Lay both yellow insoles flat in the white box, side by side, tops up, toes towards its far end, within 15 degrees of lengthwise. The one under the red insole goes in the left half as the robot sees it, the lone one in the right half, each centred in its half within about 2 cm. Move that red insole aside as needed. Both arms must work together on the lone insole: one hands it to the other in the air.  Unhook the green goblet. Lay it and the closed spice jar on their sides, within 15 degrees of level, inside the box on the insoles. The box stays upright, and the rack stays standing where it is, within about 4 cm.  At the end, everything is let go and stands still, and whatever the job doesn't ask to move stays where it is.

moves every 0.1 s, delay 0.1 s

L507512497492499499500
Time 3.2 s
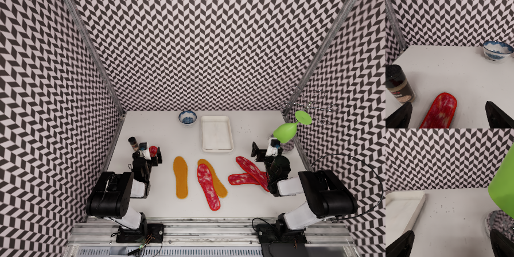C552 R593686373501511599600502499094 L446694372498523597600497503093

L514524494484499498500
L519528491478498498500
L518524492475496497500
L515519491473495498500
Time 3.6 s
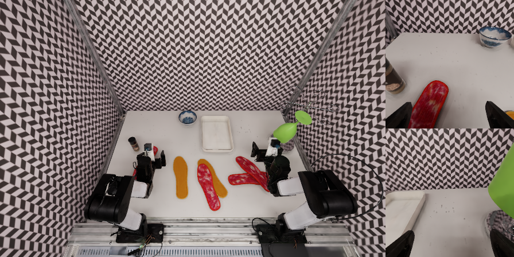C552 R593686373501511599600502499094 L453700369501538592600496501093

L514520488471494498500
L513522484469494498500
L513524480467493499500
L513521479467493499500
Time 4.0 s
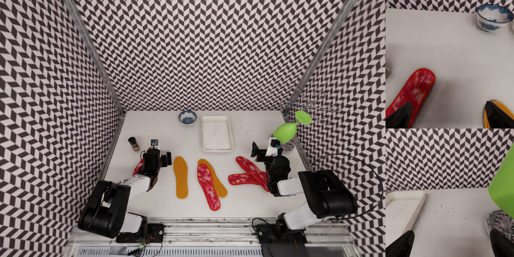C552 R593686373501511599600502499094 L460703369501560580600494504093

L514518478468494499500
L513518477467494500500
L513520475466494500500
L514519474466495500500
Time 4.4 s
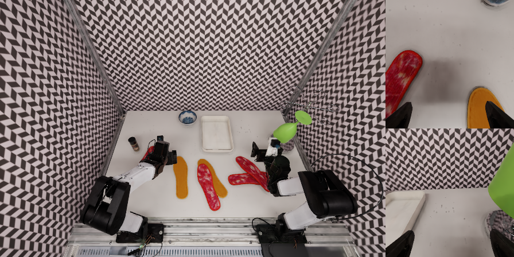C552 R593686373501511599600502499094 L467705366500579561599494508093

L515516473467495499500
L516514472467496499500
L516512472467496499500
L517511472467496499500
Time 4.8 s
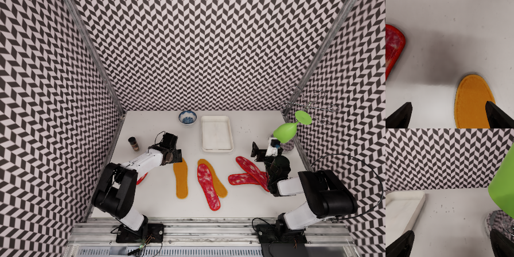C552 R593686373501511599600502499094 L473708363500593537599495513093

L517510471467496499500
L510508473474497500500
L509506473476497500500
L508504474477497500500
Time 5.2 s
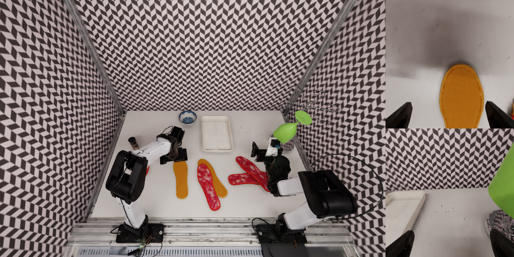C552 R593686373501511599600502499094 L479710361502599517599496515093

L510503478478498500500
L506502481483498501500
L504502480484499501500
L503501481484498501500
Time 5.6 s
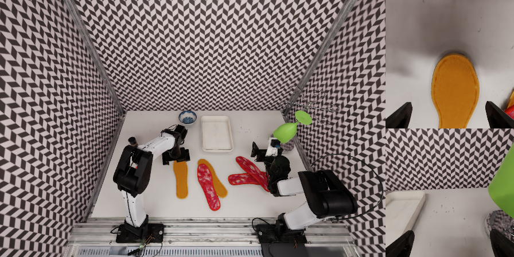C552 R593686373501511599600502499094 L482711358503600501598497517093

L505501484484499501500
L506501483484499501500
L505501482483499501500
L503500482486499502500
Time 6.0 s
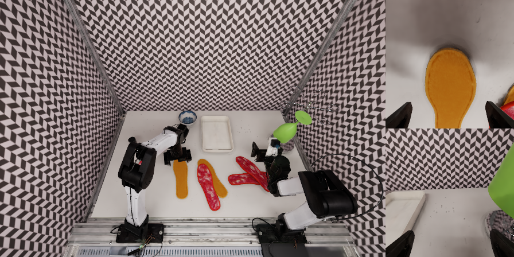C552 R593686373501511599600502499094 L485712357504600491598497518093

L500499484489499502500
L498498484491499503500
L497498486493499503500
L497498488494499503500
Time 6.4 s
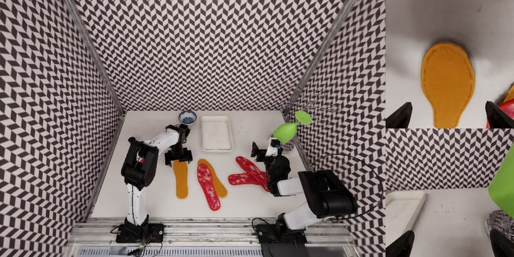C552 R593686373501511599600502499094 L485712356504599487598498518093

L497499489494499502500
L497499491495499502500
L498499494496499502500
L498500496497500501500
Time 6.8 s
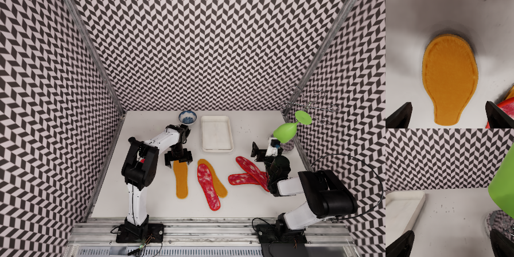C552 R593686373501511599600502499094 L485712354503599483598501519093

L499500498
hold
hold
hold
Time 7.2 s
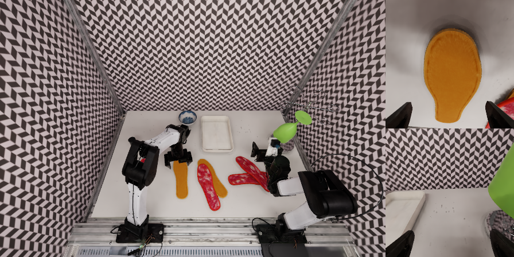C552 R593686373501511599600502499094 L485712353502598481598502519093

hold
L502507498
L503513496
L504517494501499500500
L504518493
L503516496
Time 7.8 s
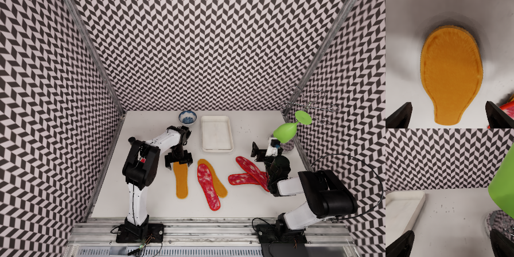C552 R593686373501511599600502499094 L485715351502598481598502519093

L502514500
L501514500
L500515499
L500515499
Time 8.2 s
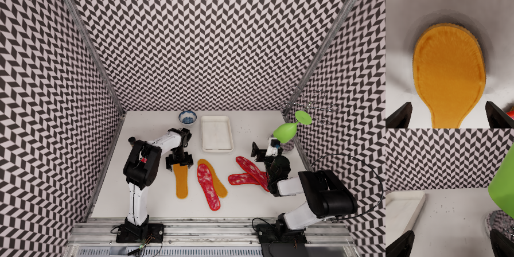C552 R593686373501511599600502499094 L486718351502598482598501519093

L500513499
L500510499
L500507499
L500505498
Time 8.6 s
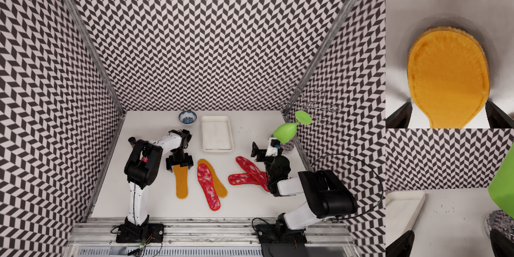C552 R593686373501511599600502499094 L486720351502598482598501519093

L499505498
L499505498
L499505497
L499505498
L499505498
L499505498
L499505498
L499505498
L499505498
L499505498
L499505498499500500474
L499505497499500500474
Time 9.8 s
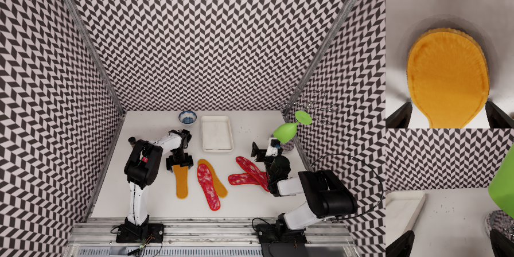C552 R593686373501511599600502499094 L486720352503598482598500520082

L498504497499500501485
L498504497499500501490
L498504497499500501490
L498504497499500501490
R488499498496497498500 L498489498
R476498496491494497500 L498474499
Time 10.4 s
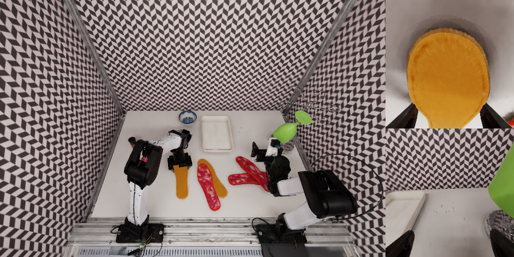C552 R593687373500512599600502499094 L486720351503598482598500520078

R467496495488492495500 L498461499
R466494488486491494500 L504449500500498500490
R472502480483492492500 L510441499502496500490
R478509475481493492500 L512441495502495500490
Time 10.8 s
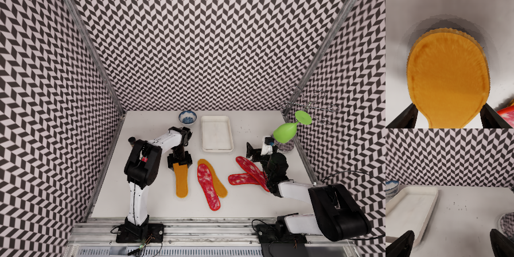C552 R581682370489520597599500511094 L487712352502598480598502521078

R480511469480493491500 L522449488502491499490
R480511465480492491500 L529459483501486499490
R481509463481492491500 L532467481500484499490
R483507461481493491495 L536469483501482499490
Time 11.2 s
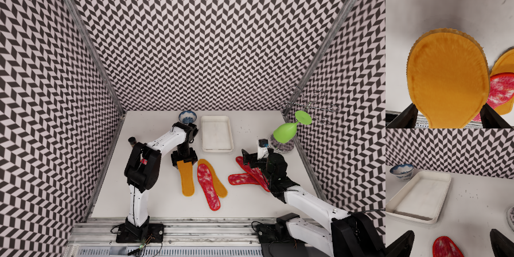C552 R573682360480535591597497522094 L496704348502598480596503528078

R483507460481493490495 L537468485502480499490
R484506460481493491500 L536469486502479499490
R486505459481493491500 L537471485502479498490
R487505458481494491500 L537473485501479499490
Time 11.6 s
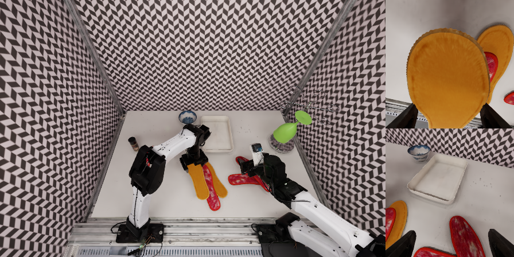C552 R565682348473551582594494535090 L508699343505598483590503543078

R487504458482495492500 L536474486501479499490
R488502457483495492500 L537475486501479499490
R489501457483495492500 L537479485499478500490
R490499459485496492500 L535483484498479500490
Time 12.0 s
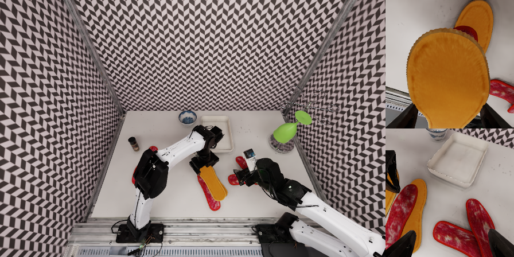C552 R557682335468566568588494546090 L520693338509599486581501558078

R490497460485496492500 L522487490498484500490
R491499460485497492500 L509489494499489501490
R492498463485497492500 L500490499499493501490
R498499474489500494500 L499491501500496500490
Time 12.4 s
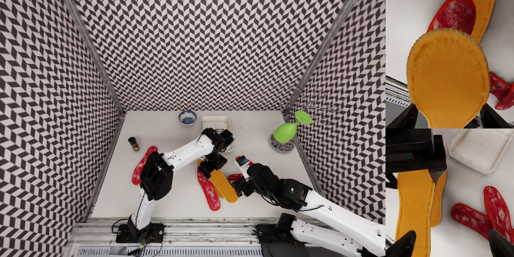C552 R550681322466577554583497556090 L526692334510598486574502567078

R500498479491501494495 L499491502
R500498482493500495495 L499492502
R497496482494499496500 L499492502
R497495485495500497500 L499494501
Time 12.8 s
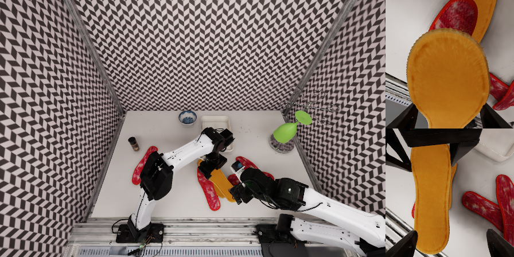C552 R548682315469583546581498559085 L527691334511598486573502568078

R498494488496500498500 L499496501
R498494490497500498500 L499498501
R499494491497500498500 L500498501
R498495491497500498500
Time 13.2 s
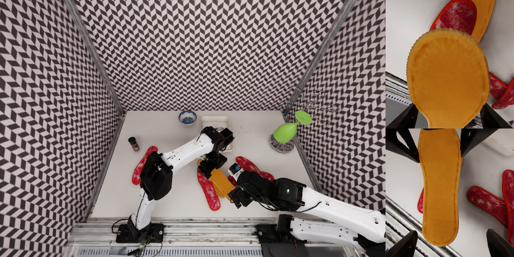C552 R547681312470586542580499560085 L526690335511598486573502569078

R498495491497500499500
R498495492497499499500
R499495494
R499494497
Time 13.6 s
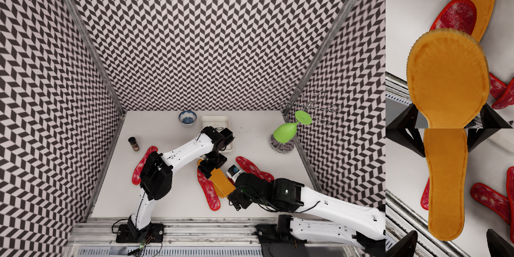C552 R546681310471587539579499561085 L526690335511598486573502569078

R500495498
R500494498
R500494498
R500494499
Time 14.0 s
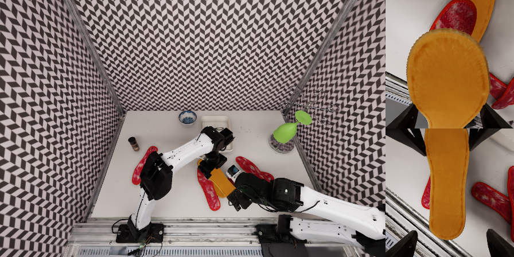C552 R546681309471588538579500561085 L526690335511598486573502569078

R500495499
hold
hold
hold
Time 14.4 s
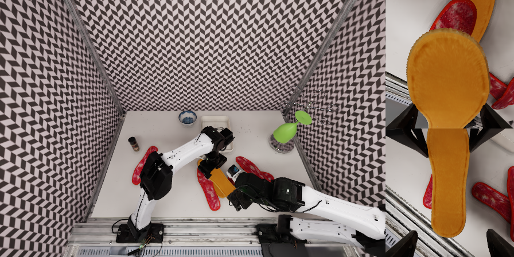C552 R546680309471588538579500561085 L526690335511598486573502569078

hold
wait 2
R494509504501501500500
R490516507501502500500
R490517508
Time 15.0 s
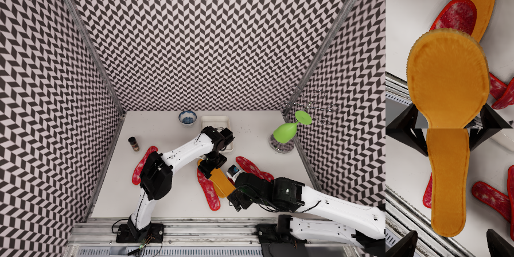C552 R545681309471588538579500561085 L526690335511598486573502569078

R491520508
R492519509
R492518509501502501500
R494516508
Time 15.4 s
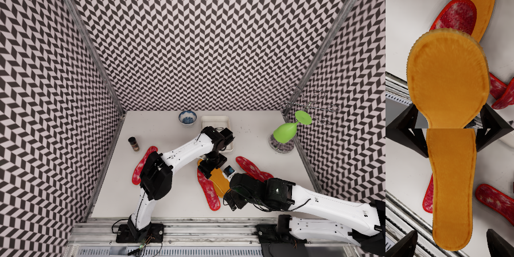C552 R542686310472588538579500561085 L526690335511598486573502569078

R495513508
R497513508
R498514508
R499515507
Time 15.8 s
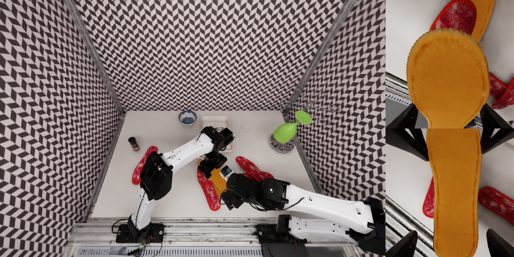C552 R540688312471588538580500560085 L526690335511598486573502569078

R499515507
R499513506
R500511504
R501509503
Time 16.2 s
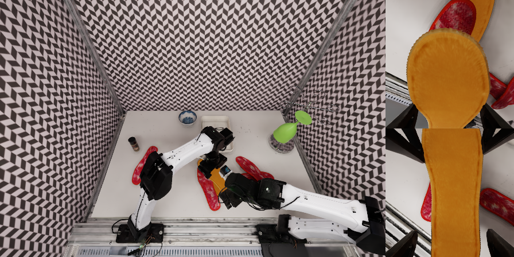C552 R539690313471587539581500559085 L526690335511598486573502569078

R502508502
R503508502
R503509501
R502507501
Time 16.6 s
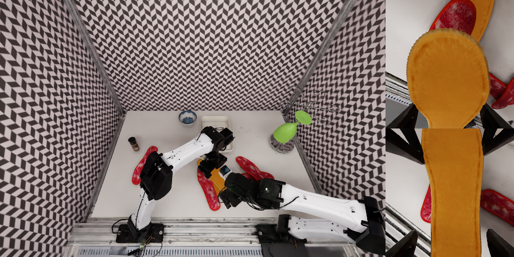C552 R540691314472587539581500559085 L526690335511598486573502569078

R500503500
hold
hold
hold
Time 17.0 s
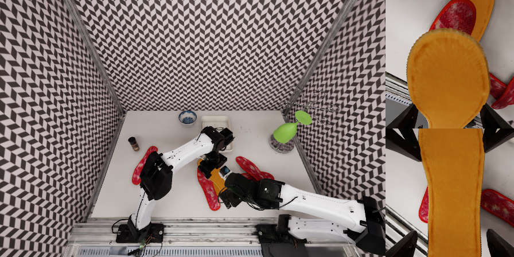C552 R540692314471587539580500560085 L526690335511598486573502569078

hold
hold
R501501500500501500464
R501501500500501500464
R501500500500501500481
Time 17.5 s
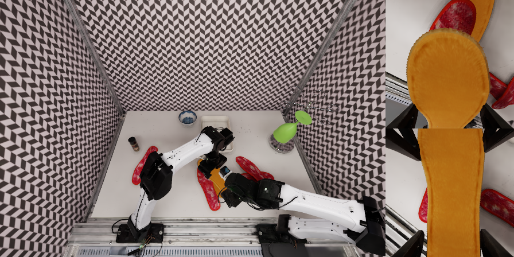C552 R540692314472587540580499560061 L526690334510598485573503568078

R499500499500500500489
R499500499500500500489
R499500499500500500489
L501500501500499500516
L501500501500499500516
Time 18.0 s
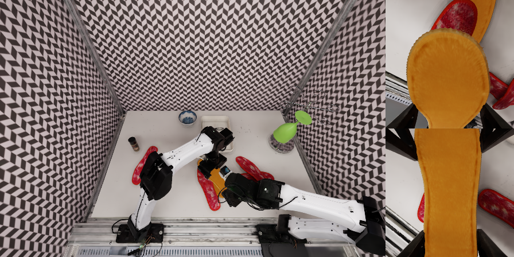C552 R540692314472587540580499560061 L526690335510598486573502568081

L501500501500500500512
hold
hold
hold
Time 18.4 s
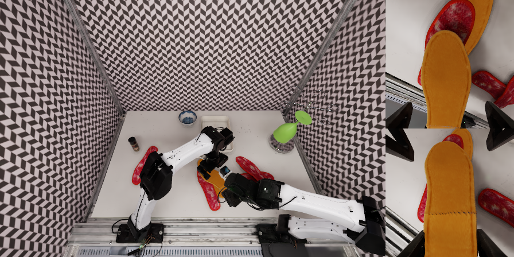C552 R540692314472588539581499559061 L527690335511598486573501569092

R503492513503504501490 L488494498
R506485527505507501490 L477489496501502501500
R508479537507510501490 L468484495501503502500
R507472544510511501490 L460490486501505503500
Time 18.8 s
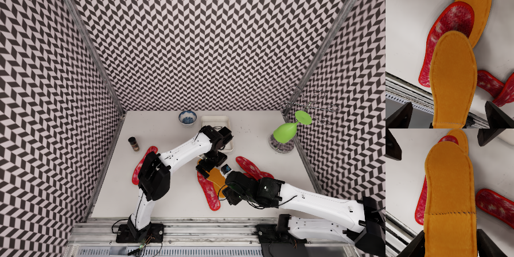C552 R542691319475587542584499554061 L523686335513598488573499569092

R506469544511510501490 L458500479502506505500
R507469545512510501490 L456510472501507506500
R507472547512510501490 L464512476503507505500
R506474549512511500490 L470511481504507503500
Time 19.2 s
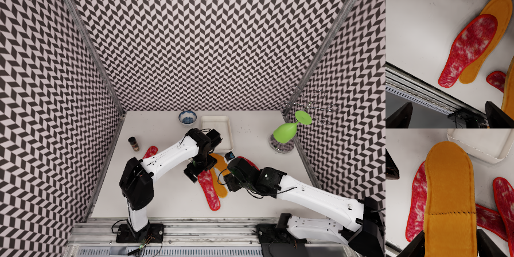C552 R545685331480583551590496543061 L510685327509599488575501566093

R505475549512510500490 L475511484504506503500
R503480551513510501490 L480513487504505503500
R502485553513510501490 L485515489503505503500
R501489553513510501490 L489516489503505503500
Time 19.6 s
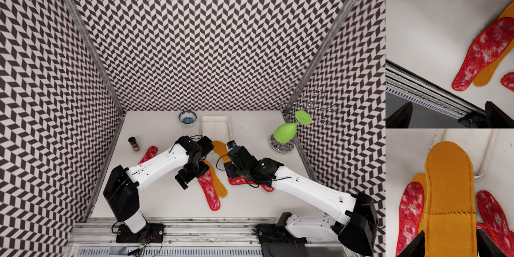C552 R547683344487580559595493531061 L502687322508599491577500563093

R498495553513510501490 L492516490503505503500
R497497553513509502490 L494516490503505503500
R496499553513509502490 L495515491503505502500
R495500553514509502490 L496516492503504502494
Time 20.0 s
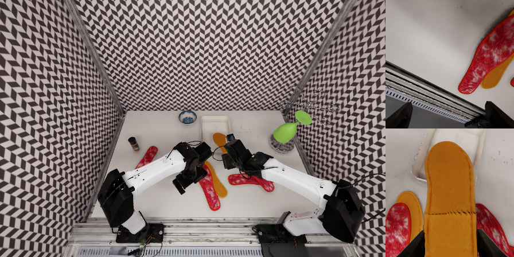C552 R548689357494577564597490521061 L501690318506600493580499560093

R494500554514509503490 L497517492503504503494
R494499553514509503490 L499517492503504503500
R495499554514509503490 L503519491503505504500
R496500555514509503490 L506520491504505504500
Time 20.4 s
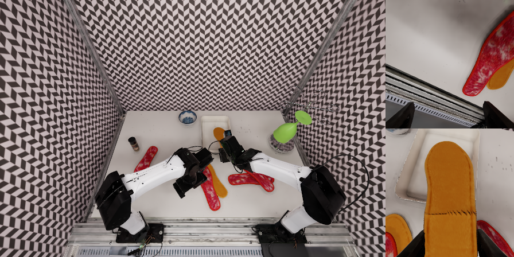C552 R547695368499573568598489514061 L501693316505600494582499557087

R496500554514509503490 L508521492504505504500
R497502554514510502490 L515524493505506505494
R497502553513510502490 L521526494506507506494
R497502552513510502490 L526529495507508508500
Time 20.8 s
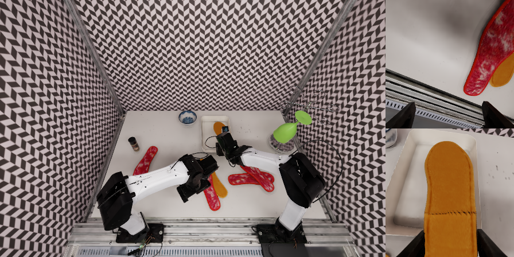C552 R545702383505568574599488505061 L506697312504600499587497550082

R500495539511508502490 L531529497508509508500
R501489526509506502490 L534525500509509506500
R502485516508504502490 L533521502510508505500
R501484513507503502490 L521516503508505504500
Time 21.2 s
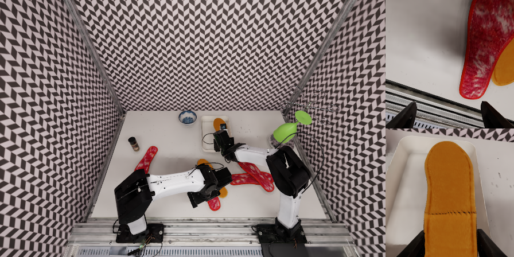C552 R545704390507564576599489500060 L517704309499600505592499540082

R502487512506503501490 L516515503507504504495
R502488510505503501490 L514515503506504505495
R502490509504503501490 L515516502505504505500
R502493506503502500490 L513516501505504505500
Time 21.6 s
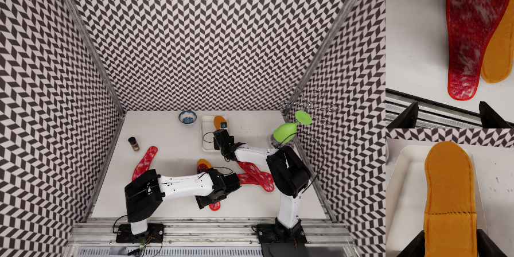C552 R545702392508561579599490498060 L523706308498599510594498535077

R501498503 L509515501504503505500
L507513502504503504500
R500502500 L507513502504503504500
R499502499 L506513501503503505500
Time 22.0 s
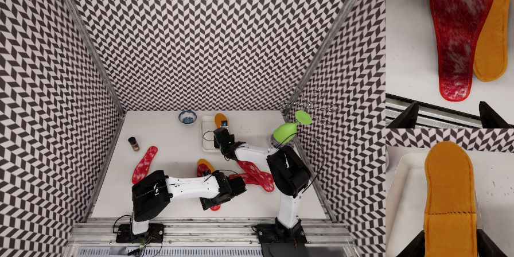C552 R546701393509560580599490496060 L526707308497599512594498533077

L507514501503503505500
L505513501503503505500
L500512501503502505500
L498511501502502504500
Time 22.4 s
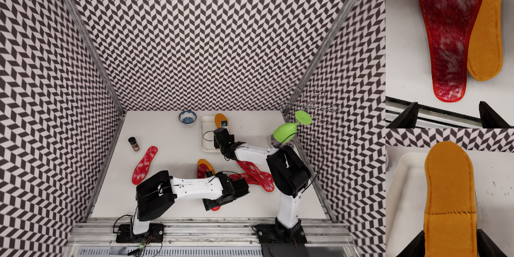C552 R546701393509560580599490496060 L528708308497599514595499531077

L498510502502501504500
L498510502502501504500
L498510501502501504500
L498509501501501503500
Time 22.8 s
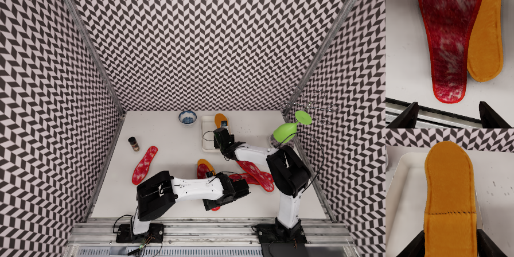C552 R546701393509560580599490496060 L528709308495599515595500531077

L499506500
L499503501
L499502500
L498502500
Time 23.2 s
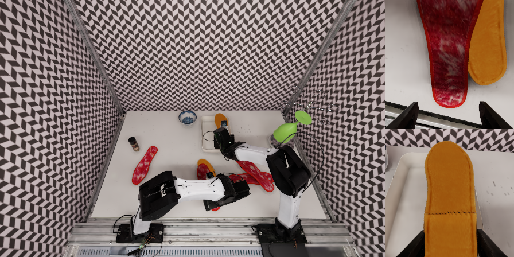C552 R546701393509560580599490496060 L528711308495599516595500531077

L498502499
L498501499
L498501499
L498501499
L498501499
L498501499
L498501499
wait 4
R502508500493500501490 L501511497
R504517500486501501490 L502522494500501501500
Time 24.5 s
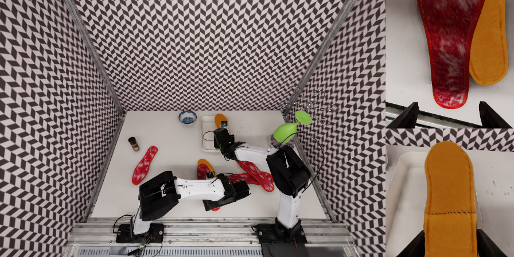C552 R546701393510561579599489496060 L527711308494599516595501530077

R505524499480502501490 L503529494
R507531495476502501490 L505530497
R507536490474502500490 L506518500
R506538486472502500490 L507507502501499496500
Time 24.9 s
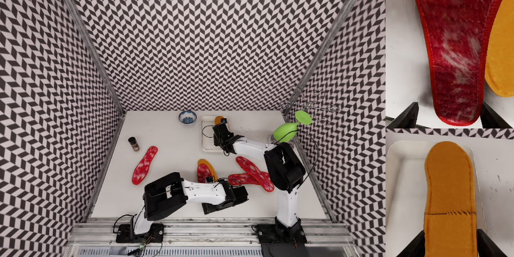C552 R546706396511573568599489496060 L526719306491598515596505528077

R500500500500500500490 L500500500500500500500
R500500500500500500490
R501495500
R499490503
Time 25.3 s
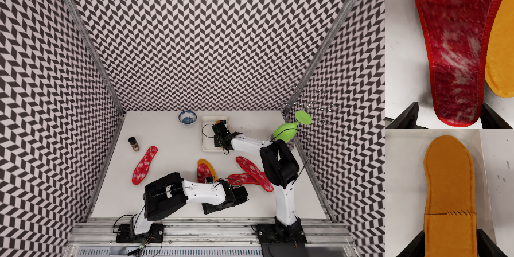C552 R547711395512578562599488496060 L526719306491598515596505528077

R499491502
R499491501
R500492501
R500492501
R502498498497500501490 L500502500
R503503494492501501490 L500503500
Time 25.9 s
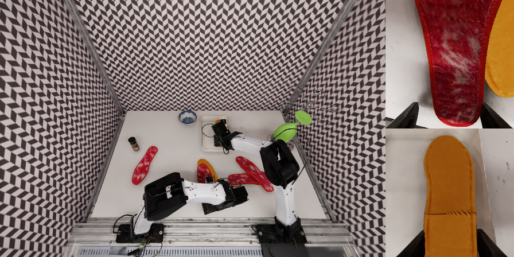C552 R547711395512578562599488496060 L526719306491598515596505528077

R503509492487501501490 L500503500500500500469
R504516489484501502490 L500503500500500500469
R505525488481502501490 L499503500500500500484
R506534485479502500490 L500503500500500500492
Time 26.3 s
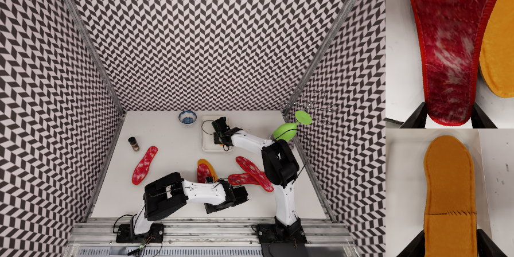C552 R547708396511582556599490496060 L526719306491598515596505528055

R504531485483501500490 L500503500500500500492
R504524486488501500490 L500502500500500500492
R504517488492501500514 L500502500
R503514491494501500510 L500502500
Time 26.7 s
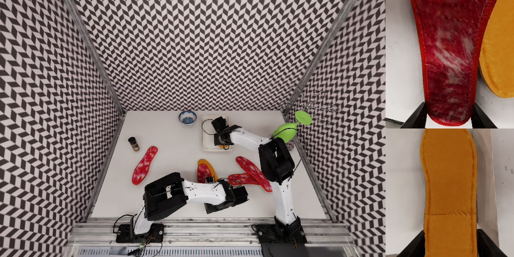C552 R547713394512587547599489496062 L526719306491598515596505528055

R502513493495501500507 L500502500
R502513493495501501500 L500502500
R502512494495500500500 L500502500
R502510495496500500500 L500502500
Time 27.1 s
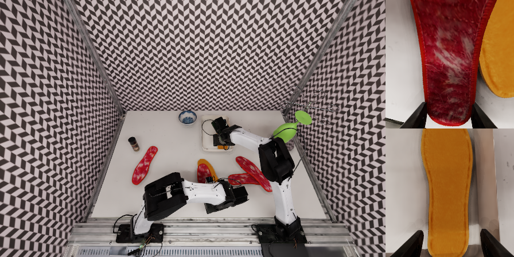C552 R548714393511588545599489496071 L526719306491598515596505528055

R501492496 L499495501505500501490
R500473498 L499488501509500503490
R499456500 L499482502513500504490
R499458502 L499482503511499503490
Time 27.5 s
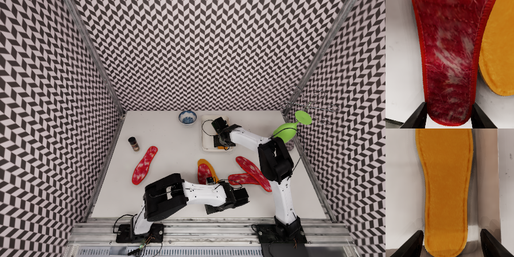C552 R548712392512590541599488496071 L526719305489597520596505526055

R503454498504500501500 L499477506513498503490
R507449494505501500500 L501472508516498503490
R509440494507501501500 L502468508518498503490
R519444491514503501500 L497465508520497504490
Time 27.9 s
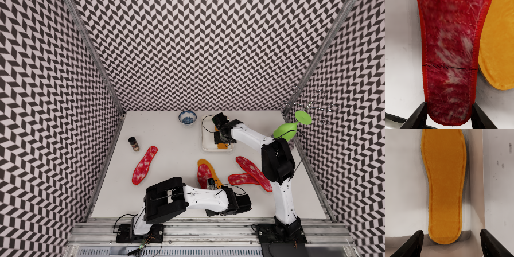C552 R549704391512590541599488496071 L526715305486594532596505526055

R530454486521505501500 L490464509522496505490
R530468487519505500500 L489468509519496504490
R529474493522506500505 L477475508514493501490
R526475501526506501505 L467481507510489498490
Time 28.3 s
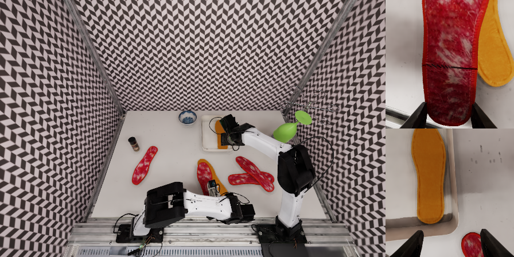C552 R557696384514585551599489491072 L524711306481587546596506528055

R526478497525506501500 L462484505507488496490
R530472497528506502500 L475489504499490492490
R531466499532507502500 L490495504492493488490
R526468500528505502500 L499497504491495488490
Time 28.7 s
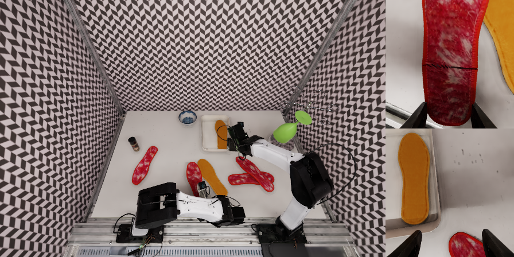C552 R567697377517576563598491484075 L512712306477586545593506536055

R527467500528506501506 L504501501486497488490
R529467499530506501506 L509504497483499487490
R526471497526505500500 L509501496485500489490
R529470494527506500500 L509502496484500488490
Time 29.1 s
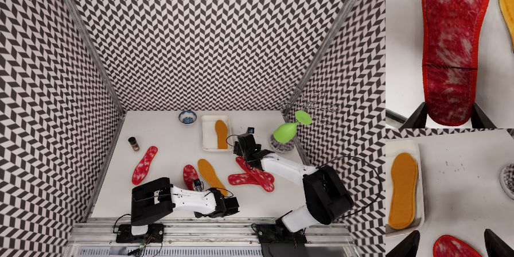C552 R576696372521563574597494478080 L510717307481593531592505539055

R530466495530506501500 L511503496482501487490
R526470495526505500500 L510501496485501488490
R529468493528506500505 L510496497490501490490
R530465493531506500505 L510495497495501493490
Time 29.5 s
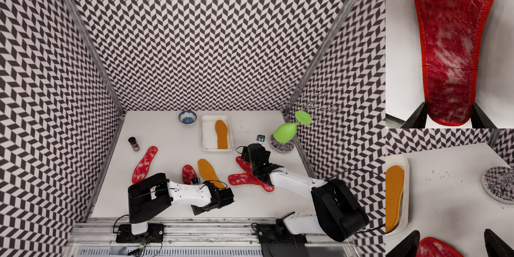C552 R584694369525549583596498473082 L510719307487598518592505539055

R527468492527505500500 L510494498497500494490
R530464492528506501500 L510494499497500494518
R531458493532506501500 L510494498498499494518
R525463493527505501500 L509494498498499494514
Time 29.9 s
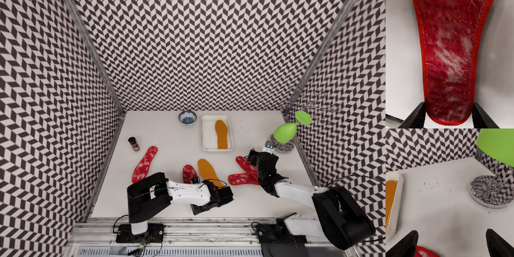C552 R593693365529536589595502468084 L511719306488598517592505538065

R522462495527504500506 L507479500499499496500
R520457499528503500506 L504464501
R523461497527503500500 L503454502
R523456502527503500500 L507456513504498501500
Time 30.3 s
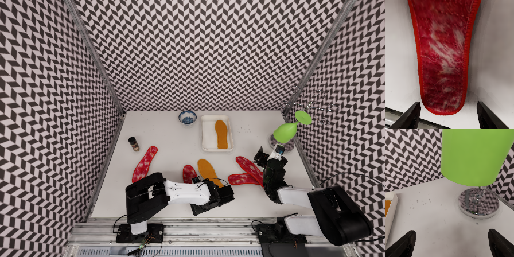C552 R603689362536518591592509462089 L515714306493599515592500538072

R521445510529503500500 L506466521507497505500
R517444512528502499500 L503477523508496507500
R509452508522500499500 L502492532512495511500
R501462503517499499500 L503503537514494513500
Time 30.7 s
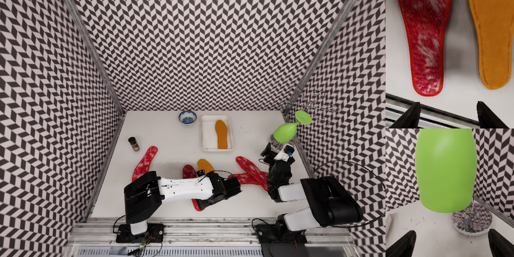C552 R610681366541502591590516460089 L520705311494598520592498540072

R498471500512498498500 L504505537514494512500
R498476499510499498500 L507504540516493511500
R498479499508499498500 L507501540516493510500
R499481499507500498500 L508500540516493510500
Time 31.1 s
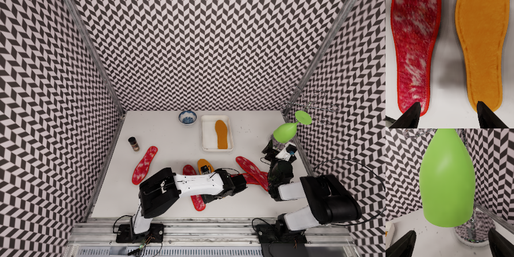C552 R610678366540497592590518461089 L524709321484594530590501544072

R499484499506500499500 L502499530513495508500
R499486499505500499500 L499498525511496508505
R499490499504500500500 L498496522510496508505
R499494499 L501497523510496507500
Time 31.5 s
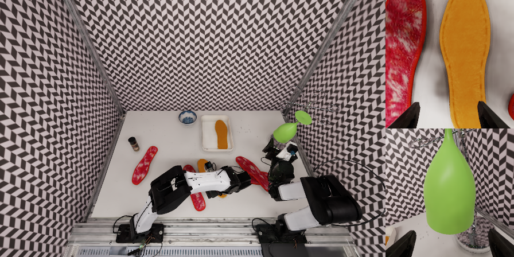C552 R610674366540492591590519462089 L527711328480590537588500548076

L499498521510496507500
L497498517508497507500
L497496516508497507500
R500502501 L497496516507497506500
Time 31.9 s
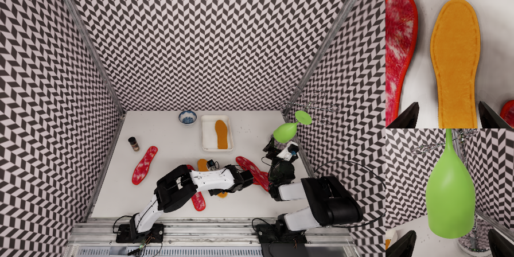C552 R610673365540491591590519462089 L529712332477588542587500550076

R500502501 L497496515507497506500
R500502501 L496497515507497507500
R500503500 L496497512506498506500
R500503500 L494496509505498506500
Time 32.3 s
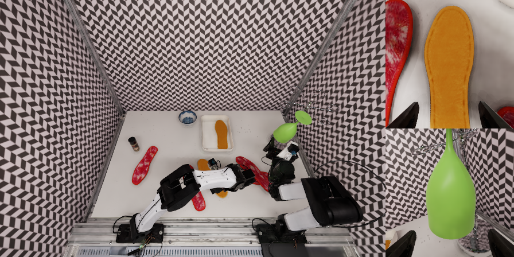C552 R610673366540491591590519462089 L531713335475586544586499551076

R500503500 L493495507504498505500
R500503500 L493495507504499505500
R500503500 L494495507504499505500
R500503500 L494495507504499505500
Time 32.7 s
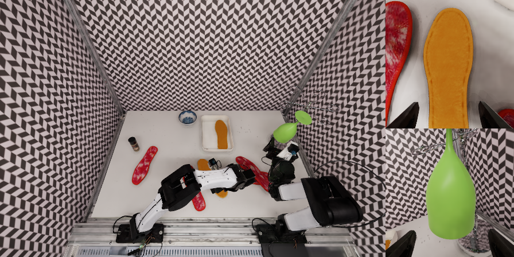C552 R610673366540491591590519462089 L530712335474585545586499551076

R500503500 L495496505503499504500
R500502500 L495498503502499503500
R500502500 L497499501
hold
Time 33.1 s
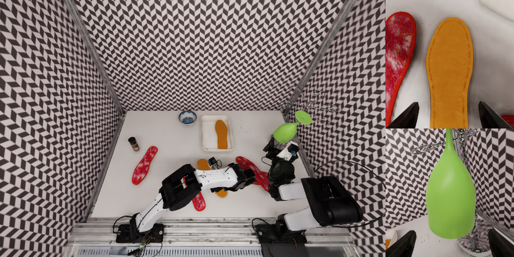C552 R610673366540492591590519462089 L529711337470583547585501552076

hold
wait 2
R501502506499501500500 L501507499
R502503513498503501500 L501513497
R506502519498503501500 L502518497
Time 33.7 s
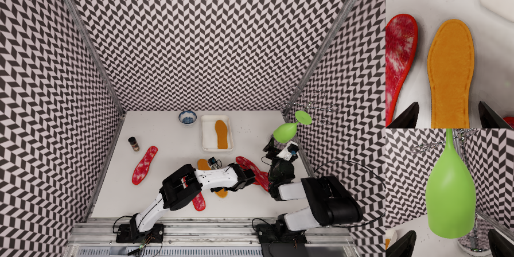C552 R610674367540492591590519462089 L529712337470583547585501552076

R509501521499503501500 L501521496
R510501519 L500520497
R510502517 L500517498
R508501515 L501514498
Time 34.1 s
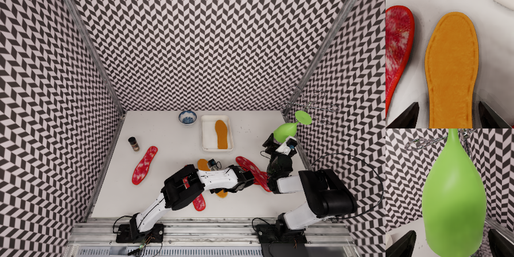C552 R613674373543493590589519459089 L529716337469583547585502553076

R505501510 L501511498
R504501509 L500510498
R504501509 L500509498
R506500510 L499509498
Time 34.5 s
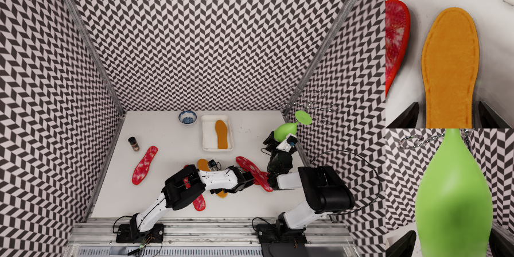C552 R614674376543493590589519459089 L529718337470583547585501553076

R506501510 L499509497
R506501510 L498509497
R504502508 L498509497
R503501505 L498508498
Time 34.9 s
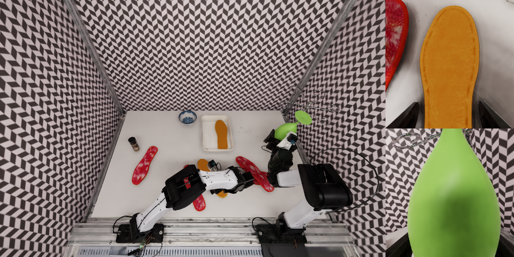C552 R615674379543493590589519459089 L529719337470583547585501553076

R502501503 L499507498
R502501502 L499507498
R502501502 L499507497
R502501502 L498506497
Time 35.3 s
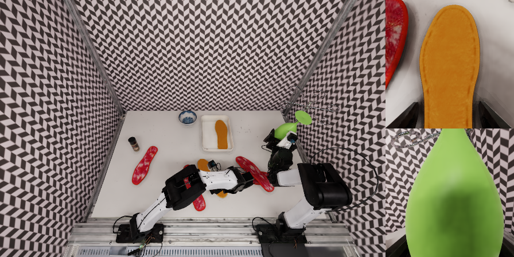C552 R615674379543493590589519459089 L529719337470582548585500553076

R502501502 L498506497
L498506496
L499506495496500499500
L500506495496500499500
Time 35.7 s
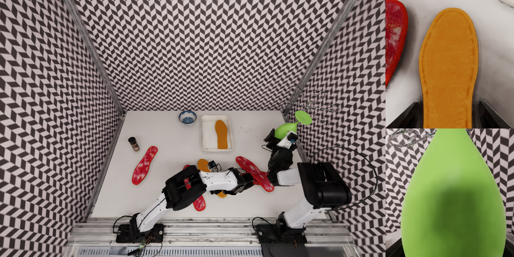C552 R616674379543494590589519459089 L529719337470581550585499552076

L500505495496499499500
L500505495496499499500
L500505495496499499500
L500505495496499499500
R500499500500500500480 L500505495496499499470
R500499500500500500480 L499505495496500500470
R500499500500500500488 L500505495496500499483
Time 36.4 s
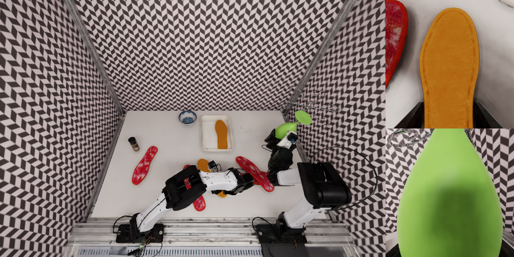C552 R616674379543494590589519459082 L529719337470581550585499552061

R500499499500500500488 L500505496497500500486
R500499499500500500489 L500505496497499499486
L500505496497499499486
R501496499 L500490496497500500490
R501493498 L500475497497500500490
R502490498 L500460497496500500490
R501490498 L500457498
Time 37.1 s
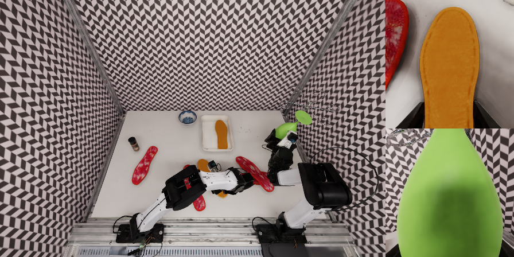C552 R616674379543495590589519459082 L529718336469583546585502553061

R499488498 L495447505
R496487498 L490439512503502499490
R494486497503499500490 L487429517505503498490
R494486497504499500490 L491435517506503497490
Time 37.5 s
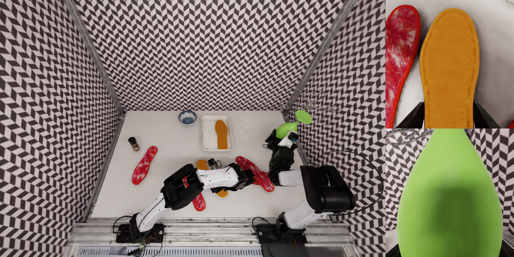C552 R616673379543497590589518458082 L527710336468585542584506553061

R492487497504499500490 L487441522507505497490
R490490497503499500490 L481448527506507499490
R488490496503500500490 L475449533506509499490
R491490495503500500490 L479455529507508499490
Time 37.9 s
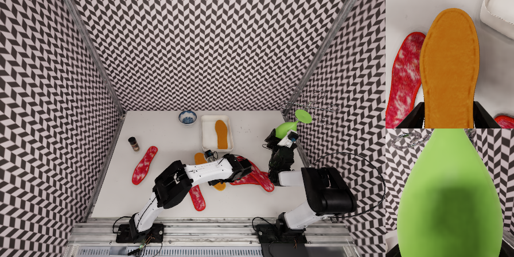C552 R614672379542496591590518460082 L522701342470586542586505551061

R494491495503501500490 L489462535508510498490
R497492496503501500490 L498469542508512498490
R498493496 L501474550508513498490
R498493496 L502474543509511497490
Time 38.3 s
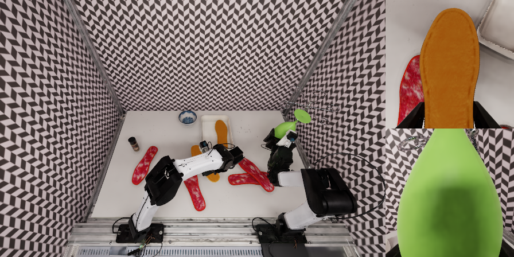C552 R613672378542496591589519459082 L518697351474586544590505544061

R497493496 L507476546509511497490
R497493496 L515479547509512497490
R499495497 L519482552509514496490
R500498498 L517486545509511497490
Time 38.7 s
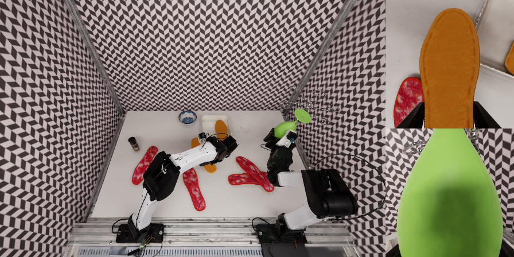C552 R612670378542494590589520460082 L519697363480586547593502536061

L513488546508511498490
L516487548509511498490
L519486554509512497490
L517484547509510497490
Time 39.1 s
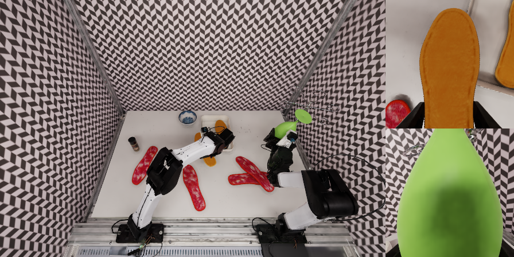C552 R613670378543494590589520459082 L521701374485587548596501527061

L514484548509510497490
L515484548509511498490
L517484552509511497490
L514484546509509498490
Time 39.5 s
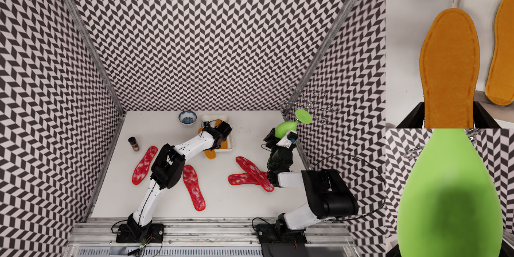C552 R613670378543493590589520459082 L524703386492587549598499518061

L512483541509508498490
L511482536509508499490
L512480535509507498490
L511480532509506498490
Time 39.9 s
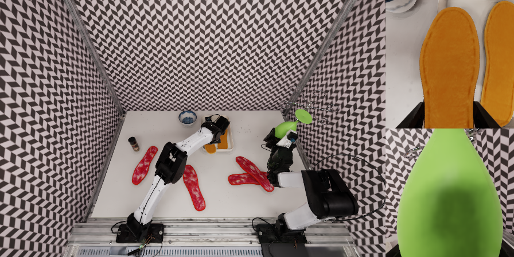C552 R613670378543493590589520459082 L527706395496587550599498511061

L508479528509505498490
L505479524508503499490
L505479522508503499490
L505479522508502499490
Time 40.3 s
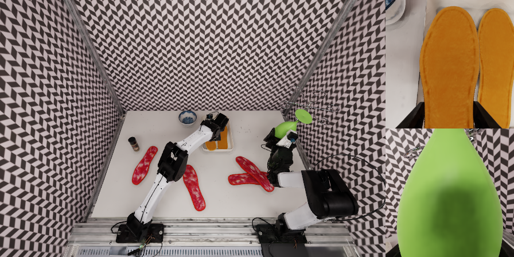C552 R613670378543493590589520459082 L529706400500586551600496507061

L504480520508502500490
L503480520508502500490
L502480517507501500490
L501479515507500500490
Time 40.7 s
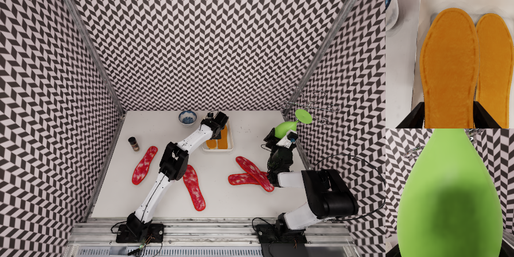C552 R613670378543493590589520459082 L529707402501586551600496504061

L501478513507500499490
L501478511508500500490
L501477511508499500490
L500477511508499500490
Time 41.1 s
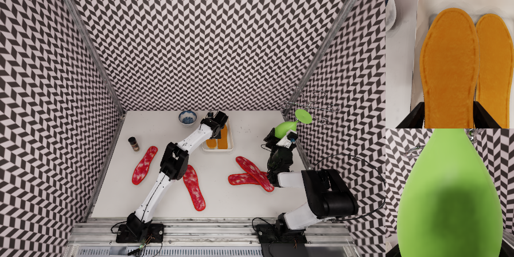C552 R613670378543493590589520459082 L530707403502586551600496503061

L501478511508499499490
L500482509507499500490
L500485507505499499490
L500487505504499499490
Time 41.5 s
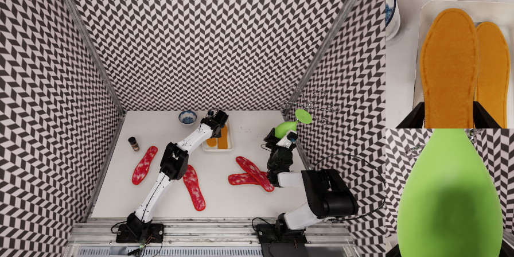C552 R613670378543493590589520459082 L529705405501584554600497504061

L501488503503500499490
L501491502
L501492500
L501492500
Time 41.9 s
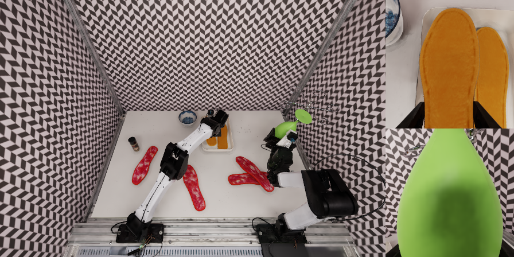C552 R613670378543493590589520459082 L530704405501583556600497504061

L501493500
L501493500
L501494499
L500495499
L500498499
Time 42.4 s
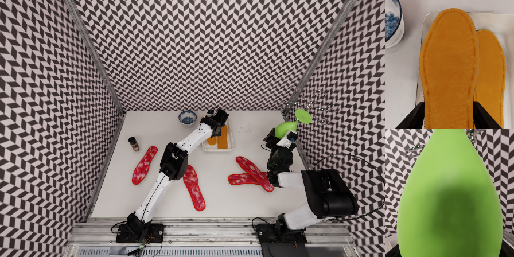C552 R613670378543493590589520459082 L530702406501582557600496504061

L499502499
L500506499
L500507498
L500506498
L499506499
R497500504 L500521498497499502490
R493499508 L501536496495499504490
R494498507 L501536497495499504490
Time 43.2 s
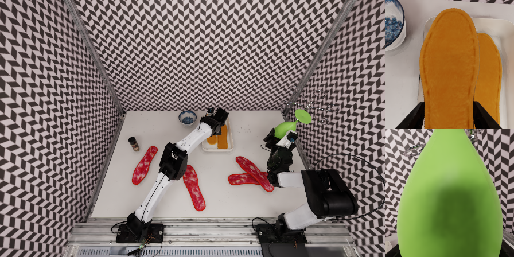C552 R611671378542495591590519460082 L530701406502582557600495504061

R495493510 L499548497494499505490
R497491512502502500490 L499555498493499506490
R497491516 L499552501494499505490
R498493518 L498548505495499504490
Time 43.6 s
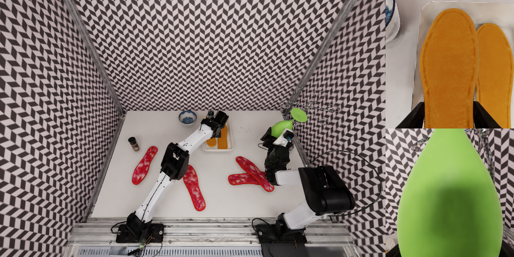C552 R609671381541494591590519461082 L530710406499584554600499504061

R502494518 L497535504497499503490
R504495518 L498524502498499502490
R508495516 L499517501498499501514
R512495515 L499517501498499501506
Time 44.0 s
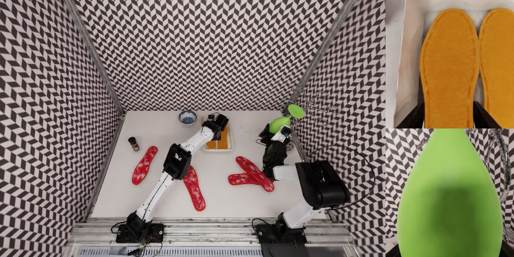C552 R608671386541494591590519461082 L530715406498585553600500504063

R514495512 L499502501501499500500
R516495510 L498490501502499499500
R515496508 L498478500503499498500
R511495506 L498472501504499498500
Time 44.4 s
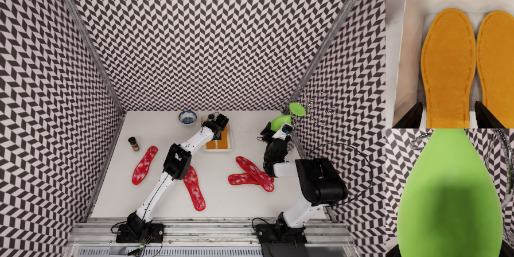C552 R612671389542495591589519459082 L530715406498585553600500504067

R511495505 L498456500507499496500
R512495503 L497447497509500495500
R514495502 L497443495510500495500
R515495500 L493450487512501496500
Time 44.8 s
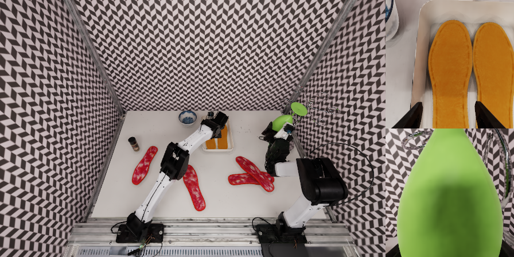C552 R614671389542495591590518460082 L529704405501582557600496504067

R514496498 L488461478512501497500
R513496496 L483473468511502498500
R510497496 L494477480511502497500
R509496493 L490478487513503496500
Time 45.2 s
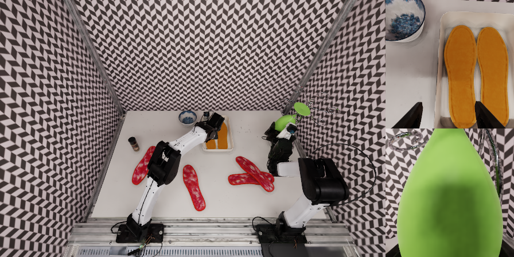C552 R617672388542495591590518459082 L522696395502579562600496503067

R509495491 L482482489514503496500
R510493488503501501490 L469488483513503498500
R509489490504501501490 L480484491512503498500
R508485488505501501490 L478481499514502496500
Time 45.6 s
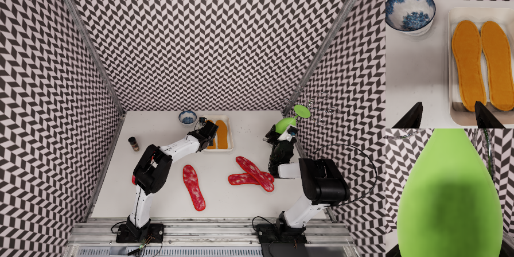C552 R619675386542498591590517459082 L514696388505574567600495498067

R508484486506501501490 L473484500514503496500
R508485483506501501490 L462492493513503498500
R508485486506501501490 L473489497511503498500
R506484486506501501490 L478487499512504496505
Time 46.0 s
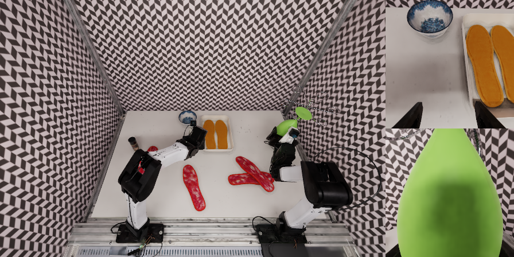C552 R619675383541498591590516460082 L502695385504568573600496498067

R505483485506501501490 L478487497513506496505
R503483483506501501490 L469493491512506497500
R504483487506501501490 L476491495510505497500
R503485487506502501490 L478488498511506496500
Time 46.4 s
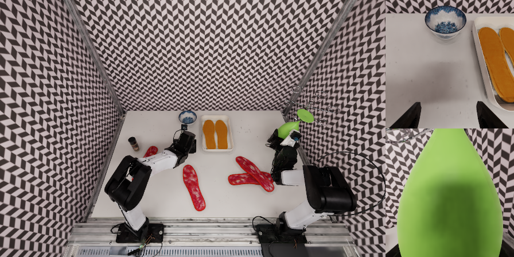C552 R619674379541498591590517460082 L491696382506562578600495495071

R501486486506502501490 L478488496513507496500
R500486483506502501490 L470493490513507497500
R502486486506502502490 L478492494511506497500
R503486490506502502490 L480488496512507497500
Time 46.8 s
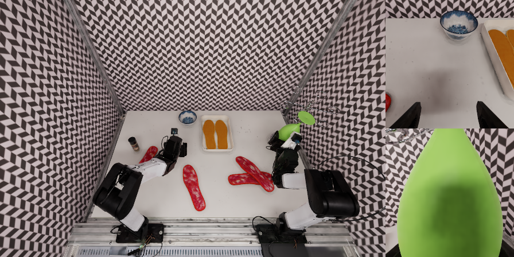C552 R618674375541498591590516460082 L479697379508556582600495493071

R503486494506502502490 L479487496513508497500
R503487495505502502490 L471491490513508497500
R503488496505502502490 L478491493511507498500
R503488496505502502490 L481489494512508498500
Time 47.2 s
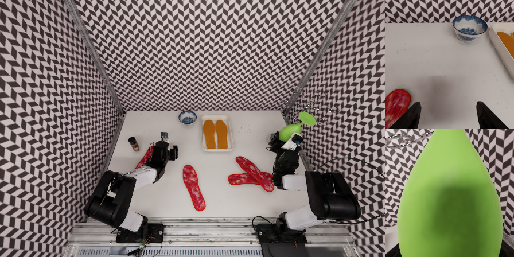C552 R618673375541497591590517460082 L467697376510550586600494492071

R503490497504502501490 L480488493513509498500
R502494498503501501490 L473491489514510498500
R501496499 L480491492512508499500
L483488493513510499506
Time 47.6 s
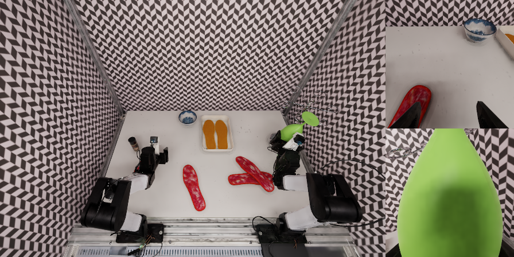C552 R619671374542494590589520459082 L455698373511544589599494491071

L483486493514511499506
L473489489514510499500
L482491491512509499500
L486493493512511500500
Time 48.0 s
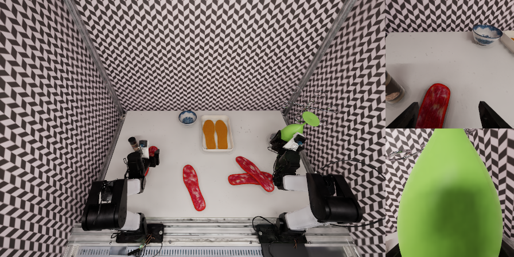C552 R619670374542494590589520459082 L444697370513536593599494489077

L484497494512512500500
L474500492512511500500
L482497493510510500500
L487495497511512501500
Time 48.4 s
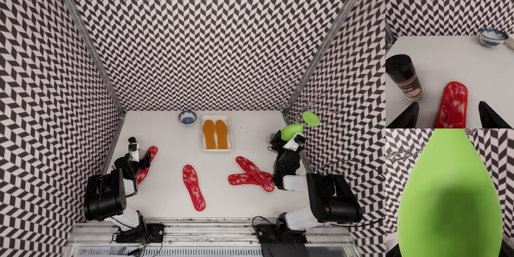C552 R619670374542494590589520459082 L432699369515530594599493487077

L485496501512513502500
L478502503511511502500
L481498504511509502500
L488493506511510503500
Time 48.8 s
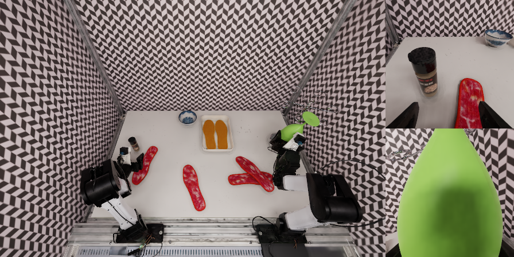C552 R619670374542494590589520459082 L423702369519524595598492482077

L492492507510510503500
L491496506508509502500
L492500504506507502500
L495501502505507501500
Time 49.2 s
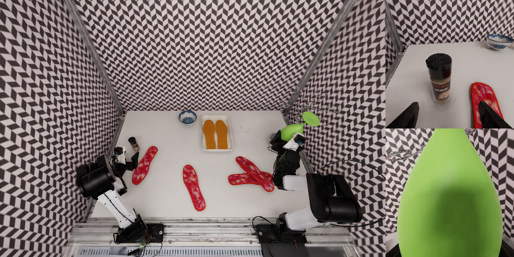C552 R619670374542494590589520459082 L418702372523518596597495478077

L498501502504506501500
L498501502504506501500
L498502501504505501500
L498503501503505500500
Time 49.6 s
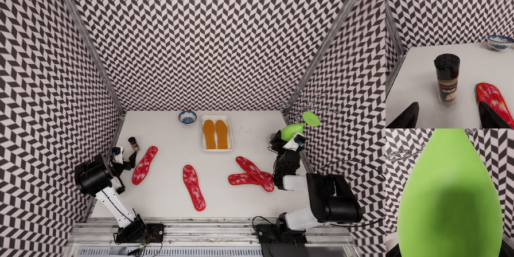C552 R619670374542494590589520459082 L416702373524516596597496476077

L497503500503504500500
L500501500502504500500
L502501499502504500500
L505501499501504500500
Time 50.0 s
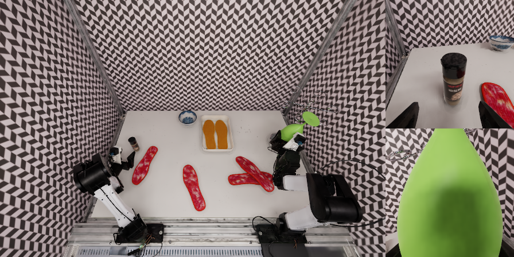C552 R619670374542494590589520459082 L414703373525514596597497476077

L505501499501504500500
L505502499501504500500
L505502499501504500500
L504502499501503500500
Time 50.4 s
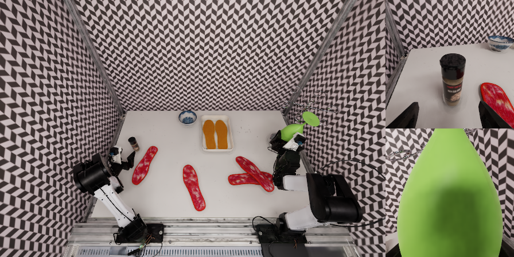C552 R619670374542494590589520459082 L414703373526514595596497474077

L502501499
hold
hold
hold
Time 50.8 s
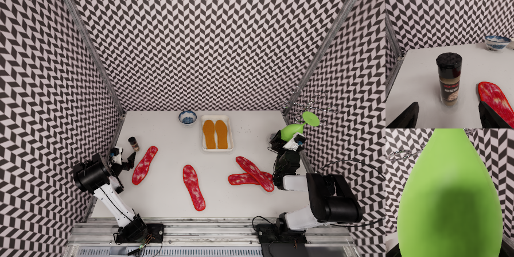C552 R619670374542494590589520459082 L415703373528513595596498472077

hold
hold
R495497493
R490493486
R482490482
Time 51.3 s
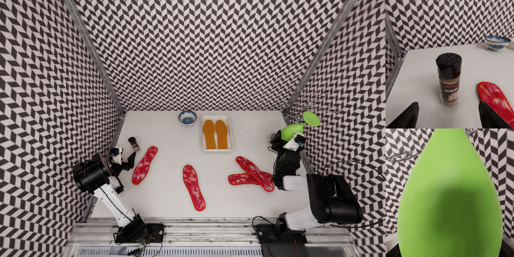C552 R618668373542492591589521461082 L415703373528513595596498472077

R478492482
R473496492495502500490
R470500500493503499490
R469505513491504498490
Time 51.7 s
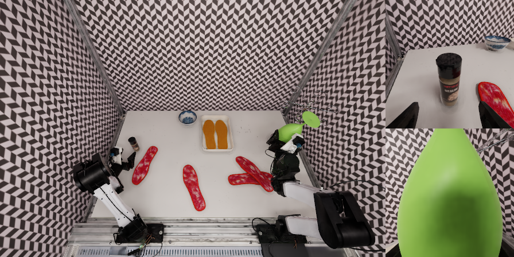C552 R607662369538489592591523465082 L415703373528513595596498472077

R470502522492505498490
R476503524493505498490
R474507523490504498490
R471508521487502498490
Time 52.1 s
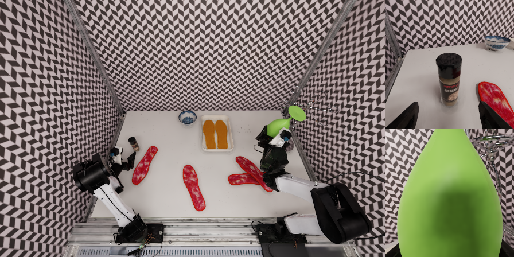C552 R597660375539493592591522464082 L415703373528513595596498472077

R465506522485500499490
R463511522480498499490
R462520521475497499490
R473526515477498498490
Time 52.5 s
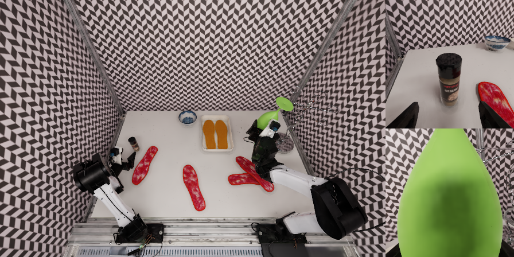C552 R584656382534502594592520466082 L415703373528513595596498472077

R475534510474497498490
R477539507472496498490
R474538507470495499490
R472537506469493500490
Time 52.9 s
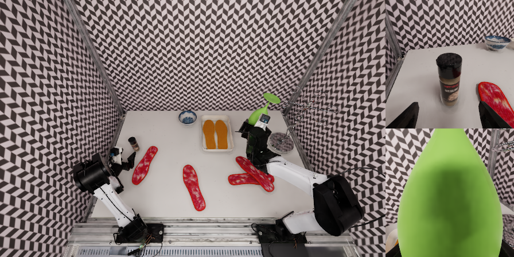C552 R577661386530522593593514467082 L415703373528513595596498472077

R474541503468492500490
R475545500467491500490
R476546497467491500490
R477545495467491500490
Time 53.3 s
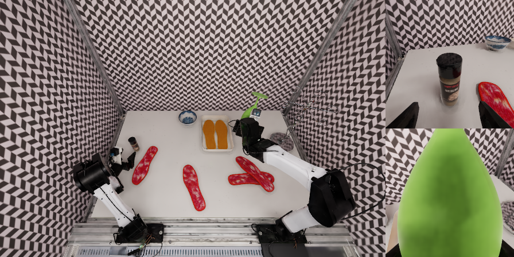C552 R569667389521545587596508472082 L415703373528513595596498472077

R478542494468491500490
R479541493468491501490
R479540492468491501490
R481540492468491500490
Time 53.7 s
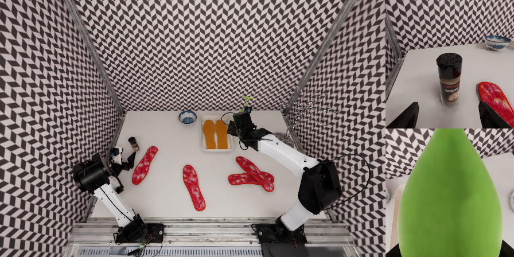C552 R561675390512567574598505480082 L415703373528513595596498472077

R482539491468491500490
R484539490468492500490
R486538489468492500490
R487538488468492499490
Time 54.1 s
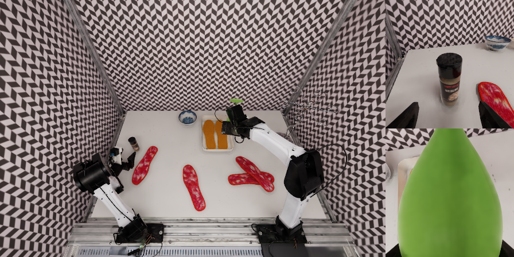C552 R553682391503583556599505488082 L415703373528513595596498472077

R494531486474494498490
R495529485475494498490
R497527484477494498490
R495525489478494498490
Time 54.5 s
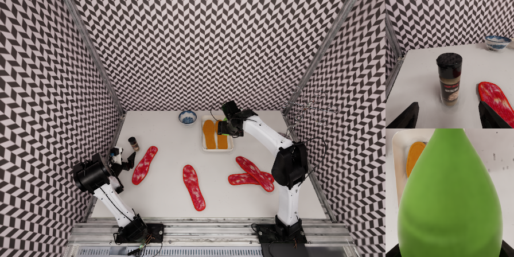C552 R549688391498592539600506493082 L415703373528513595596498472077

R500523488482495497490
R501523486483495496490
R503521486484496496490
R501519489484496497490
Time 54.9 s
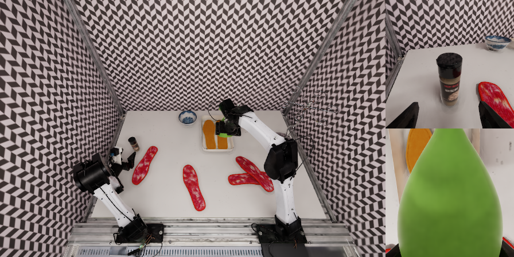C552 R546691390495596528600506496082 L415703373528513595596498472077

R501520490484496497490
R502521488484496497490
R503521487484496497490
R505519487486497496490
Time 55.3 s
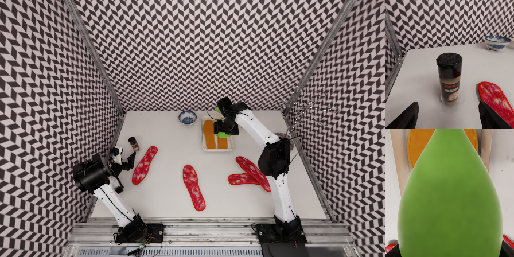C552 R544693391493598521600507499082 L415703373528513595596498472077

R506516487489498496490
R508514487490498496490
R508513488492499496490
R508513490492499496490
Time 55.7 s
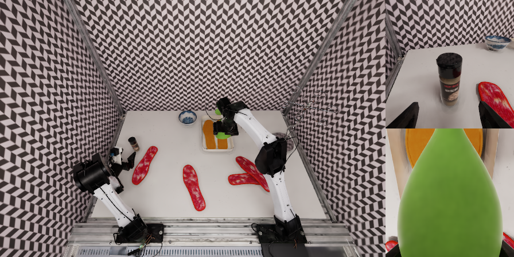C552 R544694390493598517600507500082 L415703373528513595596498472077

R507512491493499496490
R507511492494499497490
R505509494496499498490
R503504497
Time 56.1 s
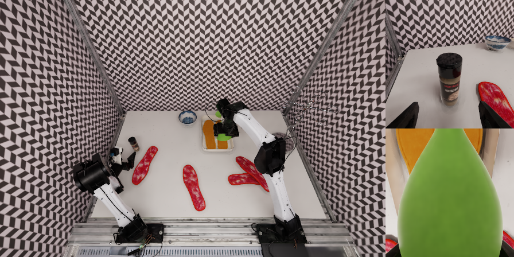C552 R545696389495599512600505500082 L415703373528513595596498472077

R502503497
R501503498
R500503498
hold
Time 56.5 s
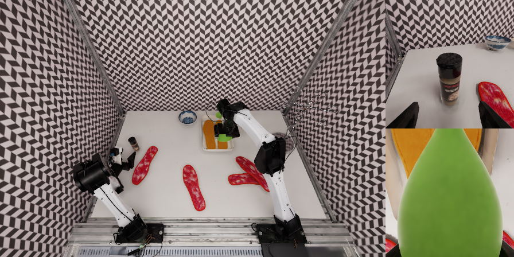C552 R546697388496599511600504501082 L415703373528513595596498472077

hold
R499498502
R499498502
R499498502
R499498502
R499498502
R499498502
R499509504496501503490 L504503511500500499496
R498520505492501506490 L508505523
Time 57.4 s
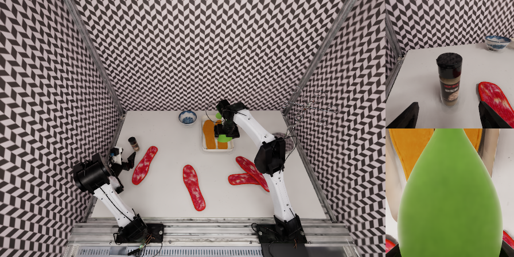C552 R546697388495599510600504501082 L415703373528513595596497472076

R499528505491501506490 L509506531501500499491
R501533499490500504490 L512504534502500499493
R500530495493499502490 L508502532502498499491
R497527495496498501490 L506499531501497499495
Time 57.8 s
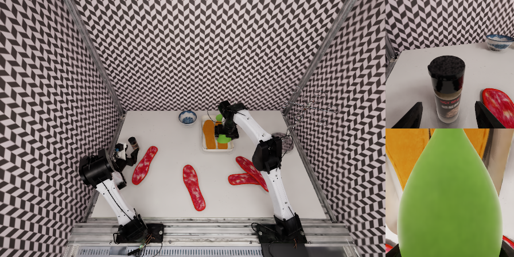C552 R546705390491600504600509498082 L419707383530513594595497470065

R497520497 L503497521
R496508501 L501498511
R496501503 L500502502499498498465
R497501501 L500502500499499498465
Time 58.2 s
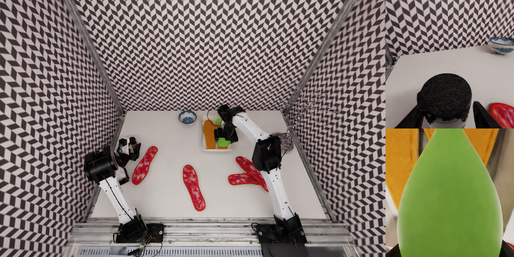C552 R546710389490600502600510499082 L420705389529512595596499471047

R498501499 L501502500499500498481
R499501498 L501502500499500498492
R500501498 L501502500499500498492
L501502500500500499491
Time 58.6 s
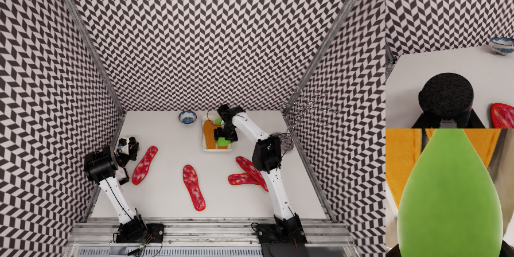C552 R546710390490599502600510499082 L420705389528512595596498472037

R500500499500500500514
R500500499500500500510
R500499500500501500507
hold
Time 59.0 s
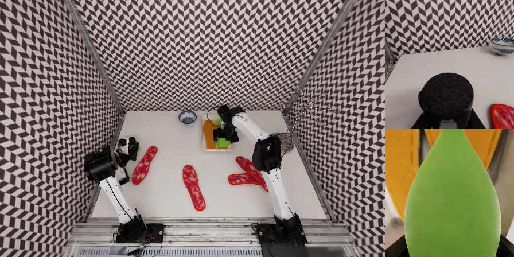C552 R546711389490600502600510499091 L420705389528511595596498472037

R500498500
R500498500
R502483499503501500500
R503468499505501501500
R504458499507501501500
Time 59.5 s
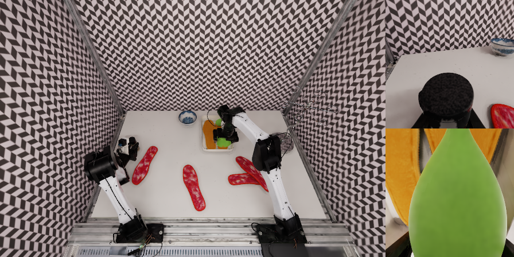C552 R546710389490600502600510499091 L420705389528511595596498472037

R506441498510501501500 L501478498493500501490
R508432496512501501500 L503455497488500502490
R513444485511500500500 L515450497484500501490
R517459476509500500500 L528449500487501503490
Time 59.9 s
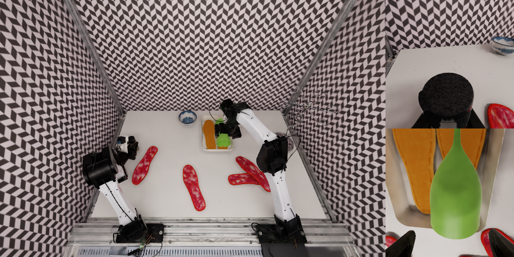C552 R547693388488598512599513500091 L420698388527521594596493474037

R519475469507499499500 L539465502486502502490
R512485484507499499500 L528483502488501501490
R509489487509498500500 L526484502490499501490
R510491485509497500500 L528478505493498502490
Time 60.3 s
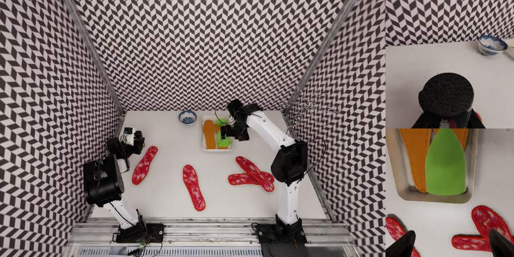C552 R552687378488598515599512501091 L432695388531538587595486472037

R514492475509497499500 L534469508494498502490
R510486484510497500500 L529462510499499502490
R509485485511497501500 L527463511500498501490
R509487483510496501500 L528468510498497500490
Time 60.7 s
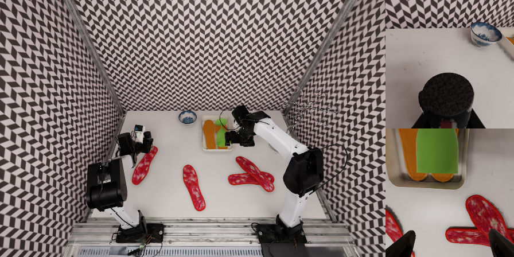C552 R556686369488597519599512504091 L445696388532551580595482473037

R512492475509496500500 L534471511496497500490
R509491482508497499500 L530467511500498500490
R504491494507497500500 L529466512500498499490
R499494504506498500500 L530468512498497498490
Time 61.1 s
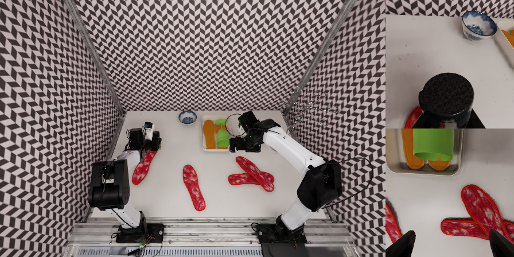C552 R560684360487596523599512506091 L456697388532561572595478476037

R498499505504498499500 L535469514497497498490
R499500504503499499500 L531470513499498498490
R499499503503499499500 L531479511497498497490
R499499503503499499500 L531485510494497497490
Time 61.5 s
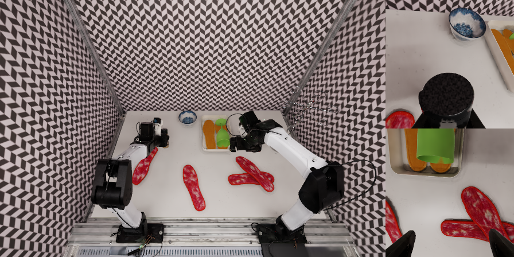C552 R560684361487596524599512507091 L468694389534567566594475478037

R499499502 L537484512493497497490
R499498501 L532480512496498497490
R500498501 L534479511496498496490
R500498500 L534481511495497496490
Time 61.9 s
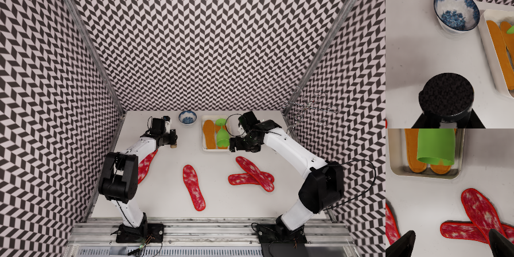C552 R559684362487596526599511508091 L479696390534575556594471482037

R500498500 L540482513493497496490
L533481510496498496490
L535481508495498495490
L535483508493497495490
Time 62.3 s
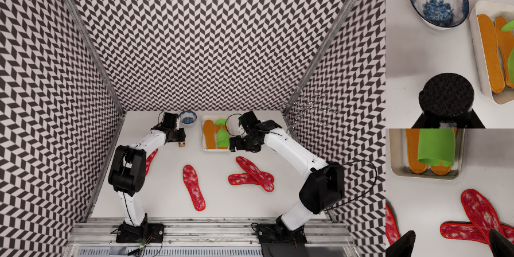C552 R560684362487596526599511508091 L491696391534581547594468486037

L542483511492497495490
L535483509495498495490
L536484504493499495490
L537484504491498495490
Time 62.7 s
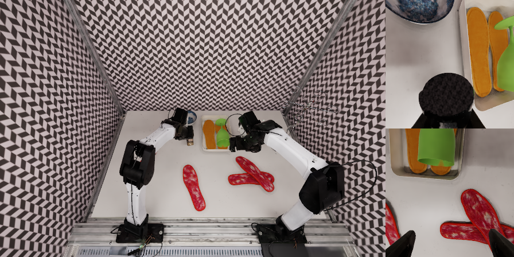C552 R560684362487596526599511508091 L502697393535586538594466492037

L542483508491498494490
L537484505493499494490
L533485499493500495490
L527485499493500495490
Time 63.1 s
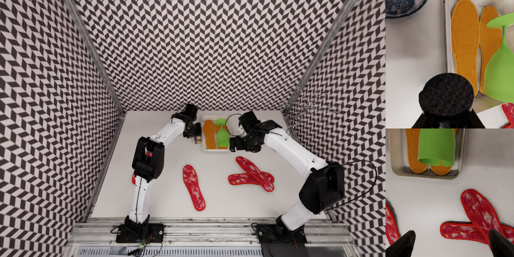C552 R560684362487596526599511508091 L513698395536589529593464497037

L525483502494499495490
L523483501496500495490
L520484499497500495490
L518484498497500495490
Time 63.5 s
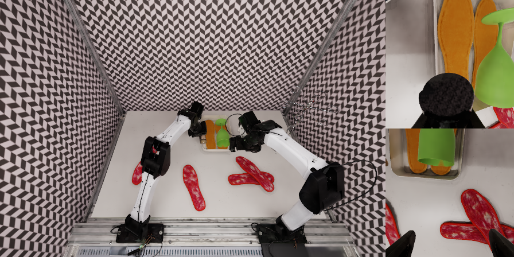C552 R560684362487596526599511508091 L519699396536590523593463501037

L516483500498500495490
L516482501499501495490
L515482501500501495490
L516482500500501495490
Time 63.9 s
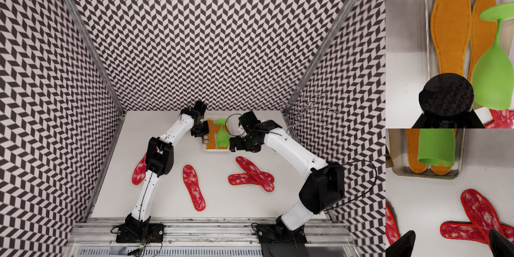C552 R560684362487596526599511508091 L522699396537591519592462504037

L514483500501501496490
L511483500501501496490
L508483500502501496490
L507482501503501496490
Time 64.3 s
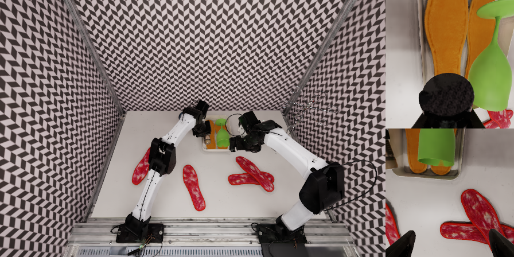C552 R560684362487596526599511508091 L523699396536592517593462505037

L507481502503501495490
L507481503504501495490
L506482503504501496490
L505484503504501497490
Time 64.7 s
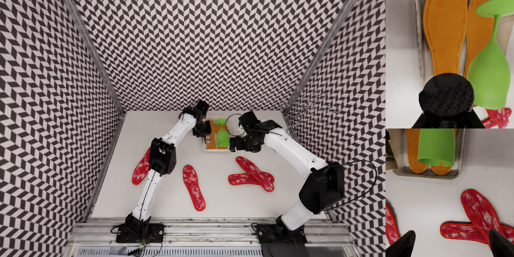C552 R560684362487596526599511508091 L524699395538591517592461504037

L504484503504501497490
L503486503503500497490
L502489502503500498490
L501489502
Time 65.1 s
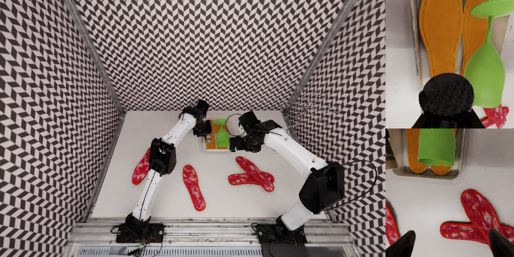C552 R560684362487596526599511508091 L525698396539590517591460504037

L500490502
L500492501
L499495500
hold
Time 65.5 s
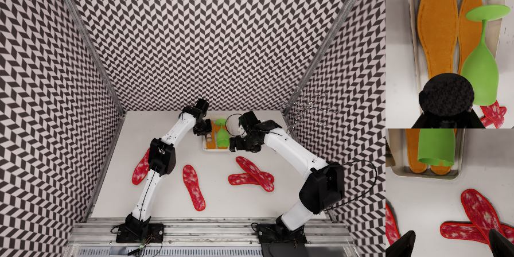C552 R560684362487596526599511508091 L525695397541589520591458503037

hold
L499505499
L499506498
L499506498
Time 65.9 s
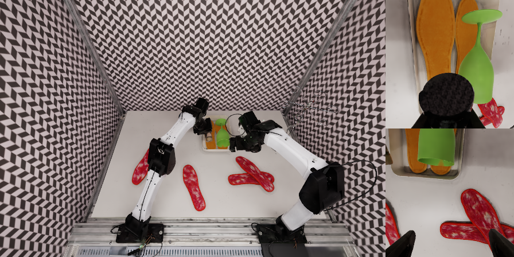C552 R560684362487596526599511508091 L525694397541589520591458502037

L499506499
L499504499
L499503500
L499503500
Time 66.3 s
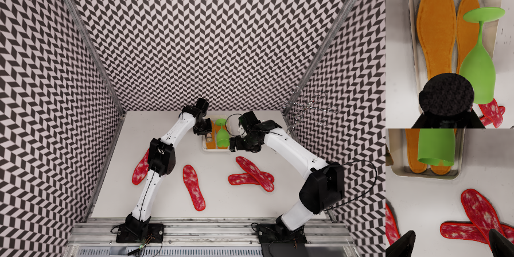C552 R560684362487596526599511508091 L525694396541589520591458503037

L499503500
L504516500495497498490
L508530501490493495490
L511540501488492494490
L513551502487492493490
L512557501489494496490
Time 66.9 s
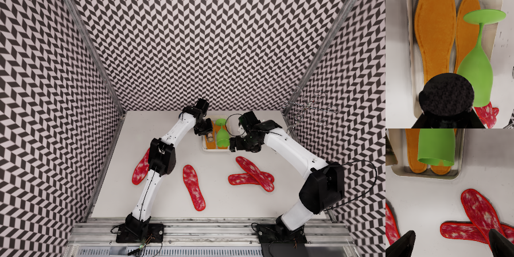C552 R560684362487596526599511508091 L527698397544588518588454511037

L511554501492497497490
L509539502495499498490
L508526502497500498490
L506518502
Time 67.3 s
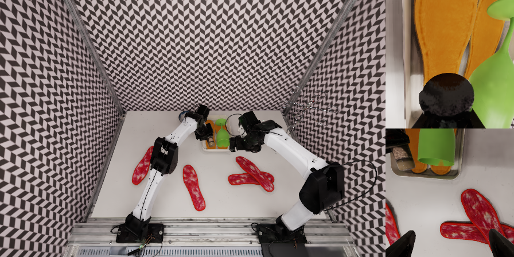C552 R560684362487596526599511508091 L529708397544589515587454516037

L505515501
L504516500498500499514
L504516500498501499512
L503515499498501499508
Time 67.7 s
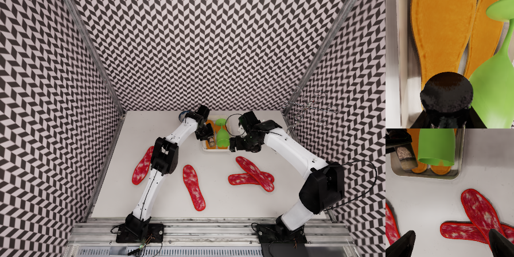C552 R560684362487596526599511508091 L530708398546587516586452516049

L501515497497501501500
L498514496497500502500
L497509497498500502500
L491482496501498502500
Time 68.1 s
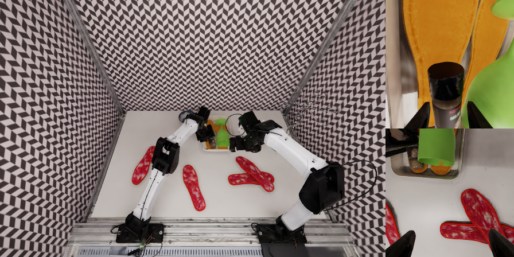C552 R560684362487596526599511508091 L531712398546588513586452516048

L486461495504497502500
L479443492507496503500
L476422493510495502500
L480430497510496501510
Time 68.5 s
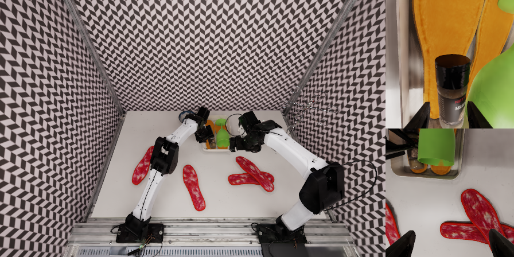C552 R560684362487596526599511508091 L528705395544589514587454517048

L477446489510497501510
L472469476507499503506
L470480471505500504500
L472474475509502503512
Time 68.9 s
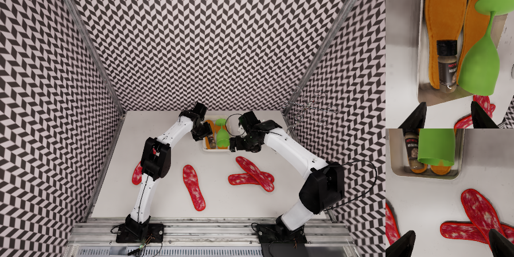C552 R560684362487596526599511508091 L521696386542589516588455517058

L475468479512503501512
L476469478512503501506
L482473488511502501500
L484476492511502501511
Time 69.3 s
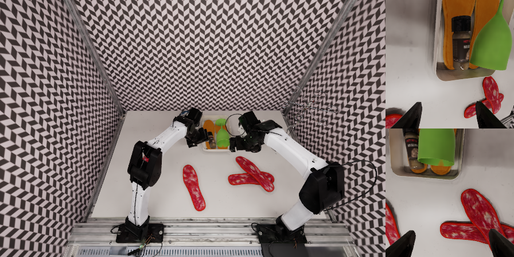C552 R560684362487596526599511508091 L515692377542589519589456512069

L485481493509502501511
L483484489508502502507
L485481491508501501500
L486480494508501501500
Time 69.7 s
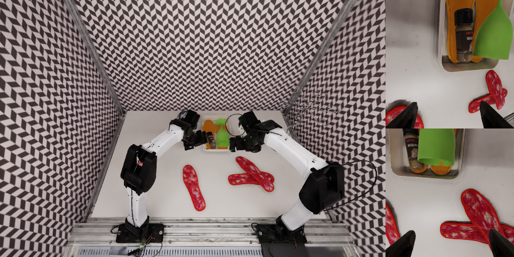C552 R560684362487596526599511508091 L512691373541589521590456509080

L488481496508501500500
L488482497507501501500
L487484496507500501500
L487484496507500501500
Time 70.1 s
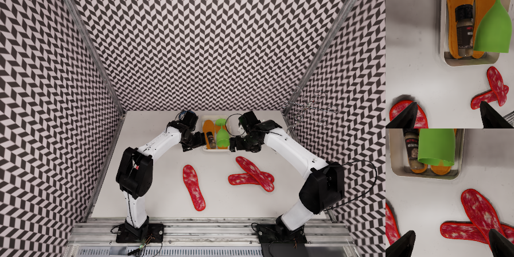C552 R560684362487596526599511508091 L511690371541588522590456507080

L488484496507500501500
L490484500506500500500
L492484502506500500500
L492486503506500500500
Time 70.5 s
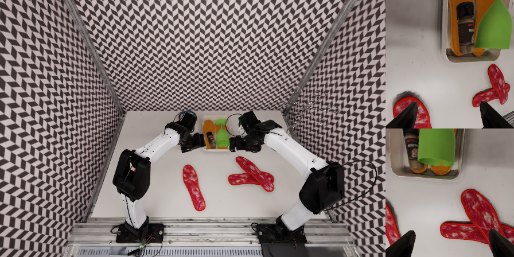C552 R560684362487596526599511508091 L510689370541588522590456506080

L492486502506499500500
L492486502505499500500
L492485502505499500500
L494486503505499500500
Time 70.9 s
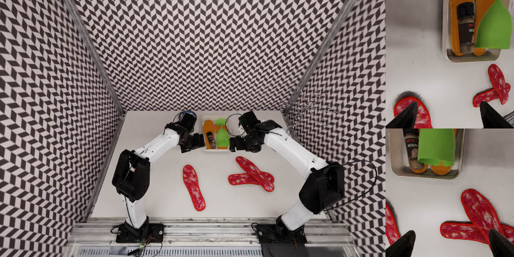C552 R560684362487596526599511508091 L509688370542588524590456505080

L495492502503500501500
L498499501
L499503500
L499503500
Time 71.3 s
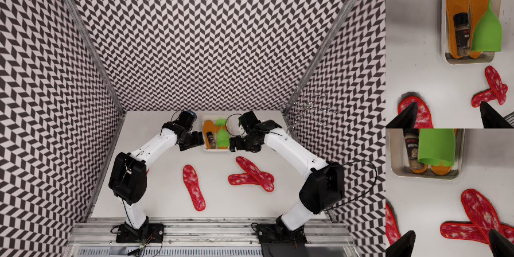C552 R560684362487596526599511508091 L508685370541587527590456504080

L500503499
L500503499
L500503499
L500503499
L500503499
L500503500
L500502500
L501502500
L501502500
L501502501
L501502501
hold
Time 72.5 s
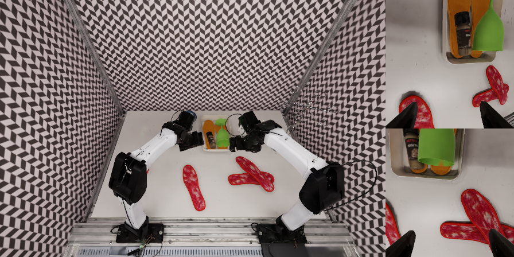C552 R560684362487596526599511508091 L508686370541587527590457504080

hold
hold
L501498501
hold
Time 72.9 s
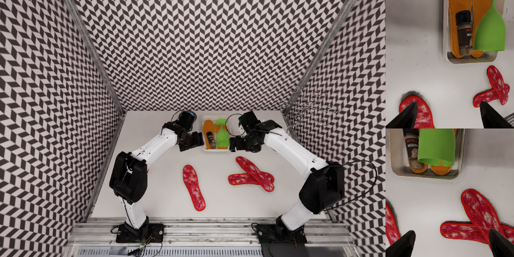C552 R560684362487596526599511508091 L508686370541588526590457504080

hold
hold
hold
hold
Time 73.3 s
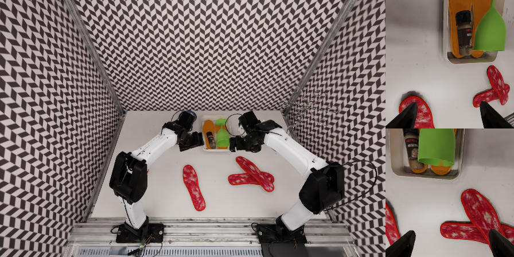C552 R560684362487596526599511508091 L508686370541588526590457504080

done
